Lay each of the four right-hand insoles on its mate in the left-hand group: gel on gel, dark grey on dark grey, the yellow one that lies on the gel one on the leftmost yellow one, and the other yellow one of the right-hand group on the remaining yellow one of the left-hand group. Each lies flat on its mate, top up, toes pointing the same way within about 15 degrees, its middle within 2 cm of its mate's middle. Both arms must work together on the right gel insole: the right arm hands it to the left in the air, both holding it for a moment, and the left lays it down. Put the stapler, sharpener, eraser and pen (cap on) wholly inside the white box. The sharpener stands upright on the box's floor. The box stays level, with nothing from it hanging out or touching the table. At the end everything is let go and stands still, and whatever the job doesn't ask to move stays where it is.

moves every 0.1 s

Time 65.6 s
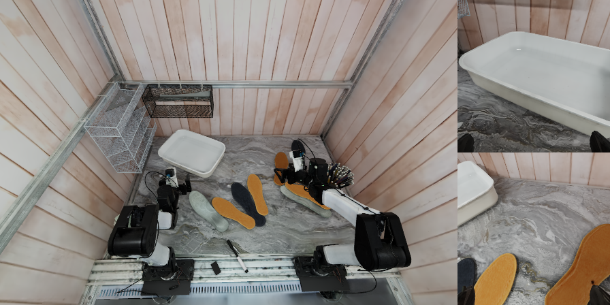C550 R565686379450545574587522545096 L439695375501521598600495501096

R506512482488494495500
R512524464475487489500
R520515457468481483500
R525498456466477480500
R528489460466476478500
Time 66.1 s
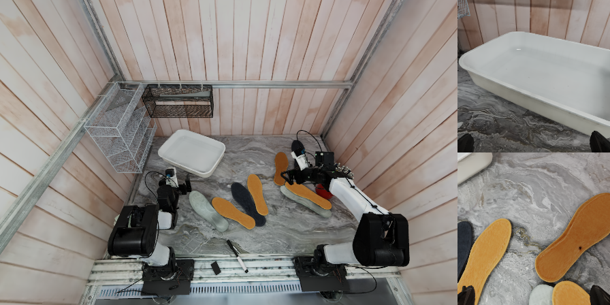C550 R572687374452566557585519549096 L439695375501521598600495501096

R530492459463475476500
R533496460464477474500
R536493462466478472500
R536500466469480470500
R534507471471481468500
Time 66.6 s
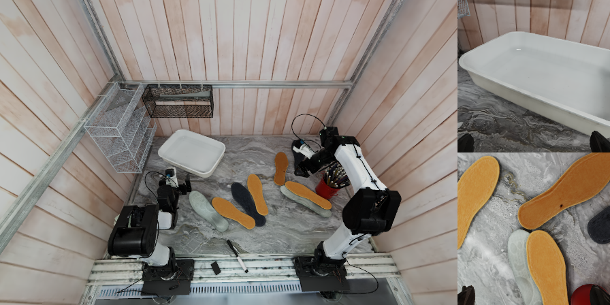C550 R586680372472594520576509564096 L439695375501521598600495501096

R528521478474482468500
R522527486476482467500
R515538493482483472500
R512546500487485477500
R512550497492490487500
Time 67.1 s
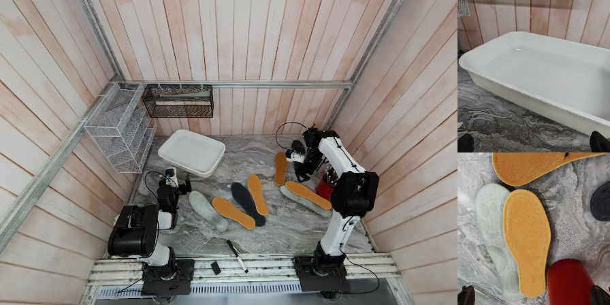C550 R592694371504600496565500576096 L439695375501521598600495501096

R510552496495495495500
R509543489494498499500
R507533485493499500500
R506520488494499500500
R504511490495499500500
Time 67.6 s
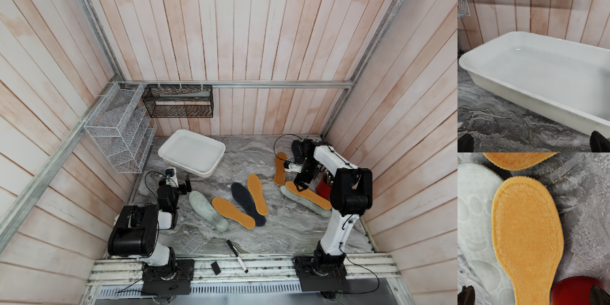C550 R594707368507599491563503578096 L439695375501521598600495501096

R502505493496499500500
R501504492496499500500
R501503491495499500500
R501503490495499500500
R501503491495499500500
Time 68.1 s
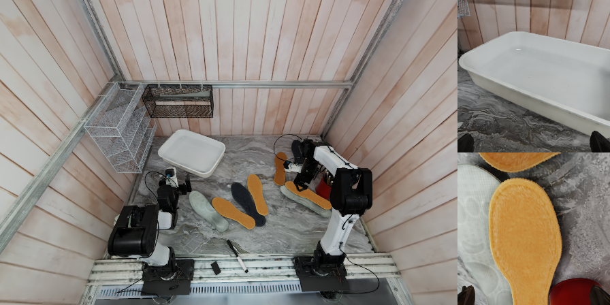C550 R594708368507599492562502578096 L439695375501521598600495501096

R501502491495499500500
R501502492496500500500
R500501495
R500500497
hold
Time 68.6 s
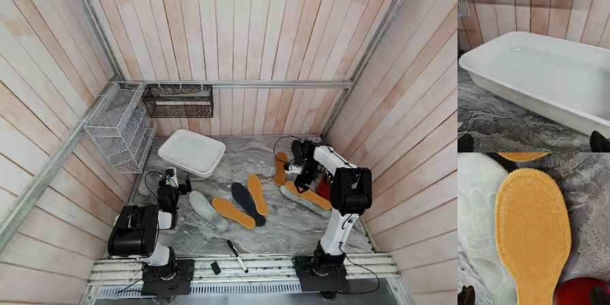C550 R594709366507599488562505578096 L439695375501521598600495501096

hold
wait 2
R500508506502499500500
R501516510504498500500
R501524510504498500500
R501529510504498500500
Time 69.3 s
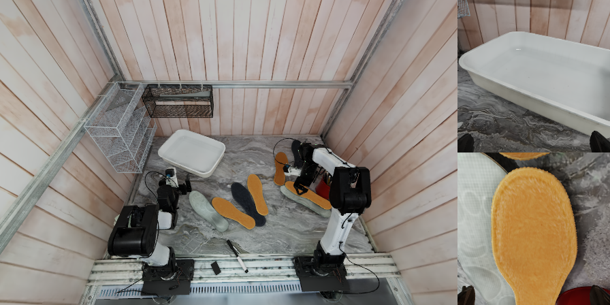C550 R595713365507599487561506579096 L439695375501521598600495501096

R501526509504498500500
R500522508503499500500
R500515509503499500500
R500512509503500500500
R500510506
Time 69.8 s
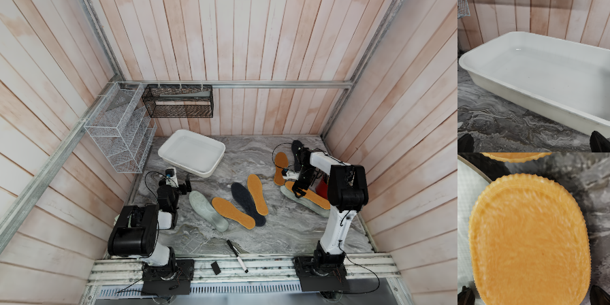C550 R595721365507599486561507579096 L439695375501521598600495501096

R500509503502499500500
R500507504
R500504506
R500503507
R500503506
R500503507
R500503507
R500503507
R500503506
R501503504502500500494
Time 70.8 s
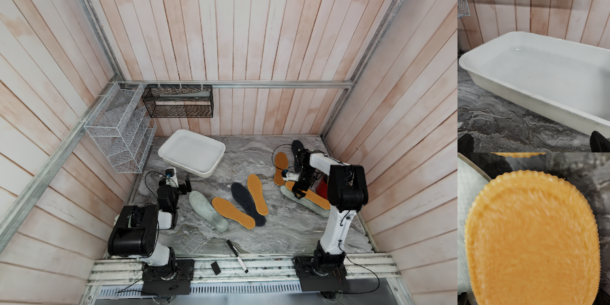C550 R595722365507599486560507580094 L439695375501521598600495501096

R502503503502501500494
R502502501501501500469
R502502501501501500472
R502503502501501500484
R502502502502501499485
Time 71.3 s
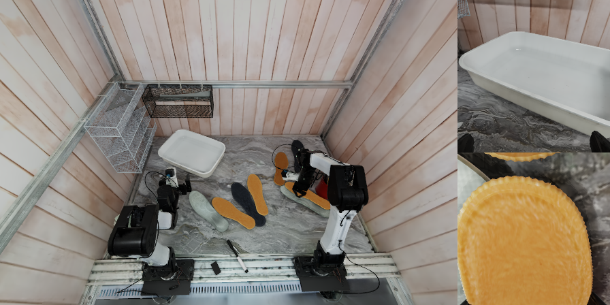C550 R594722365506599486560507580077 L439695375501521598600495501096

R502502502502501499485
R502502502
R498491495499503499490
R494480488496505499490
R477466484497506499490
R461453481498507499490
R438453483502506499490
R424457483505506500490
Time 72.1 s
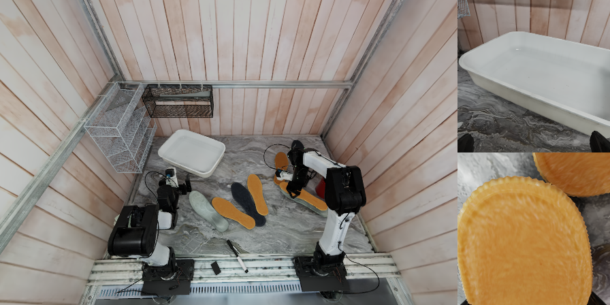C550 R586716361509598483562508578077 L439695375501521598600495501096

R419469477503506501490
R419478473501506502490
R421481473500506501490
R421482474500506501490
R421485475498506500490
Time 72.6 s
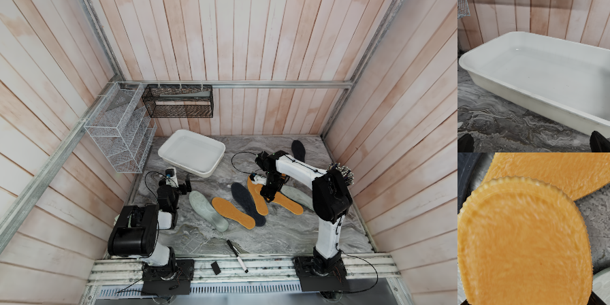C550 R549710353509599488558504581077 L439695375501521598600495501096

R423490473496506499490
R425492472495505498490
R427490471495505497490
R425492474497504498490
R425494476498503499490
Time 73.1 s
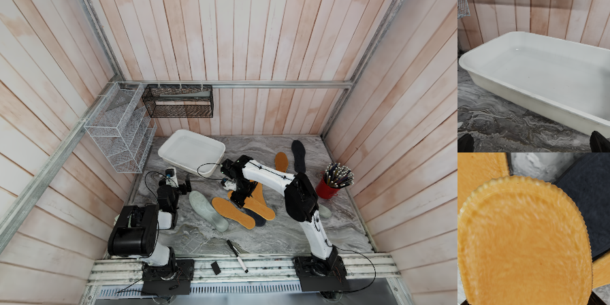C550 R519710347510599487556505583077 L439695375501521598600495501096

R436505482499502501490
R448513487500501503490
R473518491
R486519496499502501490
R495513497499502501490
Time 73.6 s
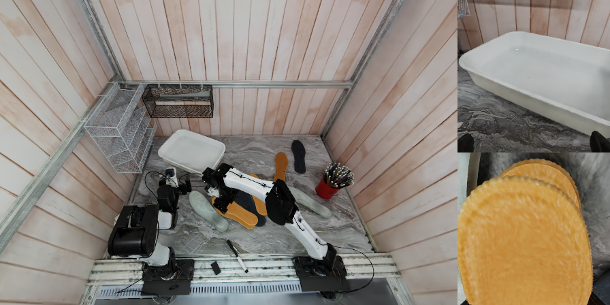C550 R499717343509599488554505584077 L439695375501521598600495501096

R500512495498502500490
R502507494
R500502495
R498498497
R498497496
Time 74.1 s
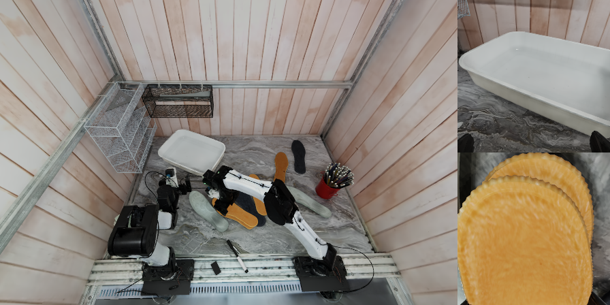C550 R500721343509599488554505584077 L439695375501521598600495501096

R498497496
R499496496
R499496497
R500496497
R500497498
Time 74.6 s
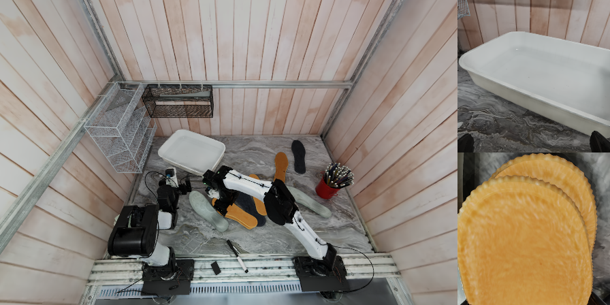C550 R499721342508599487555507583077 L439695375501521598600495501096

R500497498
R500497499
R500497499
R501497499
R500497499
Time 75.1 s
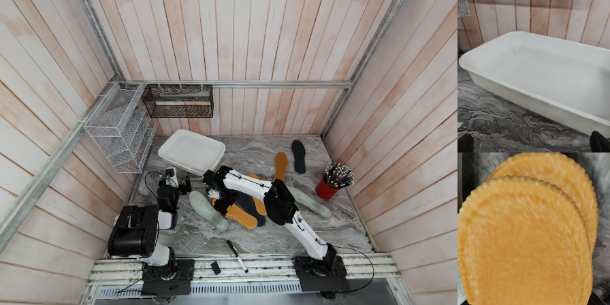C550 R500721342509599486556507583077 L439695375501521598600495501096

R500497500
R500497500
R499497500
R499498500
R496496501501503500490
R493494501501507500490
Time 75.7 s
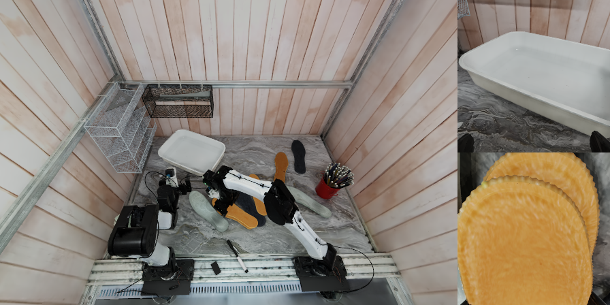C550 R500720342509599486557507582077 L439695375501521598600495501096

R492496502501506500490
R493502502501503500490
R497508500499501499516
R500511499499501498516
R499511500499501498513
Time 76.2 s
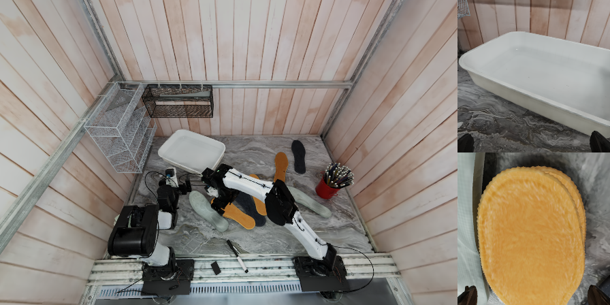C550 R498717342507599487559506580092 L439695375501521598600495501096

R499511500
R499511500
R499511500
R501498502
R503482503500502500500
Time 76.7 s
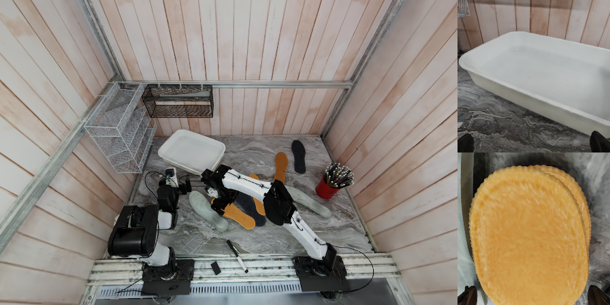C550 R498719342508599486560506580092 L439695375501521598600495501096

R516468521504506505500
R530462537508510509500
R550466552511516511500
R559468566515519513500
R564476568516520513500
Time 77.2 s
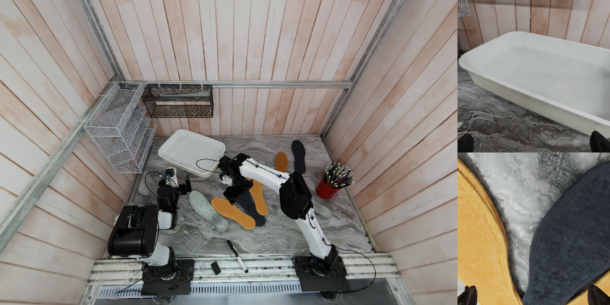C550 R515711354501599490573506568092 L439695375501521598600495501096

R563485565516518510500
R564491561515517508500
R565491560516517507500
R566489559517517506500
R568486560518517506500
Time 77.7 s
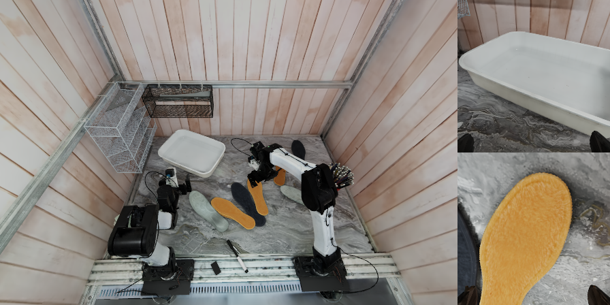C550 R543712375493600501589506544092 L439695375501521598600495501096

R569485561518518504500
R570485560518518503500
R570486558518518502500
R570487559518518501500
R571488561517518500500
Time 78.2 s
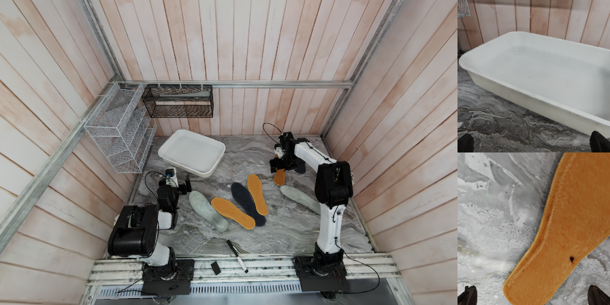C550 R572710394493598517598504518092 L439695375501521598600495501096

R572490563517519499500
R573497563516519497500
R574501560515520497500
R566504556514518497500
R560506553514516497500
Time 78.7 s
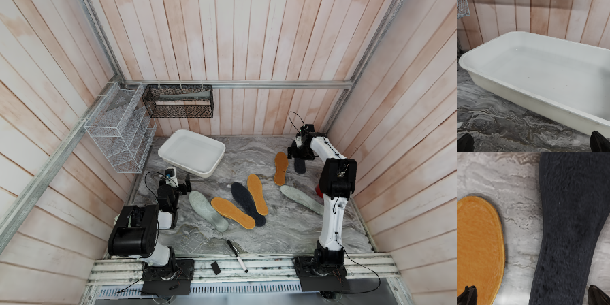C550 R599712414500595531600502493092 L439695375501521598600495501096

R542512539512511497500
R528518528510508497500
R514518516508505497500
R508518510506503498500
R507517507504503498500
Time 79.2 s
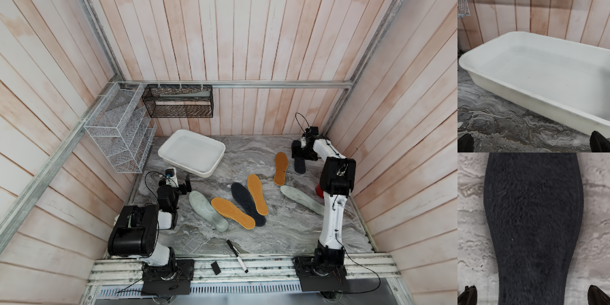C550 R607719420504593536599502486092 L439695375501521598600495501096

R506512507504502498500
R506510506504502498500
R506511504502502498500
R506508504502502498500
R506505505503502498500
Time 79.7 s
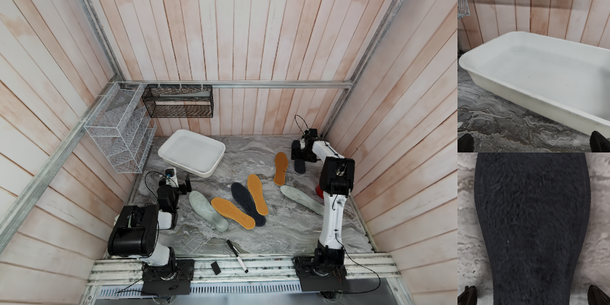C550 R607722420504593536599502485092 L439695375501521598600495501096

R506505505503501498500
R506505505503501498500
R506505504503501498500
R506505504502501498500
R505505503
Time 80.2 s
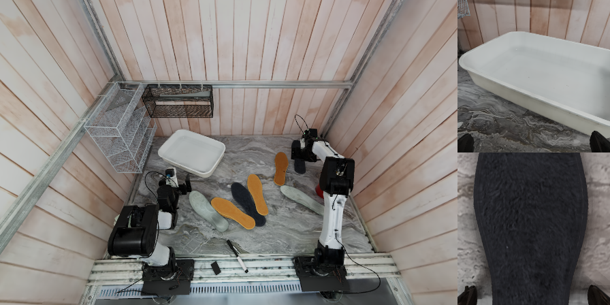C550 R607722421505593538599501484092 L439695375501521598600495501096

R505504501
R504504501
R503504500
R502504499
R501504499
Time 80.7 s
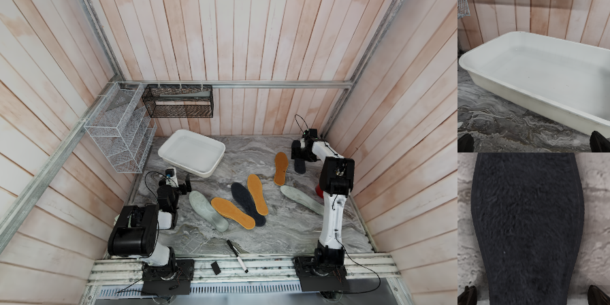C550 R608722422506592539599500484092 L439695375501521598600495501096

R500504498
R500504498
R500504498
R500504498499500500460
R499504498499500500460
R499503497499500500471
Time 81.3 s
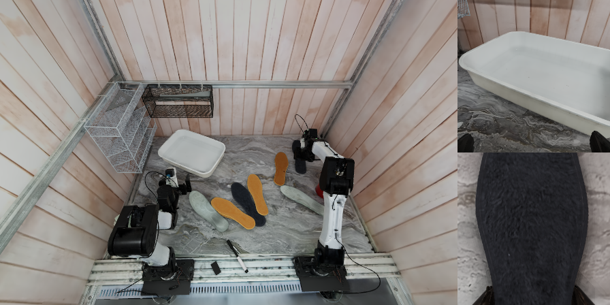C550 R608722422506592540599500484063 L439695375501521598600495501096

R500500496498500500483
R500501496498500500483
R500501495498500500483
R499491491496499500490
R497481486494499501490
R488460482496495500490
R479439479499492500490
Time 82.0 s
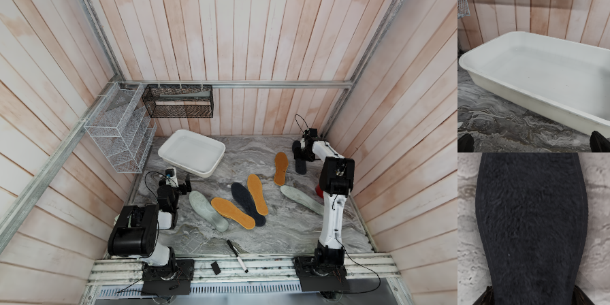C550 R608722420506593536599500485063 L439695375501521598600495501096

R461434469503487500490
R444430463509484500490
R432439455510482500490
R429449457512481501490
R431460457511482501490
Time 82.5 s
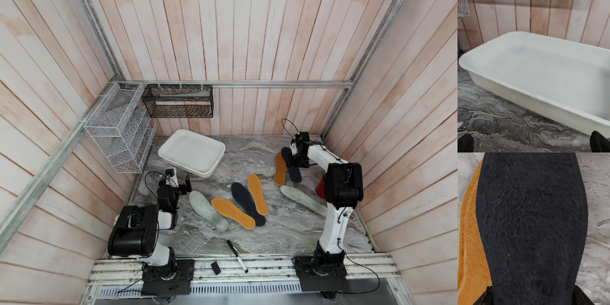C550 R589711400500595532600499502063 L439695375501521598600495501096

R434467455510483502490
R435468455510484502490
R435467456510485503490
R436467456510486503490
R436468455510487504490
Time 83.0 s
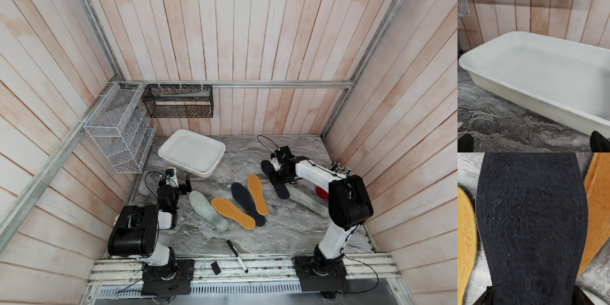C550 R559710374491595530596500529063 L439695375501521598600495501096

R437471454509488504490
R437472454509488505490
R435474457510488506490
R433477459510488507490
R443487469510490508490
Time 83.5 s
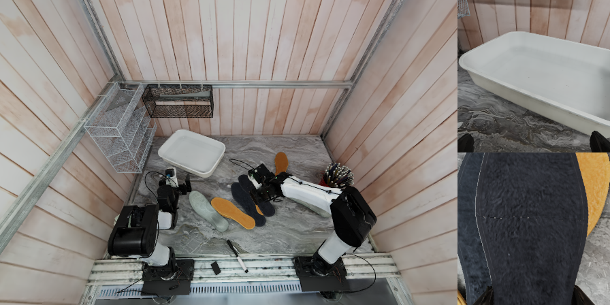C550 R533709352483594529586499551063 L439695375501521598600495501096

R453496479510492509490
R474504493508496507490
R486508502506498506490
R494507507505500504490
R497506504503500503490
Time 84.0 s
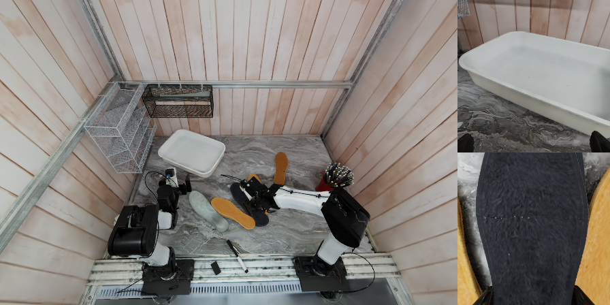C550 R527717345480594529582500557063 L439695375501521598600495501096

R495496506504500503490
R493489507505500504490
R492486508505500504490
R493486507505500504490
R494486507504500504490
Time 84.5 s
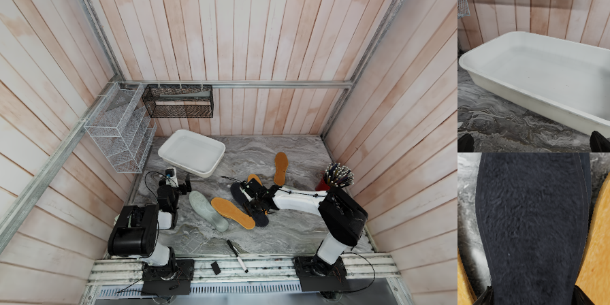C550 R527720345480594529582500557063 L439695375501521598600495501096

R494486507504500504490
R495486506504500504490
R495487505504500503490
R496488505503500503490
R497489504503500502490
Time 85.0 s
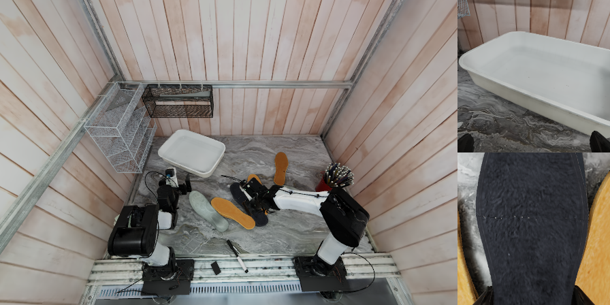C550 R526718346479593531582500557063 L439695375501521598600495501096

R497493503
R498496502
R498497501
R498498501
R498498501
hold
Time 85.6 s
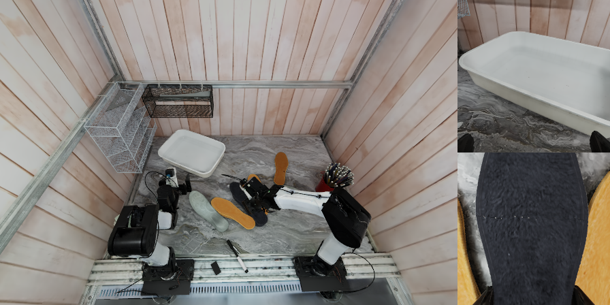C550 R526717347478592533582500557063 L439695375501521598600495501096

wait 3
R500504499
R500508499
R500508499500500500516
R501509499499500500516
R502510497498500499514
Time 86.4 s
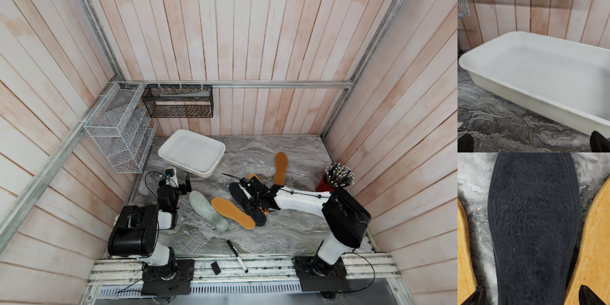C550 R525716348476591534582500557077 L439695375501521598600495501096

R504510496
R504511495498500498500
R504511495498500498500
R512501491494501495500
R520491487491503492500
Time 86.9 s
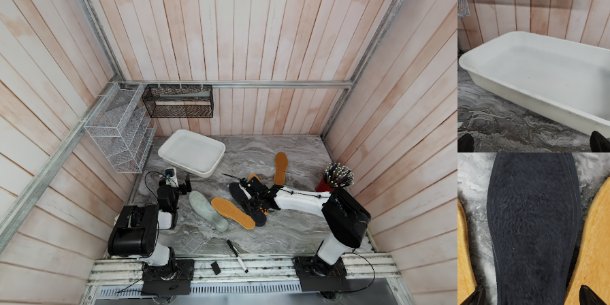C550 R526716347478592533582500557078 L439695375501521598600495501096

R533479506490511492500
R541466529492519495500
R552470551494528498505
R560482557493531498505
R563498552490532497508
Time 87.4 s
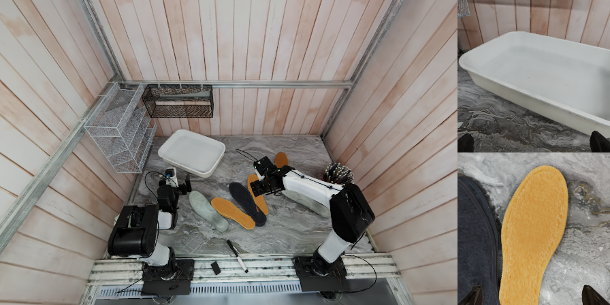C550 R539706362487593533593500536082 L439695375501521598600495501096

R564510549486532496506
R563513548485532497507
R562510549486532498500
R557511550489531500500
R552514549491529501500
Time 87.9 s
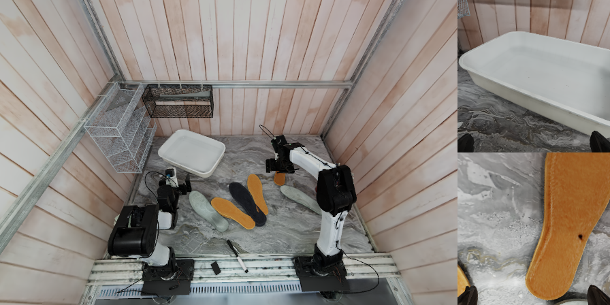C550 R564708388502597525600499495091 L439695375501521598600495501096

R538522537494522502500
R526530526495516502500
R513531508495510501500
R503528503497506501500
R500521500498504501500
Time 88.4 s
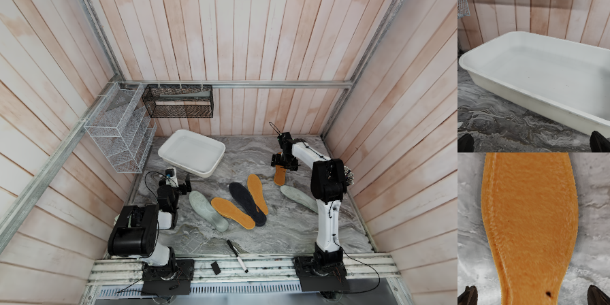C550 R576717400506598521597500475091 L439695375501521598600495501096

R500519498498503501500
R501520494496502501500
R502522491495502500500
R502520491495502500500
R502517492495502500500
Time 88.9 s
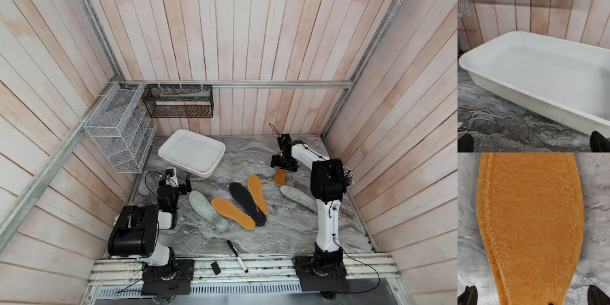C550 R575720400506597522597500474091 L439695375501521598600495501096

R501513494495502501500
R501512494496502501500
R501511494496502501500
R501511494496502500500
R501510494496502500500
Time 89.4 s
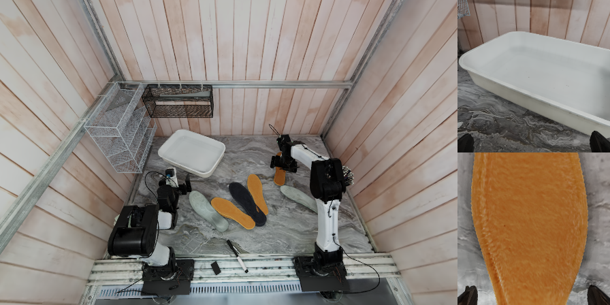C550 R575721400506598521597500474091 L439695375501521598600495501096

R502508495497501500500
R501503496
R501501497
R501501496
R501501497
R501501497498500500460
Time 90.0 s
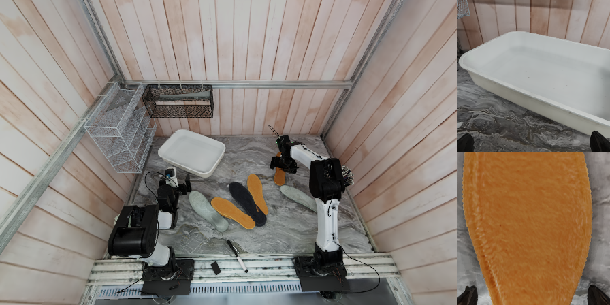C550 R575723399506598519596500473083 L439695375501521598600495501096

R501501497499500500460
R501501498499500500469
R501501499499500500484
R500501499500500500484
R500501499499500500484
R501490492497499499490
R502479486494499499490
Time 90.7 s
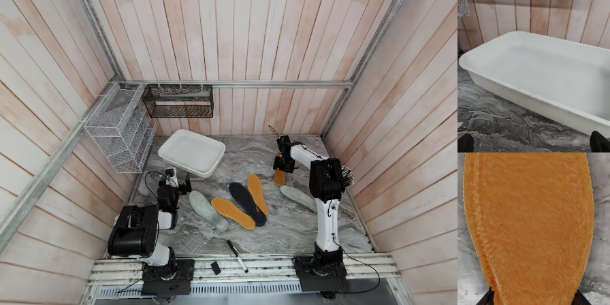C550 R575723399505598519596500473058 L439695375501521598600495501096

R491459482495494499490
R481439480499490499490
R459438475505484501490
R439440470511479503490
R431453458511477503490
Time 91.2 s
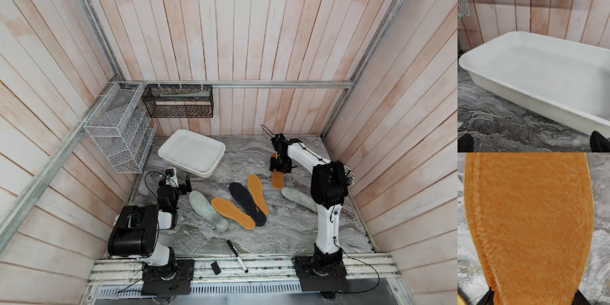C550 R564710387504599515599498487058 L439695375501521598600495501096

R432469449509477503490
R439480448508478503490
R443483448509479504490
R453492462511482506490
R461501475511485507490
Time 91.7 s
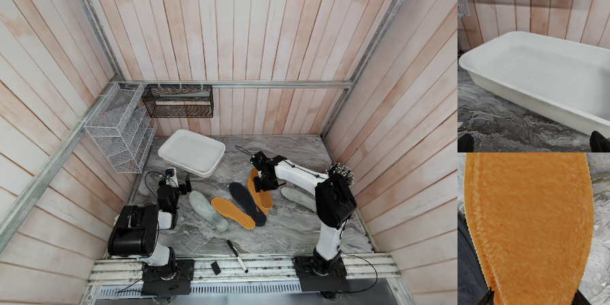C550 R543710362500599514599498515058 L439695375501521598600495501096

R476509493510491506490
R485512504508495505490
R491507509507497504490
R494506508505498503490
R495502507504498502490
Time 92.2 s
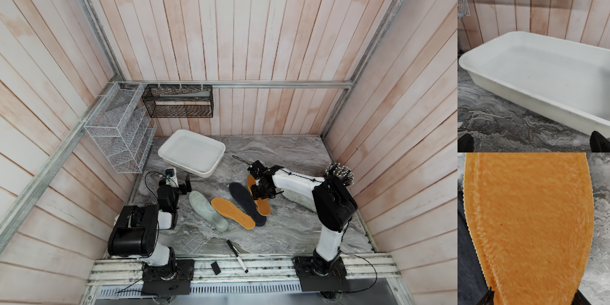C550 R540717357497599517598499521058 L439695375501521598600495501096

R495500506504498502490
R495497507504498502490
R494495508504498502490
R494494508504498502490
R494494508504498502490
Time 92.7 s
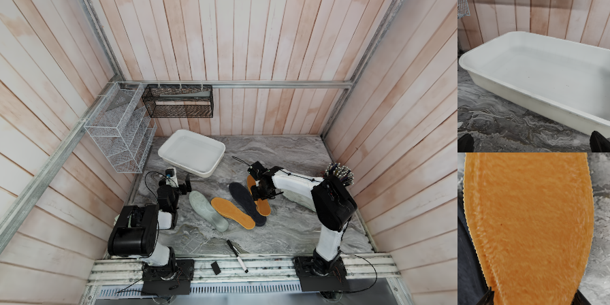C550 R540718357497599516598499522058 L439695375501521598600495501096

R495494507504499502490
R496495506503499502490
R497495505
R498496503
R498496502
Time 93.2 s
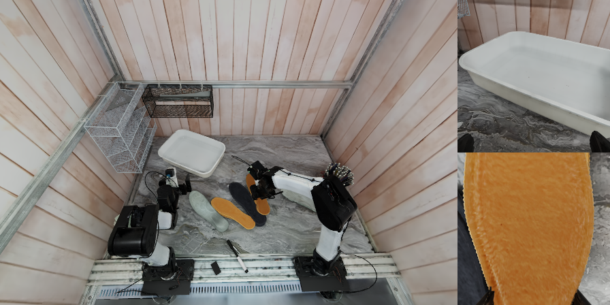C550 R539718358496598519597500523058 L439695375501521598600495501096

R499496502
R499496502
R499496502
R499496501
R499497501
R500497501
R500497500
R500498500
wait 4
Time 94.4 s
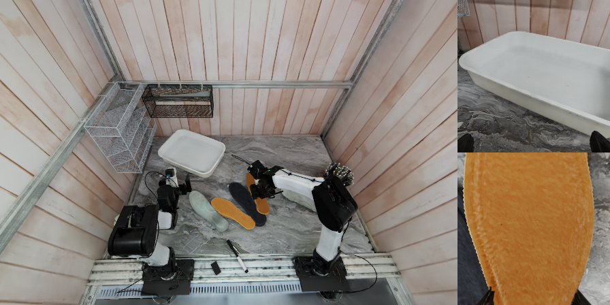C550 R539717359495598520597500523058 L439695375501521598600495501096

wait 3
R501503499
R501506499
R501506499500500499516
R500505499500500500516
R501505499500500499513
R501506498
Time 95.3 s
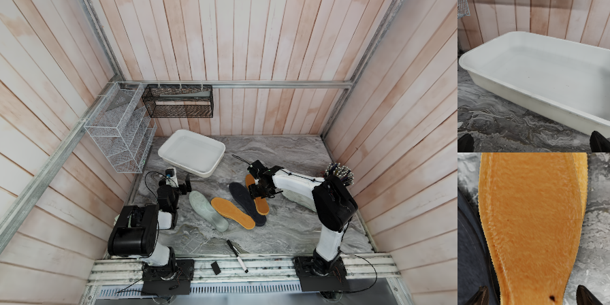C550 R538717359495598520597500523073 L439695375501521598600495501096

R501506498
R501506498
R504496496499498498500
R506486493498495497500
R518473491502489500500
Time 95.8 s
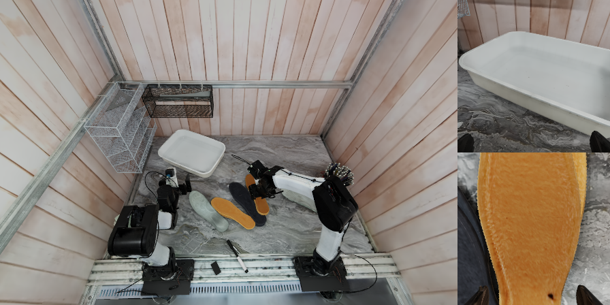C550 R539717359495598520597500524073 L439695375501521598600495501096

R528461492508483502500
R544466488512478505500
R556480484514476506500
R561497477512473506505
R558504473511470506505
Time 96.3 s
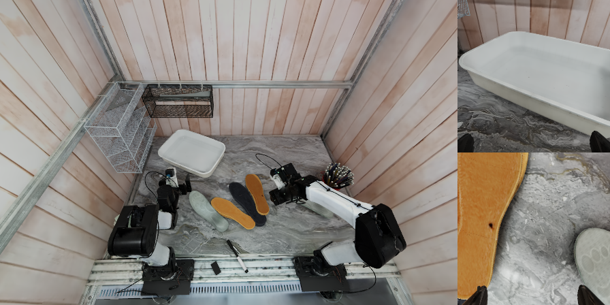C550 R562707350485594532590499543076 L439695375501521598600495501096

R552503474512468508507
R549502474514466509505
R548501474515466510506
R547500473517465510500
R549501474516468509500
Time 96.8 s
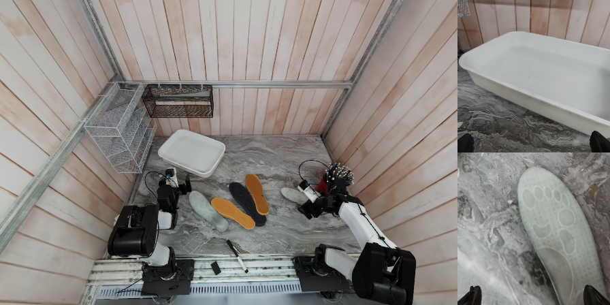C550 R589708342473587540580497560085 L439695375501521598600495501096

R550502474516471509500
R547509481513477509500
R548510491512483509500
R534513503510488507500
R521518509508494506500
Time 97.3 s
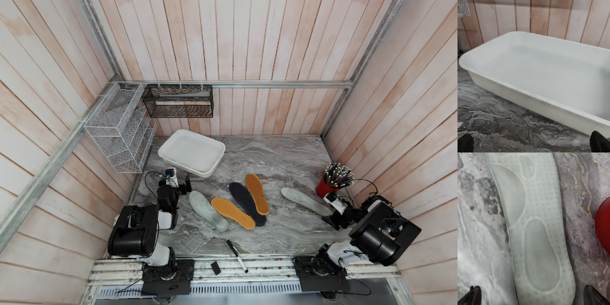C550 R616715334461582543572497569085 L439695375501521598600495501096

R504517510506496506500
R498515510504499506500
R494511508503500507500
R492510506502500507500
R487509503501500509500
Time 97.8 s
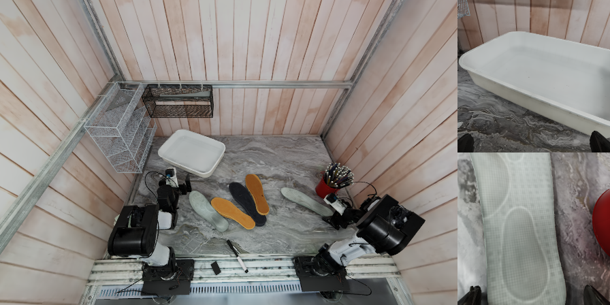C550 R619721337460580544570495572085 L439695375501521598600495501096

R485508501500500510500
R485505499500500509500
R486505498499500508500
R487505497498500508500
R488505497498500508500
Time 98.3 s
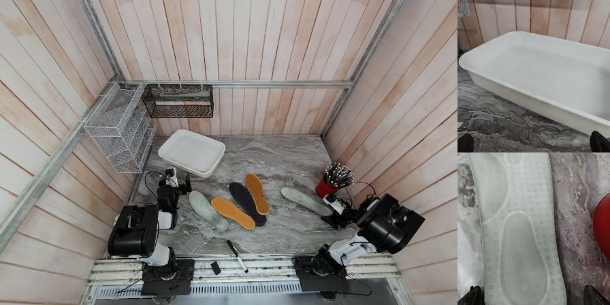C550 R618721338459579546570495571085 L439695375501521598600495501096

R488505497498500508500
R488505497498500508500
R489504496498500506500
R492504496497499504500
R494503496497499502500
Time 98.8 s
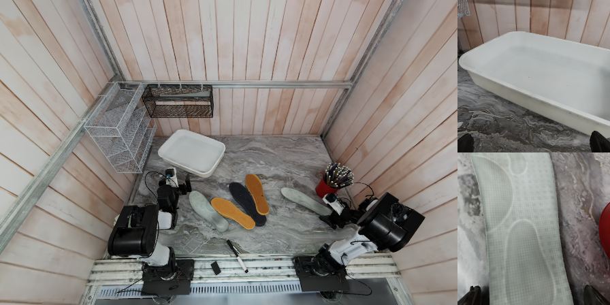C550 R616722338455576546570498571085 L439695375501521598600495501096

R496503496497499501500
R498503496
R499503496
R499503496
R499502497498496500495
R499500499498493500495
R500500499498493500460
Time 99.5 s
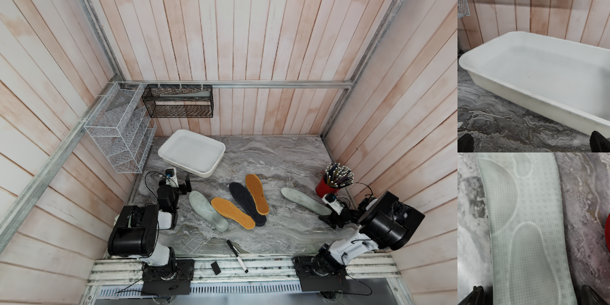C550 R615722338452576544568500573072 L439695375501521598600495501096

R501500499499495499462
R501500498499497499479
R501500497499498499484
R501500497499498499484
R501500497499498499484
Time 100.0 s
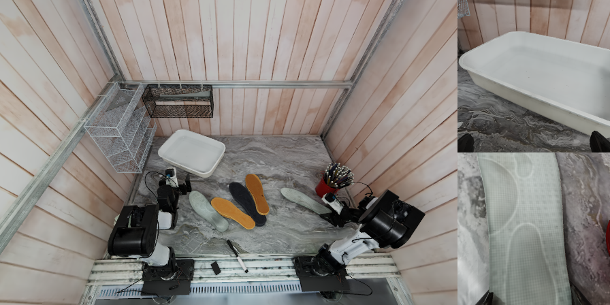C550 R615722339451576543566500575059 L439695375501521598600495501096

R494490493498498503490 L497509496493497500500
R487480488497498506490 L494518492485494500500
R483462486500499510490 L496516484479490501500
R482445488503500513490 L499511478476486501500
R486429493508503513490 L507504474474482502500
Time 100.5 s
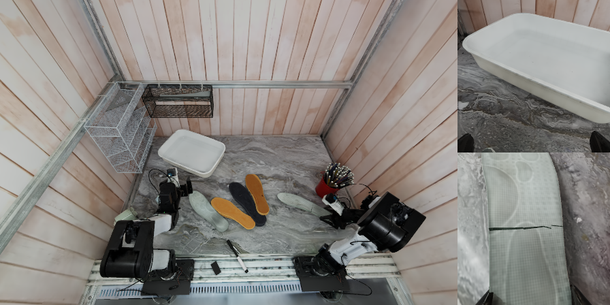C550 R611715333444574537562508578059 L440696372494535593600496507096

R488420496511506514490 L510504469471479502500
R482422499511510513490 L515506466470478501500
R477426502510513512490 L515506463470478500500
R465442507508515509490 L516506462470478499500
R458457511505518507490 L517504462470478498500
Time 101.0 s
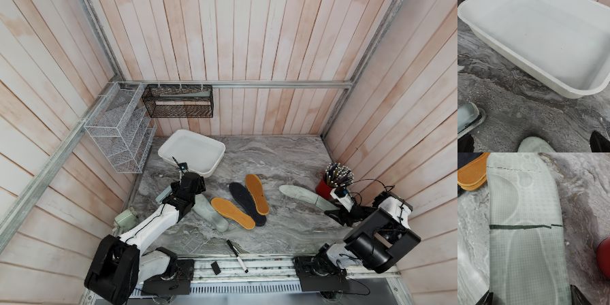C550 R607695331445569546568505574059 L453691365485557580598497521096

R449474515504520506490 L520505463470478497500
R447486517503522507490 L520506461470479497500
R450490522505525507490 L521505461470479496500
R454489526507527506490 L521503461471480496500
R452485528510526506490 L524502462471481494500
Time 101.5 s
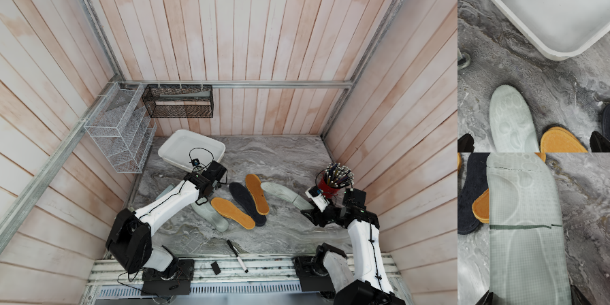C550 R580693331452571552576503565059 L471688358479582553591497541096

R448481531514525507490 L527501461470482493500
R439477529516522510490 L529501461470482491500
R436474529517521513490 L531500462471483490500
R436471528515520515490 L532501463472483490500
R433471527514518517490 L532501465472484490500
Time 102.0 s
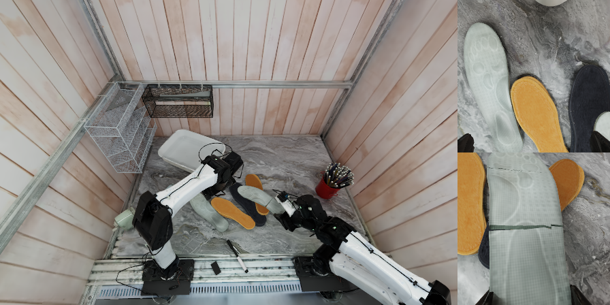C550 R552698329456572554575496566059 L488687351488596525582495557096

R431474522511515517490 L530501470475486490500
R427473518511511518490 L527501474477488491500
R433468517510509519490 L523502478481490493500
R436463517510507520490 L521503483484492495500
R445462516509506520490 L516506488488495498500
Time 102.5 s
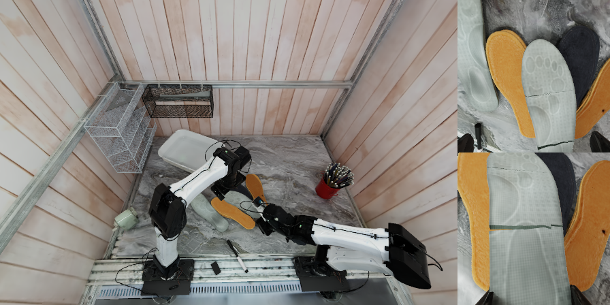C550 R532705328461575554575492565059 L501687348501600506574495567096

R452465513507505519490 L512508492490496500500
R461468511506504518490 L507508494492498503500
R465470510505503517490 L504507495494499504500
R470469510505503517490 L500505493495499504500
R474467511505504517490 L496503491495499504500
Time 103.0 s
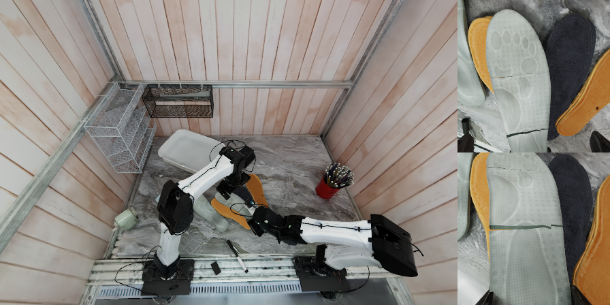C550 R526706328461574554575491566059 L506690350503600503573496568096

R477466511506504517490 L495501491495499504500
R478466512506504517490 L494501491495499504500
R478467511505503517490 L494501491495499504500
R478467511505503517490 L494502490495499504500
R480469510505503515490 L494502491496500504500
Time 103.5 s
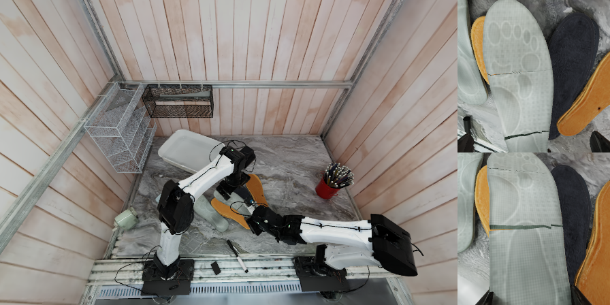C550 R523703329458571556576494564059 L505690349502600501572498569096

R484475508504502513490 L496501493497500503500
R490482506503501509490 L497500496
R494489503502500506490 L498500498
R497495501
hold
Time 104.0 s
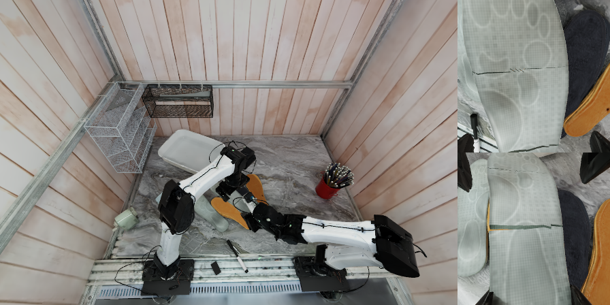C550 R519698331452565560578500563059 L504690347500600499572501569096

hold
R501502500
R501502499
R501502499
R501502499
R501502499
R501502499
R501502499
R501502499
R501502499
R501502499
R501502500
R501502500
R501502500 L502508502501499499500
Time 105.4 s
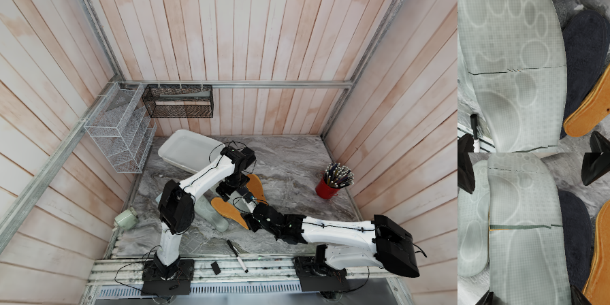C550 R519698331452565559577500563059 L504690347500600499572501569096

R501502499 L505516503503498499500
R501502499 L504521501502498499500
R501502500 L504519500
R502502500 L502513500502500499500
R501502500 L500508500501500500500
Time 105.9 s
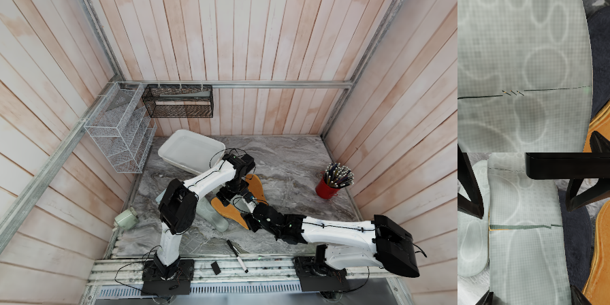C550 R519698331452565559577500563059 L504699346498600497571504570096

R501502499
R501502499 L500498501
R501502500 L500498500
R501501500 L500497500
R501501500 L500497500502500500460
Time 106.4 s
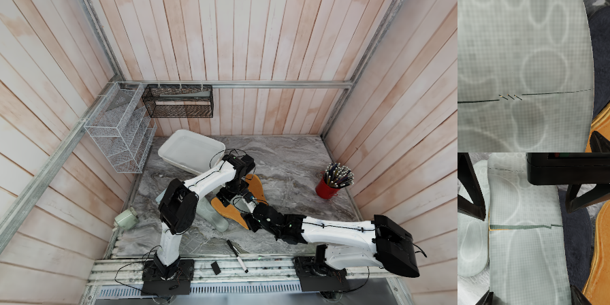C550 R519698331452565559577500563059 L504700346498600497571503570086

L500497500502500499460
L500497500502500499477
L500496501501500499483
L499495501501500500483
L500495501501500500483
L500495501
L500495501
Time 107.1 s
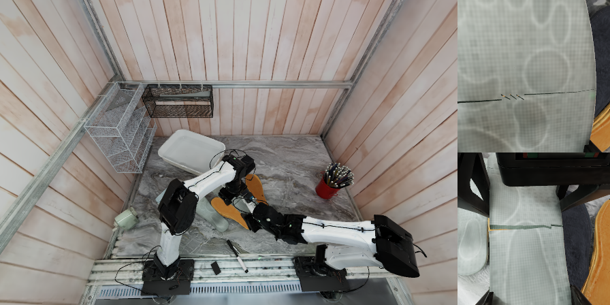C550 R519698330452565559577499563059 L504701346498600498571503570071

L500496501
L500496501
L500497501
L501497501
L501498501
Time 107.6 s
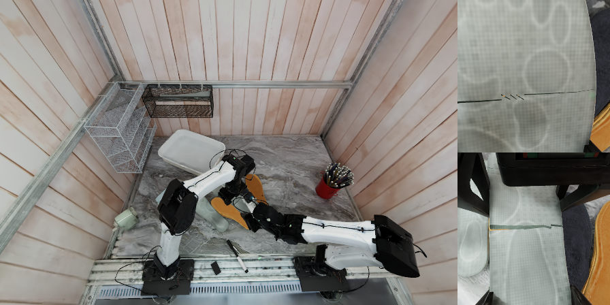C550 R519697331452564559577499564059 L504700346498600498571503570071

R501502499 L501498501
R501502499
R501503499
R502503499
R502503499
R502503500
R502503499
R501503499
R501503499
R502502500
R502502500
R501502499
R501503499
R501502499
R502502500
R501502499
R501502499
R501502499
R502502500499501499525
R501502500499501499525
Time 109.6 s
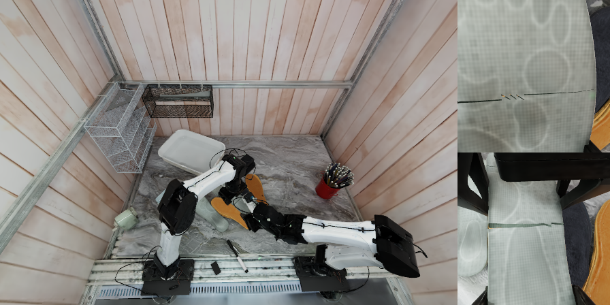C550 R520698330453566559578500563073 L504699346499600499571502570071

R500501500500500499520
R496496502 L498504498
R495494503503499502500 L496506497
R495494503503499502500 L496506498
R509495493500498497500 L496506498
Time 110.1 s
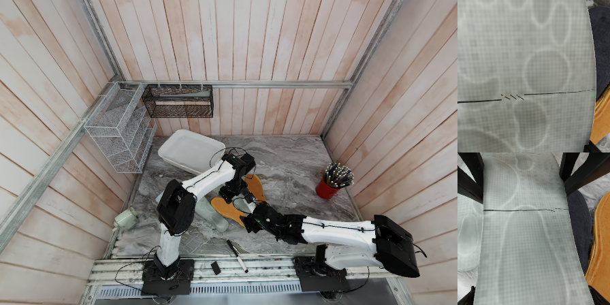C550 R521699330454567558578500562084 L505698346500600500571500570071

R524496484498498492500 L497506497
R543490482493499489500 L488506500501502502490
R556484484490499488500 L479507503503504501490
R561483499487502489500 L461508505507505502490
R562482514487505489500 L446506508510506504490
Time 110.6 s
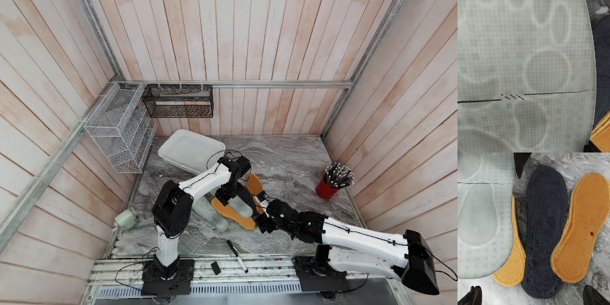C550 R537693329461574554581500559084 L498702345499600501573500569071

R556484521488507491500 L432511507512504506490
R546486519489505493500 L430517509514503506490
R535487515491503495500 L444528507512502505490
R526487513493502497500 L460534507510501504490
R518489510496501499500 L482534508506501502490
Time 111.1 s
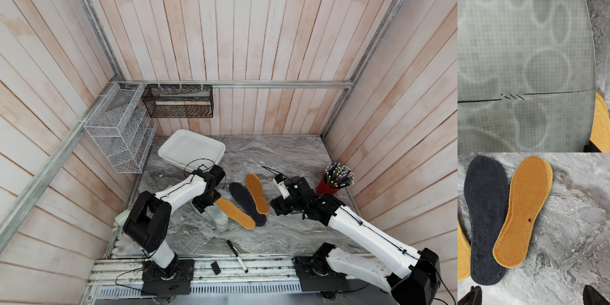C550 R555688340475582551589499545084 L474711342492599508572500569071

R514490509498501500500 L493531507504500501490
R507491505 L497523506502500501490
R501491502 L495522501500500503490
R497491500500497501500 L494517500499500503490
R497492499500497501500 L495511500
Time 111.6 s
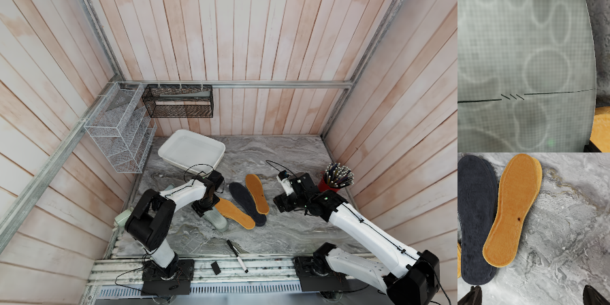C550 R558688341476583550590499543084 L473718342493599509573499569071

R497492499 L496507502
R497492500 L496506502
R498493500 L495506501
R499495500 L495506501
L495506500
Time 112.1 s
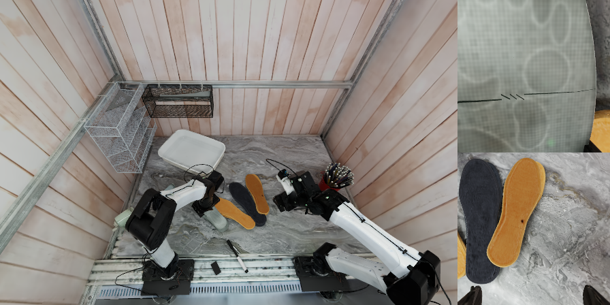C550 R557686341475583550589500545084 L472719342492599509573499569071

L496504500
L498502500
hold
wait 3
L503500498
L506500496
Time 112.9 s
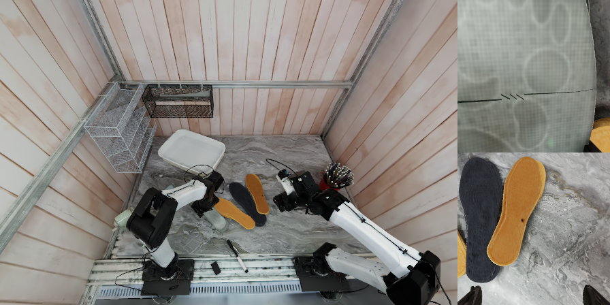C550 R557686341475583549589500546084 L472720342491599509573500569071

L506500496500500500516
L504499497500500500516
L503500497500499500513
L502500498
L503500498
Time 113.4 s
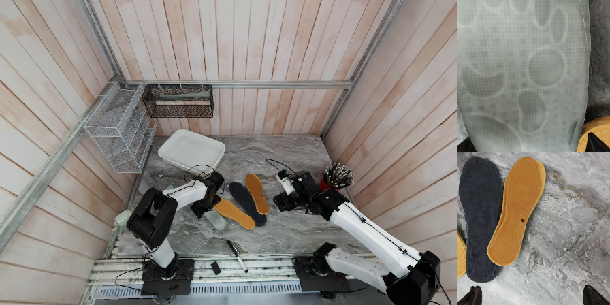C550 R557686341475583549589500546084 L472720342490599510573501569086

L503500498
L501488493498507502500
L498475489496515504500
L506467486500531504500
L516461487505546502500
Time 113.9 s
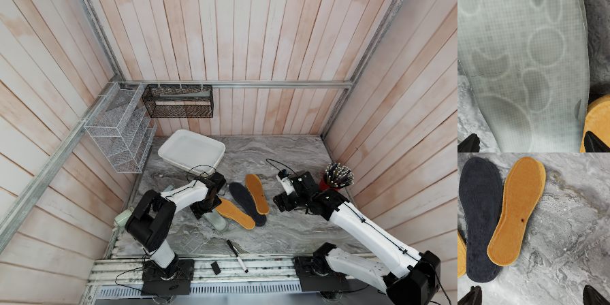C550 R557686341475583549589500546084 L473716339489599509583504556086

L524466484508555500500
L525475481508558500500
L522487475507558501500
L524492475507559500500
L527493475508559498490
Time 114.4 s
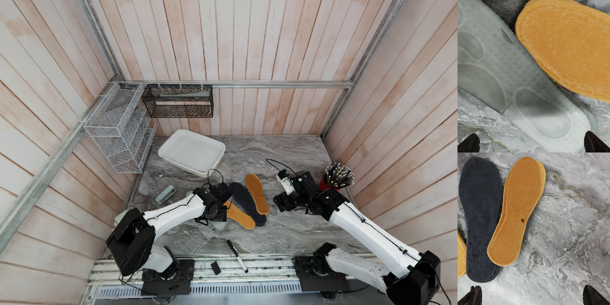C550 R557686341475583549589500546084 L481709329498598520600503496086

L530493475508560496490
L532494473507560493489
L533494472507561492494
L534494470506561490491
L535493468506562489494
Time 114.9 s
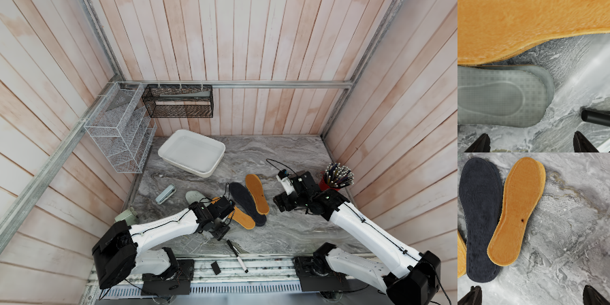C550 R557686341475583549589500546084 L489710316518596520568502426067

L535493467504562488491
L535492466504563487493
L534492465503563486492
L533492463502563485495
L532492462500563485500
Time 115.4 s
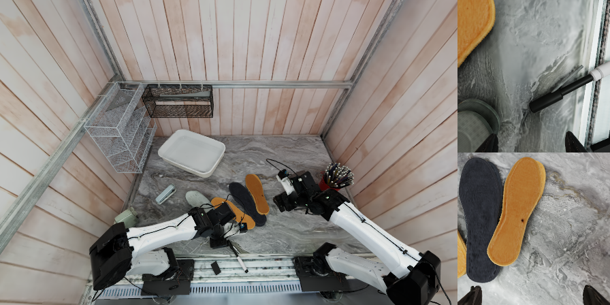C550 R557686341475583549589500546084 L498710304534594501503500400055

L531494461499563485500
L531495462497562485500
L533492465497561483500
L534493470496556483500
L531497472496551484500
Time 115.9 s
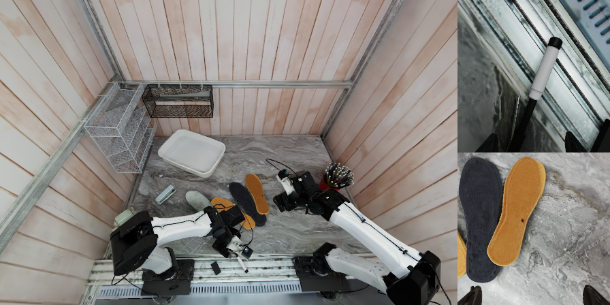C550 R557686341475583549589500546084 L504713294532591475443498418055

L526504480495540487500
L522510487495531489500
L517511492496519491500
L516509496496510491500
L513504496496505492500
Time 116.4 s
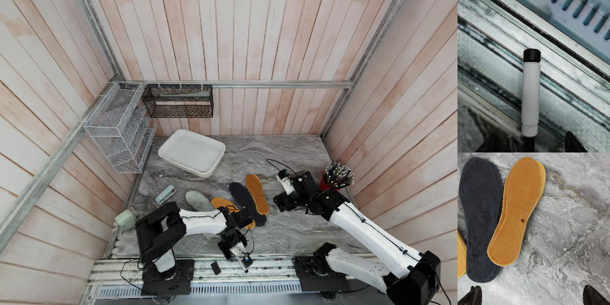C550 R557686341475583549589500546084 L509722291524590463419498442055

L509503494495503494500
L506501492495502495500
L504500492495502496500
L503500492495502497500
L502500492495502497500
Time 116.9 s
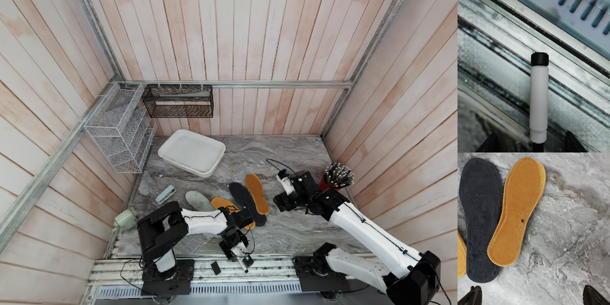C550 R557686341475583550589500546084 L510722291526589463418500442055

L502500492495502497500
L502500492495502497500
L501500493495502498500
L500500495496501499500
L499500497
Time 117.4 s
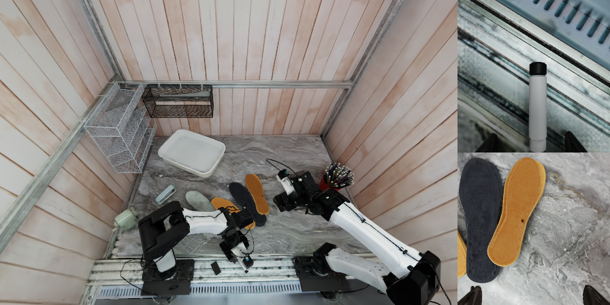C550 R557686341475583550589500546084 L511722289528587459417500444055

L498500499
L498500499
L498500499
L498500500
L497500499500500501494
L496500498500500501494
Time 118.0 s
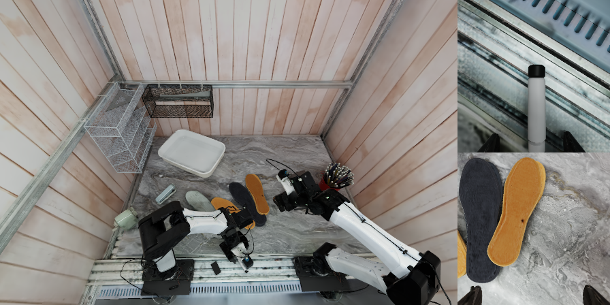C550 R557686341475583550589500546084 L511722289528586458417500444052

L497500497500500501460
L496500499500499502460
L496501499501499502468
L496501500501499502486
L496500500501499502488
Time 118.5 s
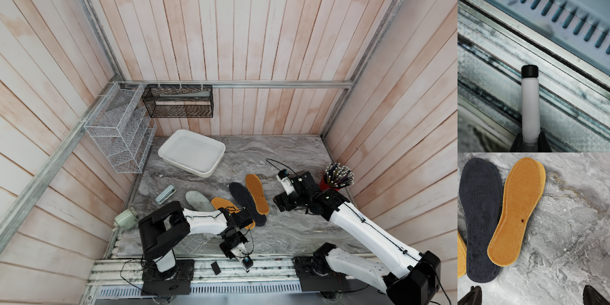C550 R557686341475583550589500546084 L511722288529586457417500444013

L496501500501499502488
L496501500501499502488
L490489498500497506490
L483478497498495509490
L483462515498487507490
L491448536500479501490
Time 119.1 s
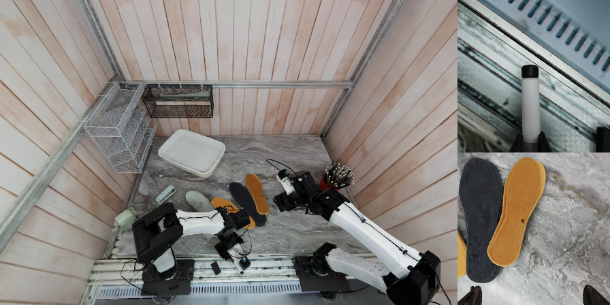C550 R557686341475583550589500546084 L505720287522587456420490441013

L497448567503468495490
L498456585505461493490
L492468591505457495490
L489473592505456496490
L489473594506456496490
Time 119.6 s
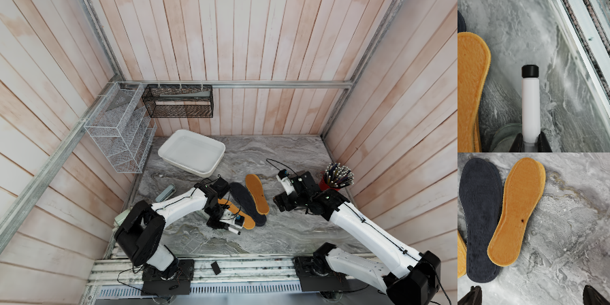C550 R557686341475583550589500546084 L498707318542588477465492407013

L488473598506455496490
L486474601506454496490
L484475603506453497490
L482474603507453497490
L480473604508452498490
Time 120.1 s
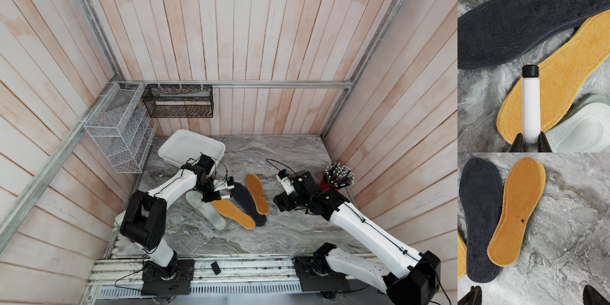C550 R557686341475583550589500546084 L489702351544590503524491403013

L477473603508452499490
L474473603509452499490
L468473601509452500490
L462473598508452500490
L454472595508452500490
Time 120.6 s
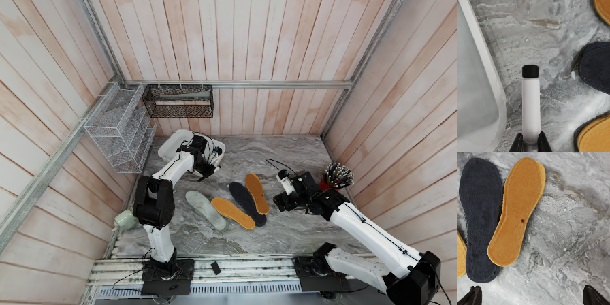C550 R557686341475583550589500546084 L477698384531591527574495433013

L449472590508452501490
L442477586509452501490
L438482584510452501490
L436497578511455501490
L436509575512458500490
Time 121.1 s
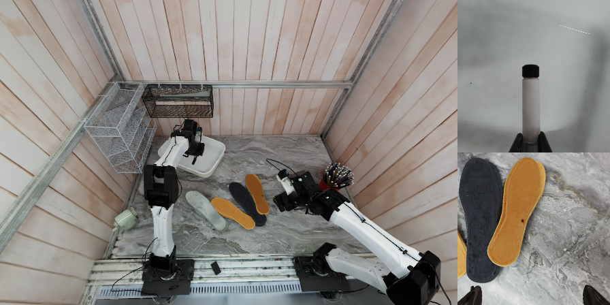C550 R557686341475583550589500546084 L459696411510590541597499478013

L439525563511469501490
L443533559512478501490
L451530550511488501490
L457523547512495501490
L466509543513498501490
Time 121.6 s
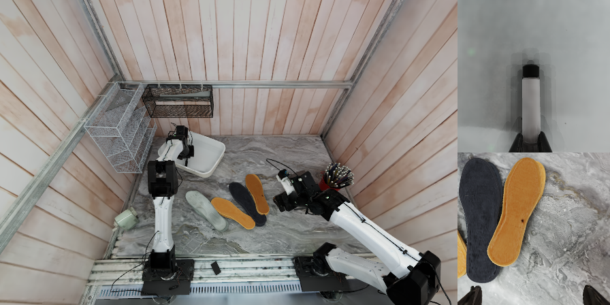C550 R557686341475583550589500546084 L438719425497592539600500507013

L473500539513500501490
L478500532511500501490
L481503526508500502490
L486502521507500501490
L489501517506500501490
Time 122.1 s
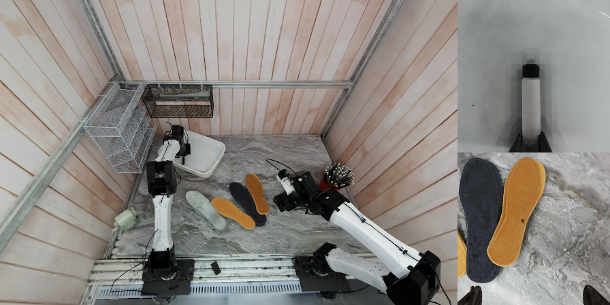C550 R557686341475583550589500546084 L433720431496589545600500508013

L490500514505500501490
L491500514505500502490
L491500514505501502490
L491500514505501501490
L492500512504500501490
L494499508503500501490
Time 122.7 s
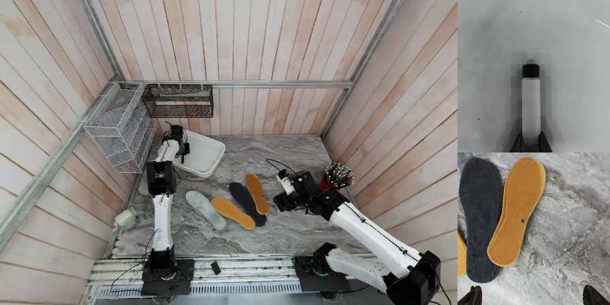C550 R557686341475583550589500546084 L431721433496588547600500508013

L497498504
L500498502
L500498502
L500498502
L500498502
L500498502
L500498502
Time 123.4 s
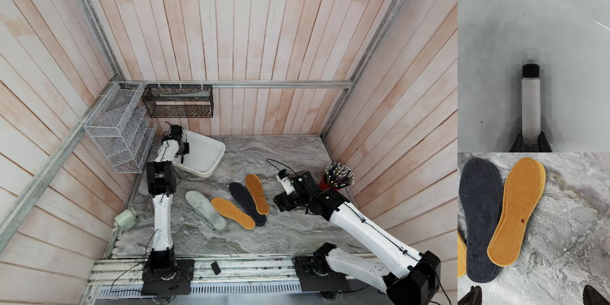C550 R557686341475583550589500546084 L431721434496588548600501507013

hold
hold
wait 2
L500499500500500500516
L500499500500500500516
L500499500500500500514
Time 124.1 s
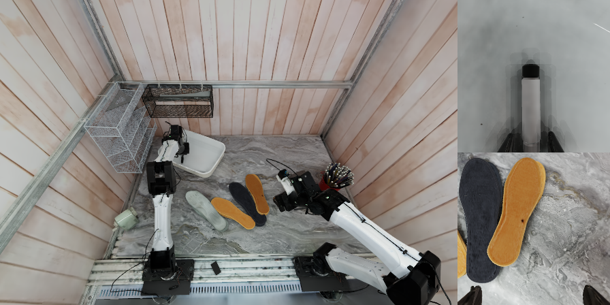C550 R557686341475583550589500546084 L431721434496588548600501507027

hold
L501498500
L500498500
L502488492498501500500
L503478485496502500500
L511457474497506500500
L520436463497509500500
L536428452499514499500
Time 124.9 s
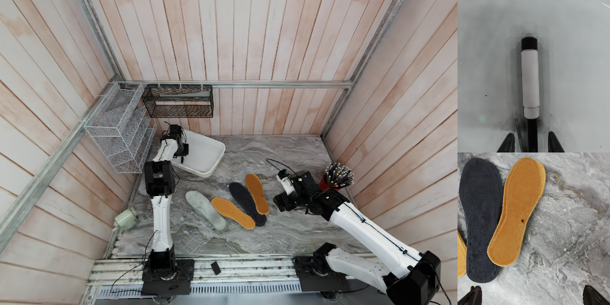C550 R557686341475583550589500546084 L431718428496590543600502505028

L547429448502517499500
L559451436500520499500
L563471429497521499500
L555483423495521499509
L546485421495520499509
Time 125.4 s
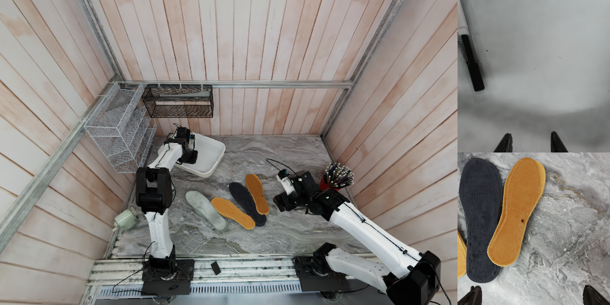C550 R557686341475583550589500546084 L451702400506593537598502481034

L536481417496519499514
L531479415497519499509
L528480411496519500514
L527484408494519500510
L525488405492518501515
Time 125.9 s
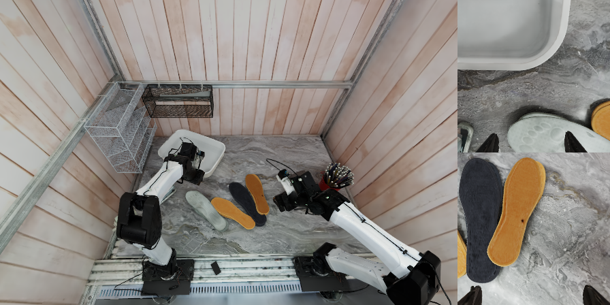C550 R557686341475583550589500546084 L461697371512594532592502461054

L522492403491516501510
L520493402490515502515
L517493402490513503510
L514494404490511504512
L510495405491509506507
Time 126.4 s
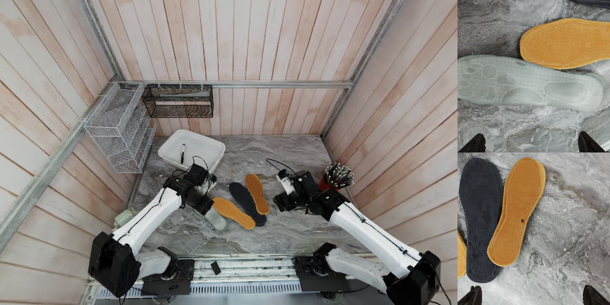C550 R557686341475583550589500546084 L473691333517596522579500438078

L509496408492507506500
L509497412493505506500
L515501416494505503500
L520505420496506501500
L523526428496509499500
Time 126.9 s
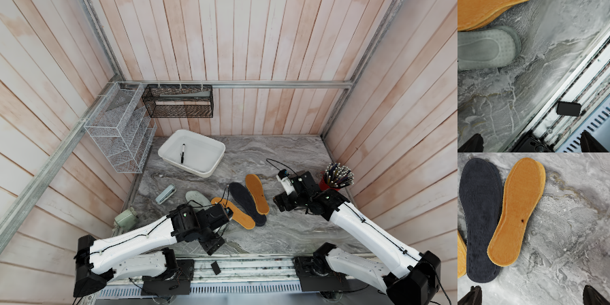C550 R557686341475583550589500546084 L485690298520597513560498420080

L525543436497510497500
L516560457498507498500
L513564474499505497500
L507555487500501497500
L503545492501499498500
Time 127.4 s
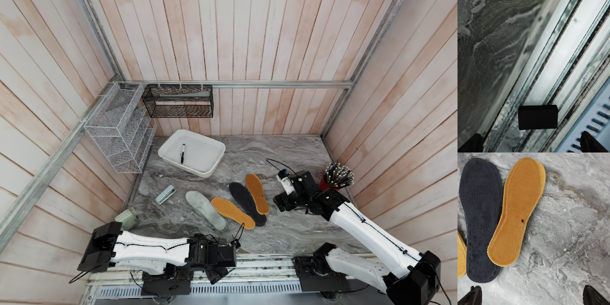C550 R557686341475583550589500546084 L488712283516598507550498413080

L502531493501499498500
L499525495501499499500
L495518498501499501500
L490515498501500503500
L491510499
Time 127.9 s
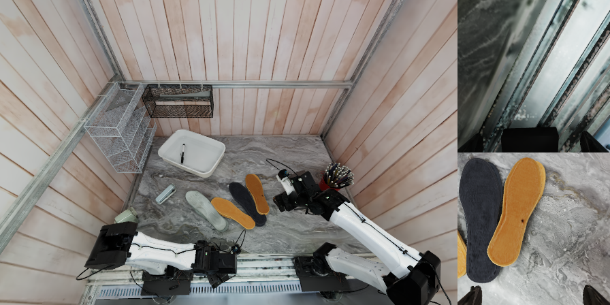C550 R557686341475583550589500546084 L488722281515599507549499413080

L491506500
L491504500
L491503500
L490503500
L490503500
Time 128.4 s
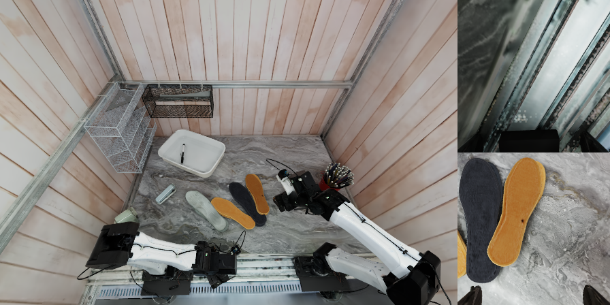C550 R557686341475583550589500546084 L488723281515599508549499413080

L491502500
L492502501
L494502501
L495502500
L495502500
L495502500
L495502500
L495502500
L495502500
L495502500
L495502500
L493500498
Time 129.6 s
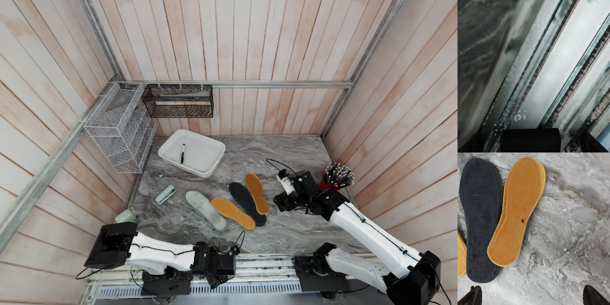C550 R557686341475583550589500546084 L487723281516598508549499413080

L490498495500499502500
L492499495500499502489
L497500497499500501489
L502500499500500500460
L502499500500501500460
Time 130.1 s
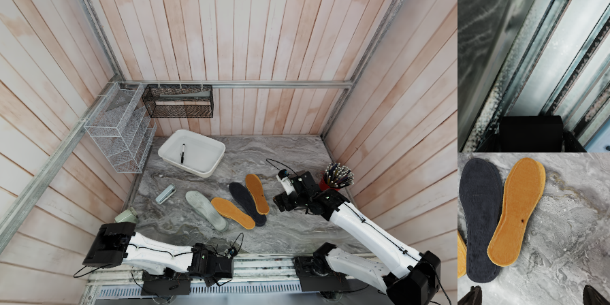C550 R557686341475583550589500546084 L485723279514599508550500413049

L502499500500501499475
L503499501500501499486
L503499500500501499486
L503499500500501499486
L492490501501503504490
L482481502501504509490
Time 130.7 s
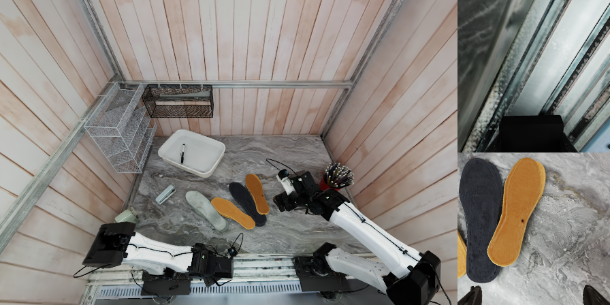C550 R557686341475583550589500546084 L484723279513599508550500413043

L477465511500506508490
L480451520498508504490
L486450537498506495490
L487457548498507492490
L482469559499504492490
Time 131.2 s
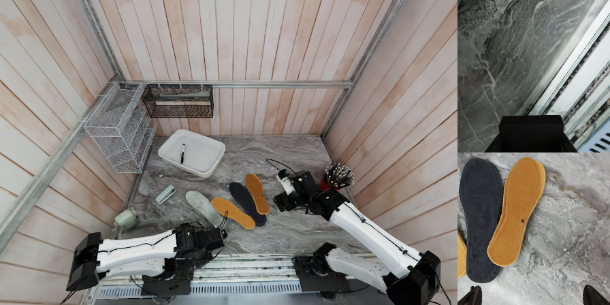C550 R557686341475583550589500546084 L472710294508599508553503416043

L483474565501503492490
L487474572503500491490
L490474577505498491490
L494474582506496492490
L495474587507494492490
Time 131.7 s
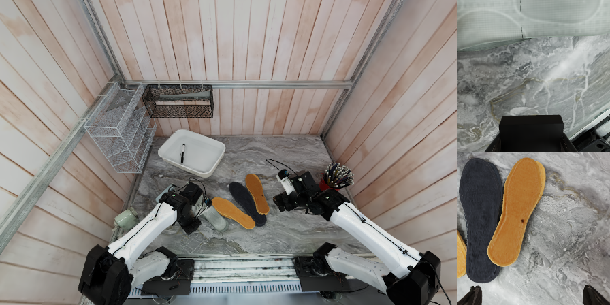C550 R557686341475583550589500546084 L461705317506600504567499426043

L499475590508493493490
L500474591509492493490
L502474590508491494490
L500475589506490494490
L499476587505490495490
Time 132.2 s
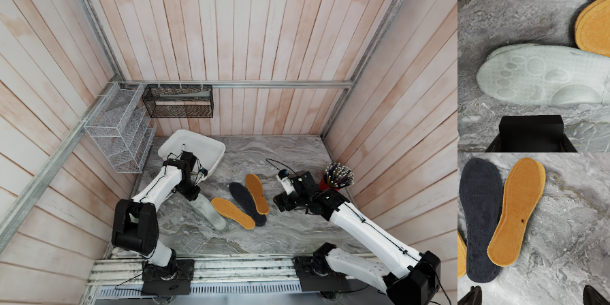C550 R557686341475583550589500546084 L457699352506600505578499438043

L497477582504489496490
L497478579503489496490
L496478579502488496490
L496487589506488496490
L496496595510488495490
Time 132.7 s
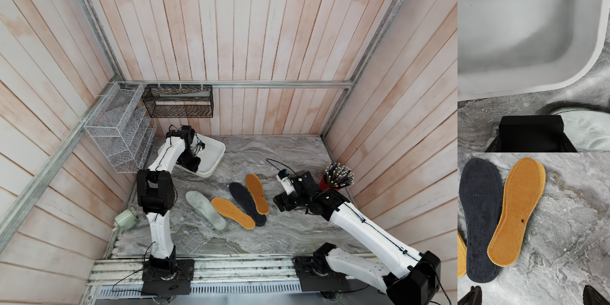C550 R557686341475583550589500546084 L454695386505599509586500449043

L498521579512490495490
L500540563513491495490
L502545535509494496490
L503543525508496496490
L503533519507498497490
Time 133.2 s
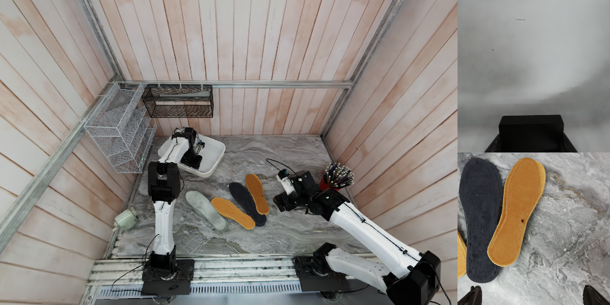C550 R557686341475583550589500546084 L453713398505599510589500455043

L503525517507499497490
L503517516506499497490
L502515511504499497490
L502510511504499497490
L502507510504499497490
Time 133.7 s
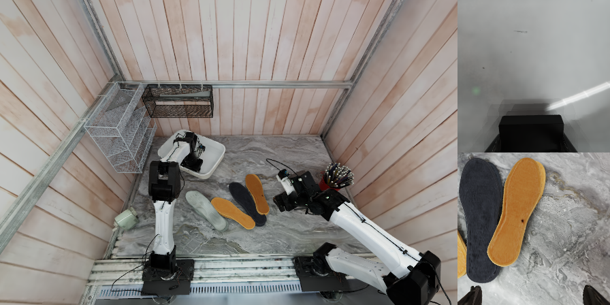C550 R557686341475583550589500546084 L453719398505599511589500455043

L502504510504499497490
L502502510503499497490
L502501510503499497490
L502500510503499497490
L502500510503499497490
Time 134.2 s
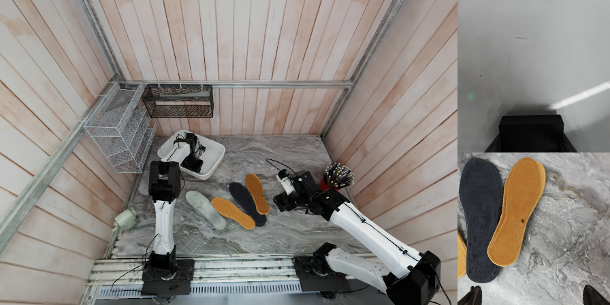C550 R557686341475583550589500546084 L453721399505599511589500455043

L501498509503499498490
L501496508503499498490
L501495507503499499490
L501495506
L501496505
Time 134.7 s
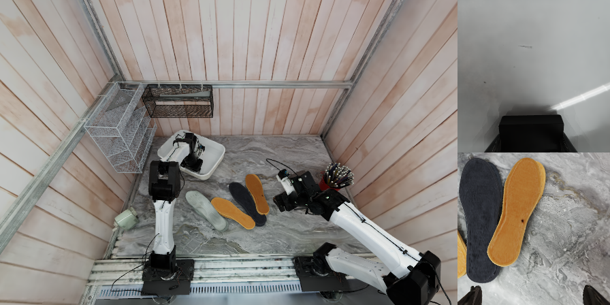C550 R557686341475583550589500546084 L454721400507599513590499457043

L501497503
L501498502
hold
hold
hold
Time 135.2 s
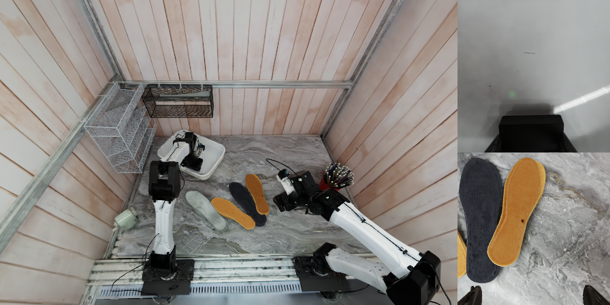C550 R557686341475583550589500546084 L454720401507599514590499457043

hold
hold
L501500499500501500516
L500500499500501500516
L500500499500501500513
hold
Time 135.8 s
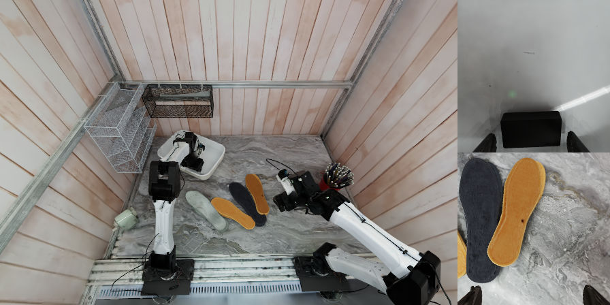C550 R557686341475583550589500546084 L454720401507599514590499457058

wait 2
L501489491496501500500
L501478483491501501500
L502451492497504499500
L503431501503507497500
L493430494513512495500
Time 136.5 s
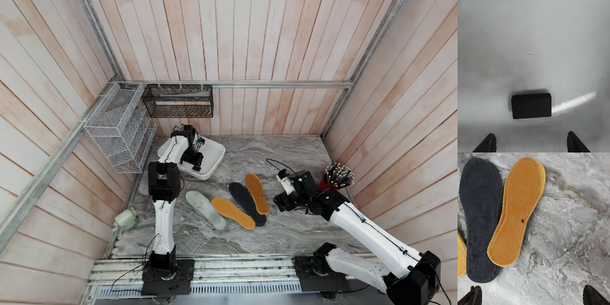C550 R557686341475583550589500546084 L454709402509599514589499455058

L483433482520515494500
L466458455519517494506
L457476449521517493506
L453498444519518493505
L454510442516520493500
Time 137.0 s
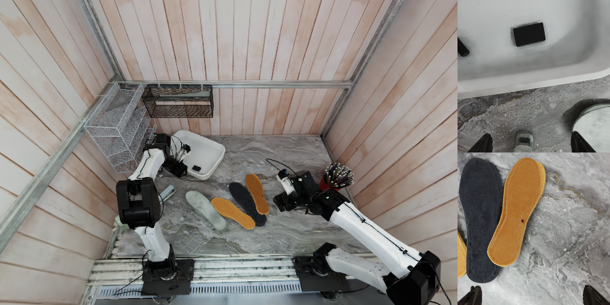C550 R557686341475583550589500546084 L441697382520594527581499442065

L453513446515518493500
L452511448515517493500
L457509459514512495500
L464509468512508496500
L484513482507505497500
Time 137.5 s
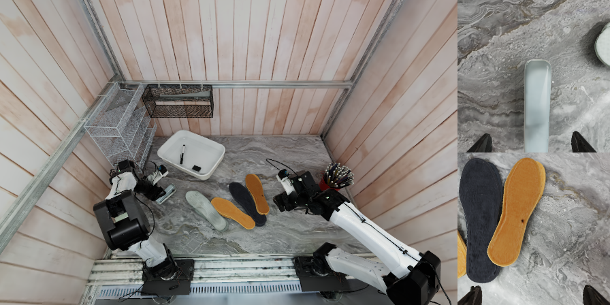C550 R557686341475583550589500546084 L416705359530589535577499436066

L498515491503503497500
L506510498502503497500
L507506500502502497500
L506504499501501497500
L507504497500501497500
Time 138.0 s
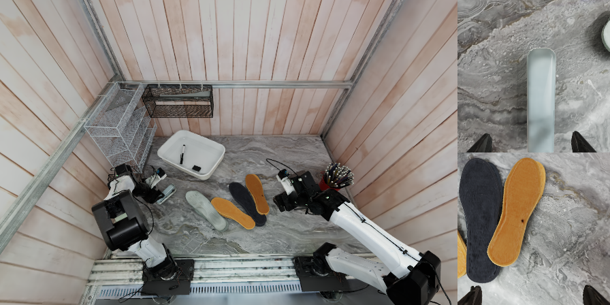C550 R557686341475583550589500546084 L415708359531588537576501435066

L507504497500501497500
L507504496499501497500
L506503497499501497500
L504501498
L503501499
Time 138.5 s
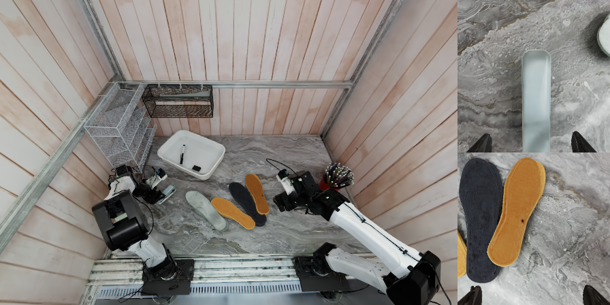C550 R557686341475583550589500546084 L416708359533587537575499434066

L502501499
L501501499
hold
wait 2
L502506504501499501500
L503511510503498502500
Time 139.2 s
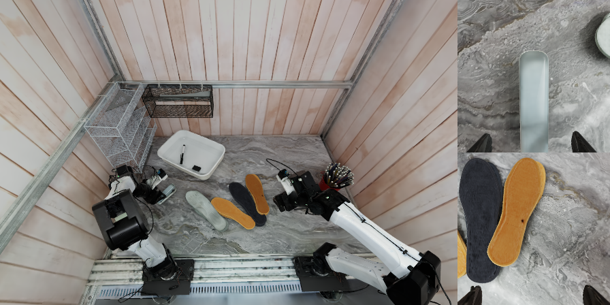C550 R557686341475583550589500546084 L418709358534587536575499434066

L506518511503498502500
L505519512502498502500
L502517511502498501500
L500514510501498501500
L499511507
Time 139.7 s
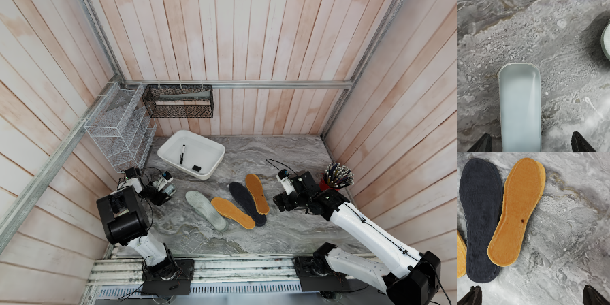C550 R557686341475583550589500546084 L421717360535587536574498433066

L501509505500498501500
L499505504
L498502504
L496501503
L496500503
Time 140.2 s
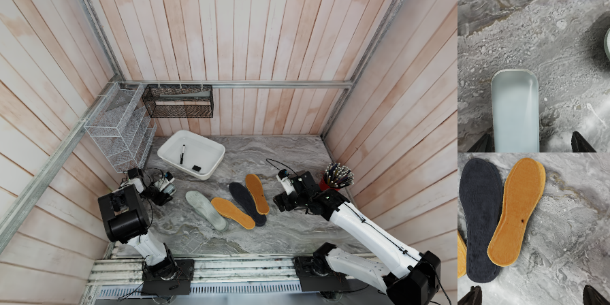C550 R557686341475583550589500546084 L423718361536587535574497433066

L496500503
L496500502
L496500502
L497501501
L497501500
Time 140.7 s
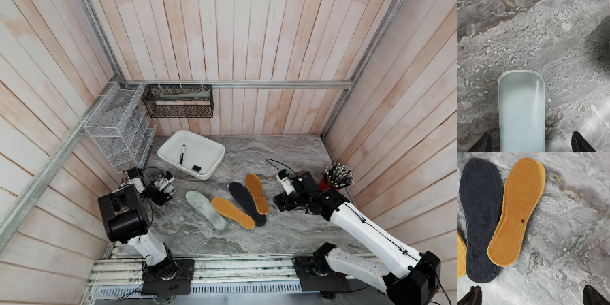C550 R557686341475583550589500546084 L422718361535587536575498434066

L498501500
hold
hold
hold
hold
L499500501500500500495
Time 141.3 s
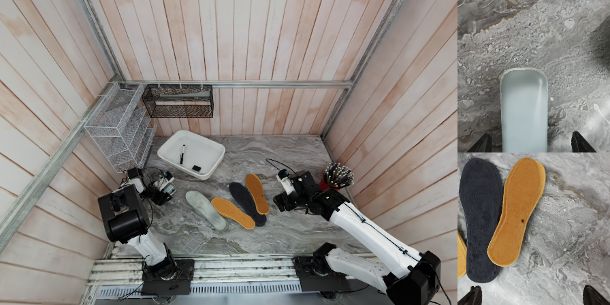C550 R557686341475583550589500546084 L422718361534587536575498434066

L498500503500500500495
L497499503500500500460
L498499503500500500460
L497497503501500500467
L498497503501500500484
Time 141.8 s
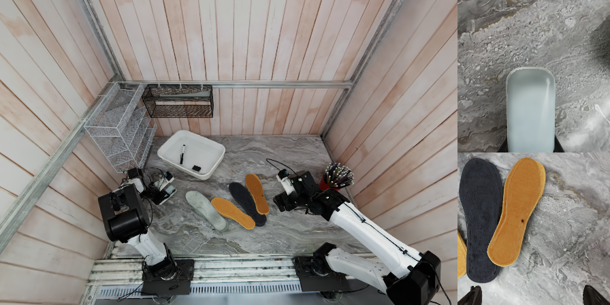C550 R557686341475583550589500546084 L421719361534587536575498434028

L498497503501500500484
L498497503501501500484
L502487495496500498490
L506477487492500496490
L506454489492496496490
L505436492494492497490
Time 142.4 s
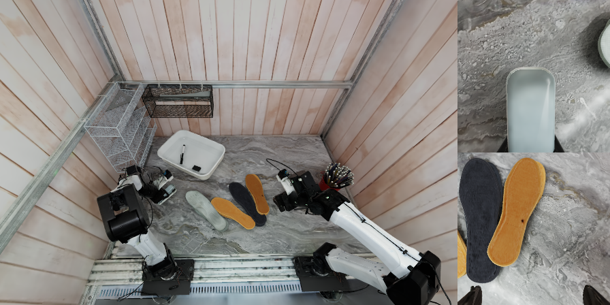C550 R557686341475583550589500546084 L422713360536588530576491436028

L509420512500486501490
L514415529503481503490
L532437548504481502490
L541461560504481501490
L539483565501482500490
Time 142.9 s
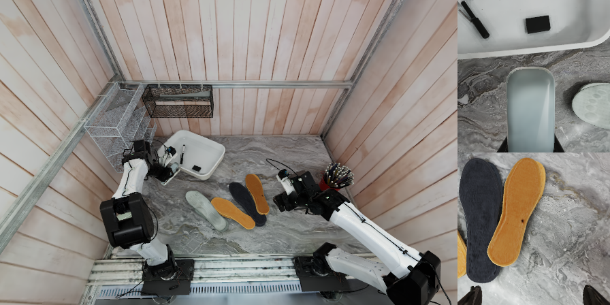C550 R557686341475583550589500546084 L431689373528588538584497446028

L530494572499482500490
L517494581500482500490
L510490585503482501490
L507492583506484501490
L506498578507486501490
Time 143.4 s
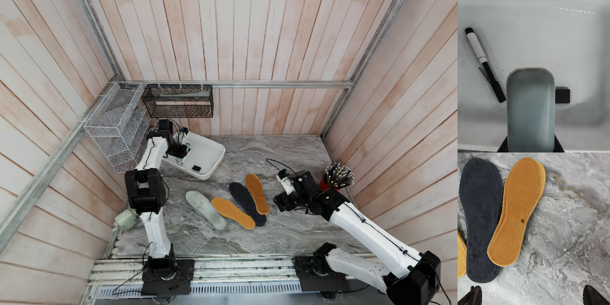C550 R557686341475583550589500546084 L442690408521589542592497461028

L507511562507489501490
L507520551508491501490
L504526532507494501490
L502524527508495501490
L500520521508497501490
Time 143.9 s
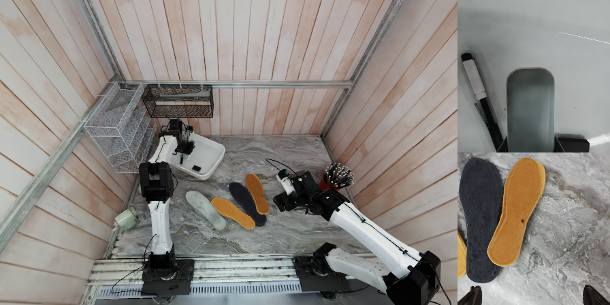C550 R557686341475583550589500546084 L445703420517588544595498468028

L500522516507498501490
L501523512505499501490
L501522511504499501490
L501517511505499501490
L501515511505499500490
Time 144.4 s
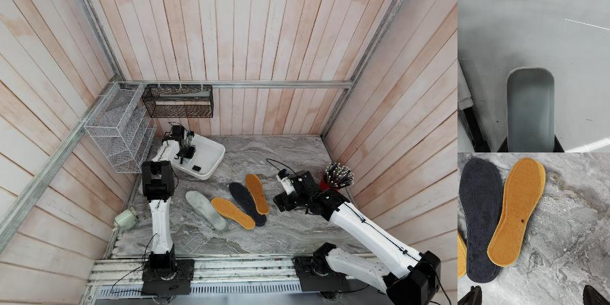C550 R557686341475583550589500546084 L445713421517589543595498469028

L501513509504499500490
L501512508504500501490
L501507507504500501490
L501503507504500501490
L501499508504500501490
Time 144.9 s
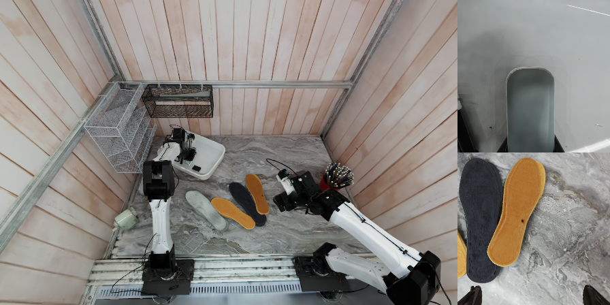C550 R557686341475583550589500546084 L445717420517589543595497469028

L501498508504500501490
L501498508504500501490
L501498508504500501490
L501498507504500501490
L500499505
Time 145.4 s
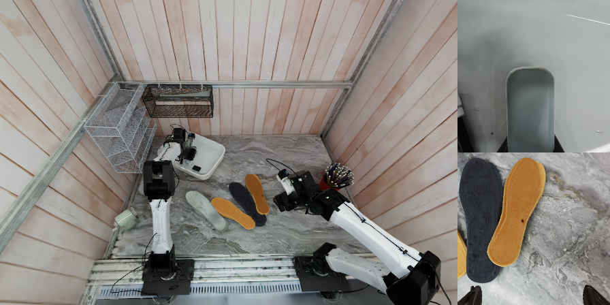C550 R557686341475583550589500546084 L446716422516588545595498469028

L500500502
hold
hold
hold
hold
hold
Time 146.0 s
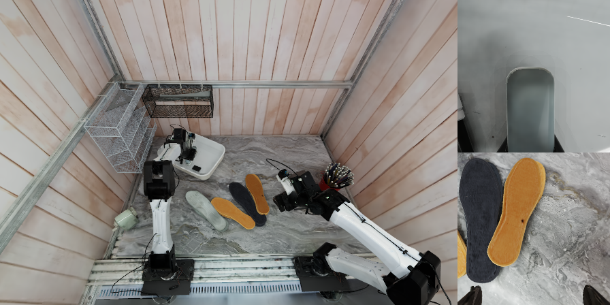C550 R557686341475583550589500546084 L446717423516587546595499469028

L500499500500500499526
L500498500500500499526
L500499500500500499519
hold
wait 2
L497490495497496500500
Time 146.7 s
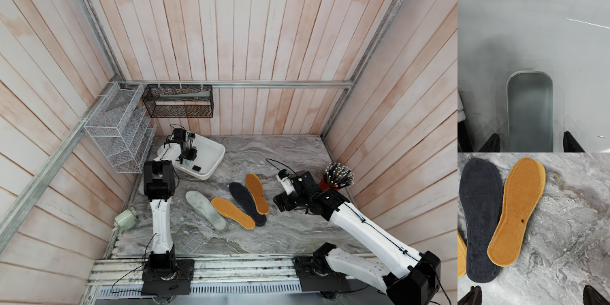C550 R557686341475583550589500546084 L446717423516587547595500469052

L495480491495492500500
L486457485497478500500
L478434483502465501500
L470427469506452502500
L465432455509445502500
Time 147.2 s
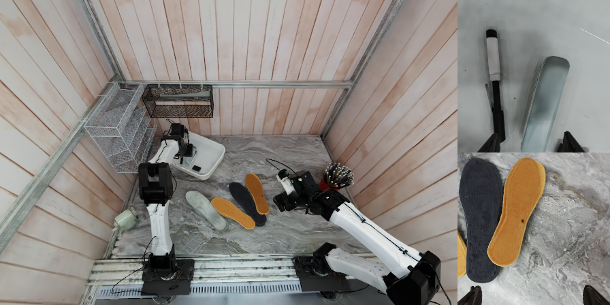C550 R557686341475583550589500546084 L441702416502588548600498501052

L462458437506442502508
L459478432504441503508
L458490428502440504513
L458491426501441505509
L459488422500441505513
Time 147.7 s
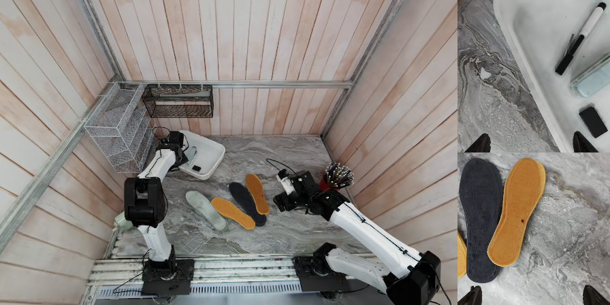C550 R557686341475583550589500546084 L431695392472587541581498558068

L459485420500442506509
L458484419499442507513
L457486417498443507509
L457487418497444507507
L454487417496444508500
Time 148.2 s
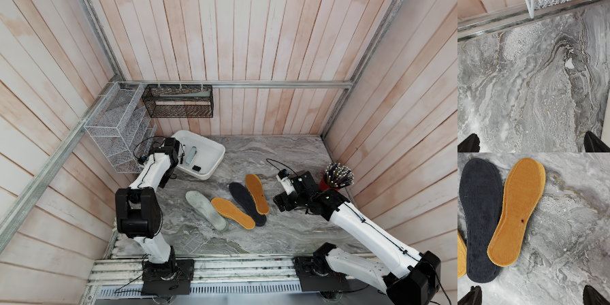C550 R557686341475583550589500546084 L417690366451586513521497598086

L453486420495445508500
L455486423495446507500
L455490430496450507500
L456494437498453507500
L463505452498466506500
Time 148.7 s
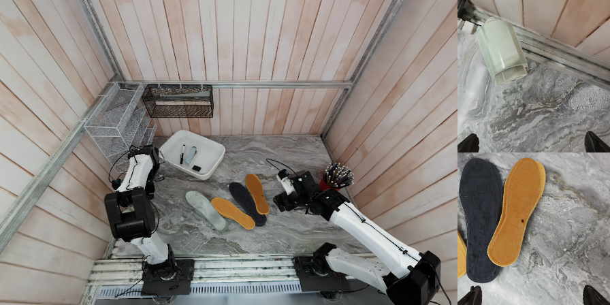C550 R557686341475583550589500546084 L400689344452586481456496590087

L470517463496477505500
L482522469492489503500
L489520473491495502500
L493512480491498502500
L494505485492500502500
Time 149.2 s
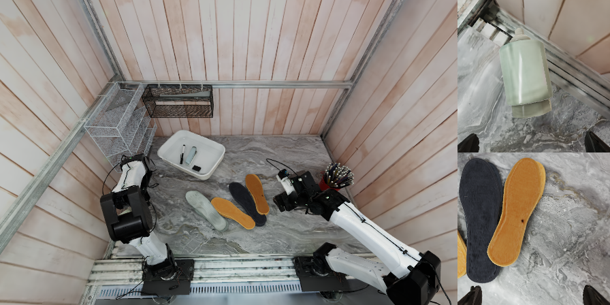C550 R557686341475583550589500546084 L395697337456585472443497582087

L495500488493500503500
L495499487492500502500
L496499486492500502500
L496499486492500502500
L497499486492500502500
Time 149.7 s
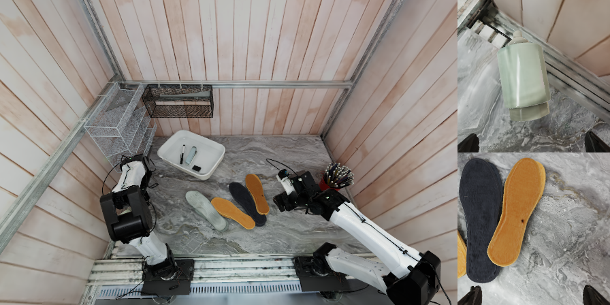C550 R557686341475583550589500546084 L394697336454584471443497582087

L498499488493501501500
L499499492495501500500
L500499495
hold
hold
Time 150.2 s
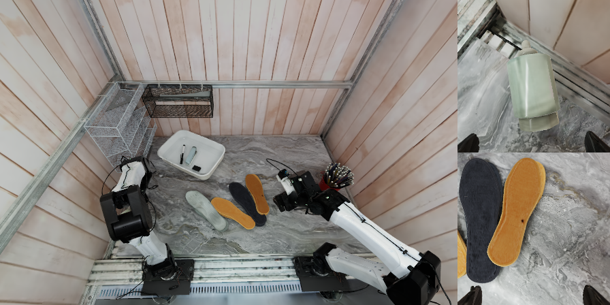C550 R557686341475583550589500546084 L393696334453582467443501582087

hold
hold
hold
L494508503502497501500
L487515504504495502500
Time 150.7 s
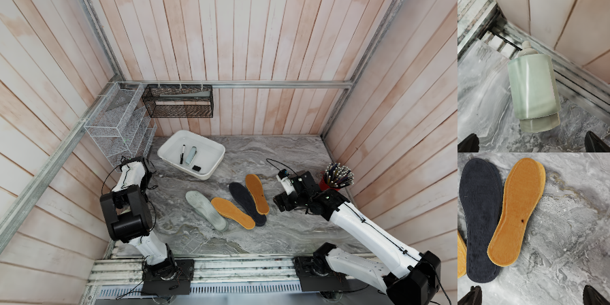C550 R557686341475583550589500546084 L393697333454582466443502582087

L478525501505492502500
L473532499505491502500
L475531498505494502500
L479528499504498502500
L485521500504500502500
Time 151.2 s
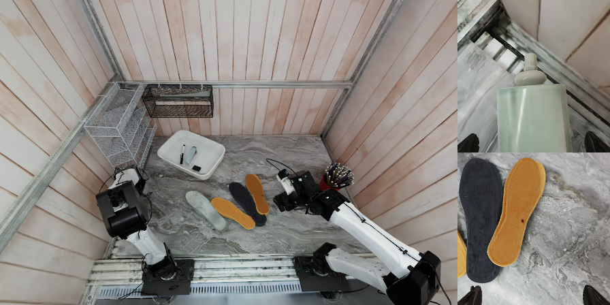C550 R557686341475583550589500546084 L386708328458582461435503576087

L487516501504501502500
L490512501503500502500
L492509500502500502500
L494506502
L495503504
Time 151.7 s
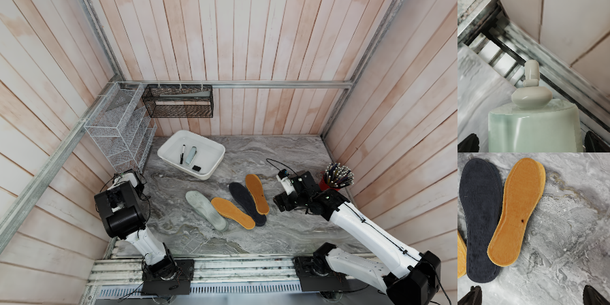C550 R557686341475583550589500546084 L384713326458582461435503576087

L496501505
L496501505
L496501505
L496501505
L497500504
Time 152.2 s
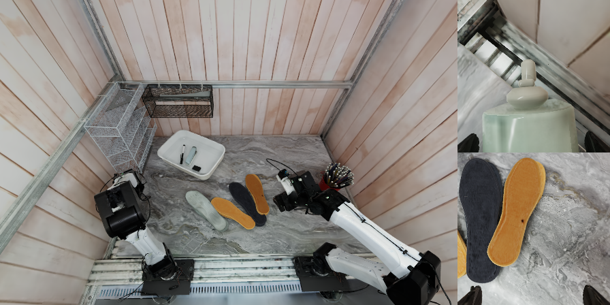C550 R557686341475583550589500546084 L383713326457582462435502576087

L498500503
L499500502
hold
hold
hold
hold
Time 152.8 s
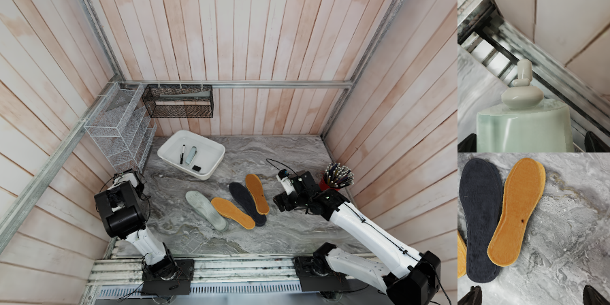C550 R557686341475583550589500546084 L383713327457582463435501576087

L500499500500499500460
L500499500500500500460
L500499500500500500469
L499499501500500500482
L500499501500500500482
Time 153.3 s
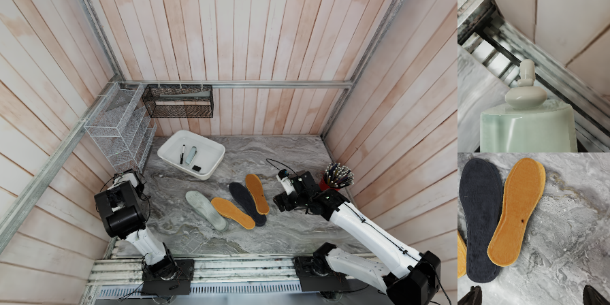C550 R557686341475583550589500546084 L383713327457582462435501576056

L500499501500500500482
L502487498497503498490
L505475494494507496490
L514458509495519496490
L523445524497530498490
L537444545501542500490
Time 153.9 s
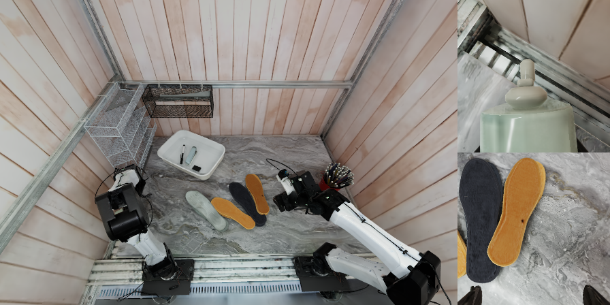C550 R557686341475583550589500546084 L387704331453582468450505586056

L545451557503550501490
L551463559501553500490
L551470560500554501490
L552470566502554500490
L554469570504555500490
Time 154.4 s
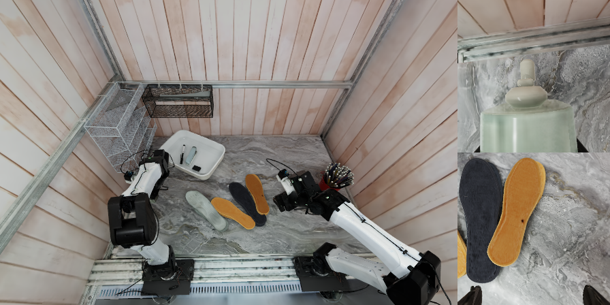C550 R557686341475583550589500546084 L408694353444583502516508598056

L556466572506556499490
L559466573506557498490
L560467572506557497490
L562467573506558497490
L564471572505559497490
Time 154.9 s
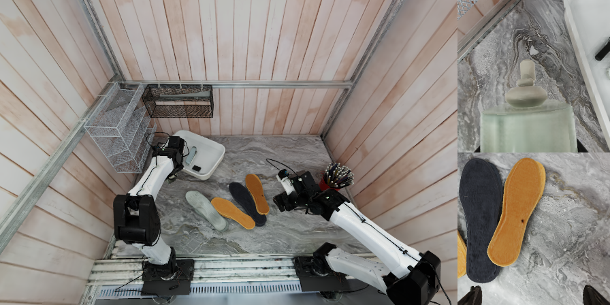C550 R557686341475583550589500546084 L427686373458585533570507571056

L566473570504560497490
L568471571506560496490
L569468571508560495490
L568474572511557495490
L567482571513555495490
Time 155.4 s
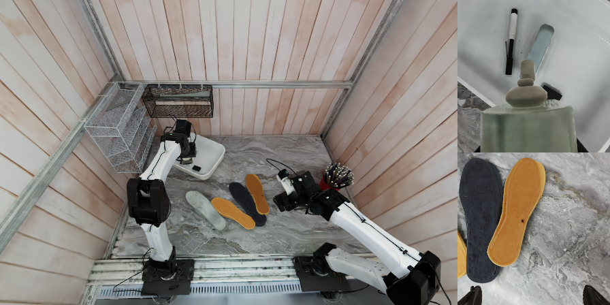C550 R557686341475583550589500546084 L450681400494587549600504506056

L557500560513548495490
L548511553514542495490
L535517540513531495490
L527515535514522495490
L521511529514514494490
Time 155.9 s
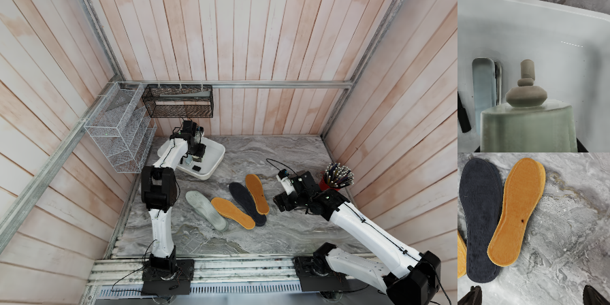C550 R557686341475583550589500546084 L461696412514587547595501469056

L516513524512509494490
L515513521510506495490
L514512521510504495490
L514508519510504495490
L515505518510504495490
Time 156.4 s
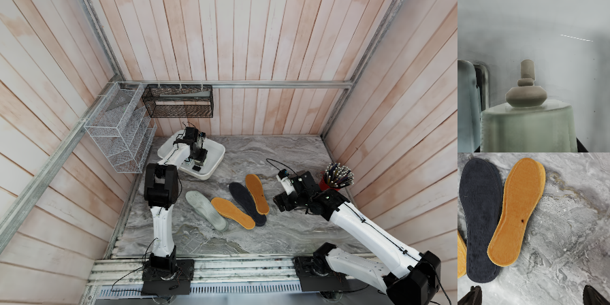C550 R557686341475583550589500546084 L461706413516587546594501466056

L515502518510504495490
L515501518509504495490
L514499516509504495490
L514499515509503495490
L513500513508503495490
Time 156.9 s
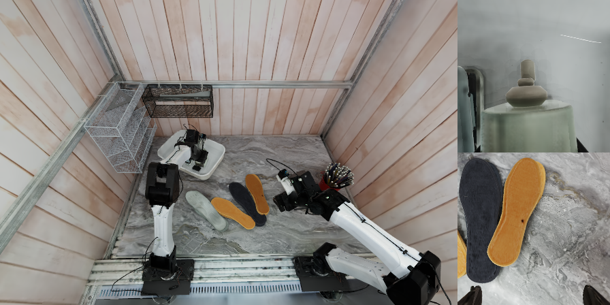C550 R557686341475583550589500546084 L462710415516586548594501466056

L513503511506503495490
L513501510506504496490
L512499509505503496490
L512499508505503496490
L512499508505503496490
L512499508505503496490
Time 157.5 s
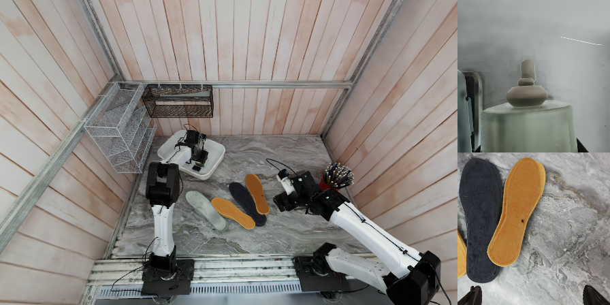C550 R557686341475583550589500546084 L462711416516586549594501466056

L512499508505503496490
L511499507504503496490
L510499505503503497490
L508498503502502497490
L505498501
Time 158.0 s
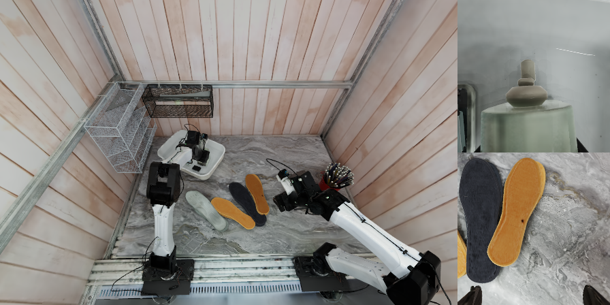C550 R557686341475583550589500546084 L465712417520583552593500464056

L502498500
hold
L500498500
hold
L499498500
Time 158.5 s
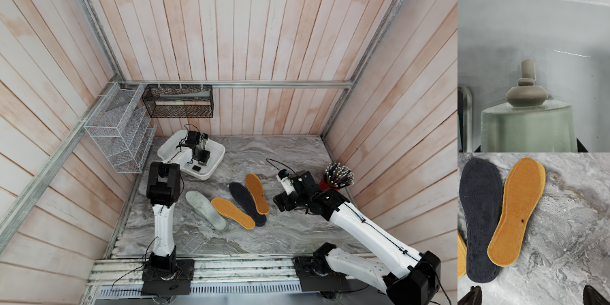C550 R557686341475583550589500546084 L465711418521583552593499463056

L499498500
L498498500
L498498500
L498498500
L498498500
L498499500
L499498500
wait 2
L498498500
L499498500500500501526
L499499500500500501526
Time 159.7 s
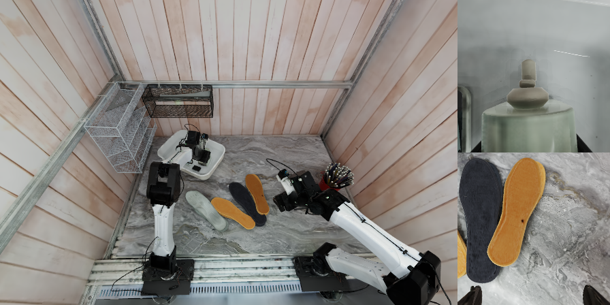C550 R557686341475583550589500546084 L465712417521583552593499463060

L499499500500500501520
L499498501
L499498501
L499498501
L498492496498500501500
L498488491495500501500
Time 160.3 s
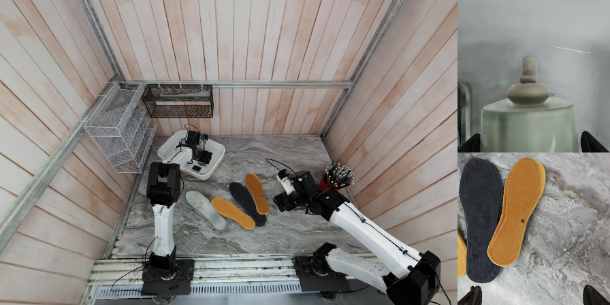C550 R557686341475583550589500546084 L465712417521584551593499464081

L499471490495500501500
L499457492496501501500
L497442488499501500500
L494432482502501500500
L492436474
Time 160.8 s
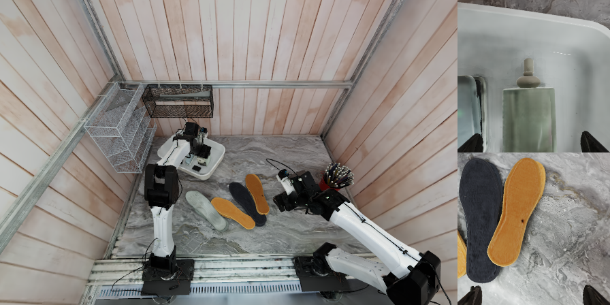C550 R557686341475583550589500546084 L465696413520585548593498464081

L491442472503501500500
L490455477503501500500
L489467481503501500500
L491485486
L495497490
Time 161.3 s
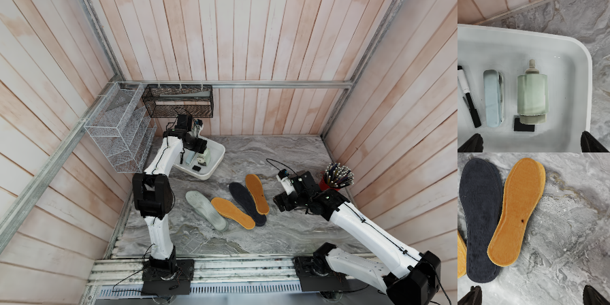C550 R557686341475583550589500546084 L462678408520582553593500464081

L498505492
L499505494
L499504495
L499503495
L499503496
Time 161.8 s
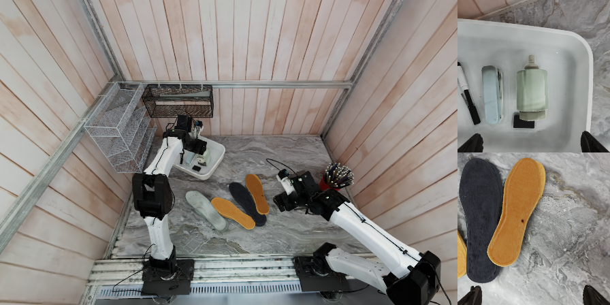C550 R557686341475583550589500546084 L462680407520583552593500463081

L499500497
L500497499
L500495500
L501497500
hold
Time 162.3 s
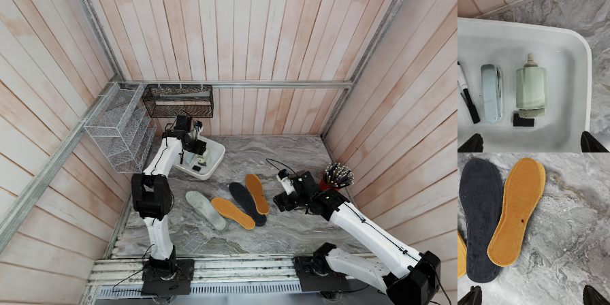C550 R557686341475583550589500546084 L461680406521583552593500463081

hold
hold
hold
hold
hold
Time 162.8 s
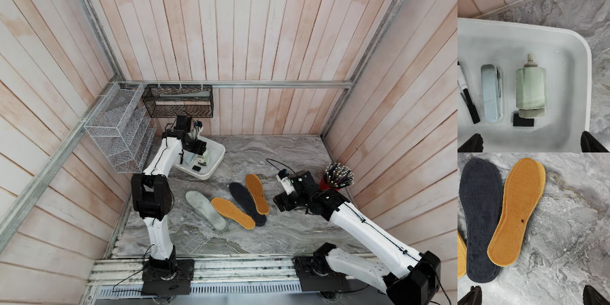C550 R557686341475583550589500546084 L461680406521583552593500463081

hold
hold
hold
hold
hold
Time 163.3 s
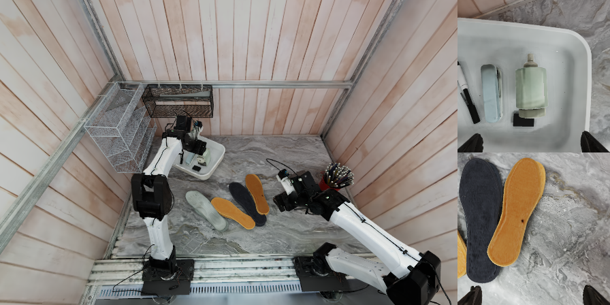C550 R557686341475583550589500546084 L461680406521583552593500463081

hold
hold
hold
hold
hold
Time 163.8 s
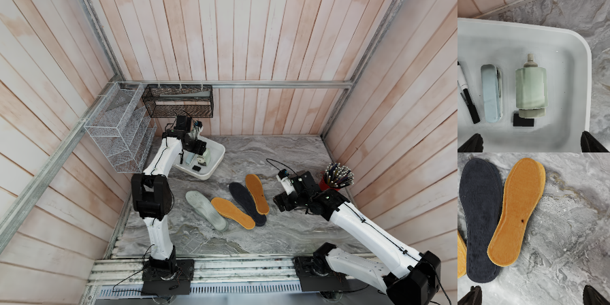C550 R557686341475583550589500546084 L461680406521583552593500463081

done
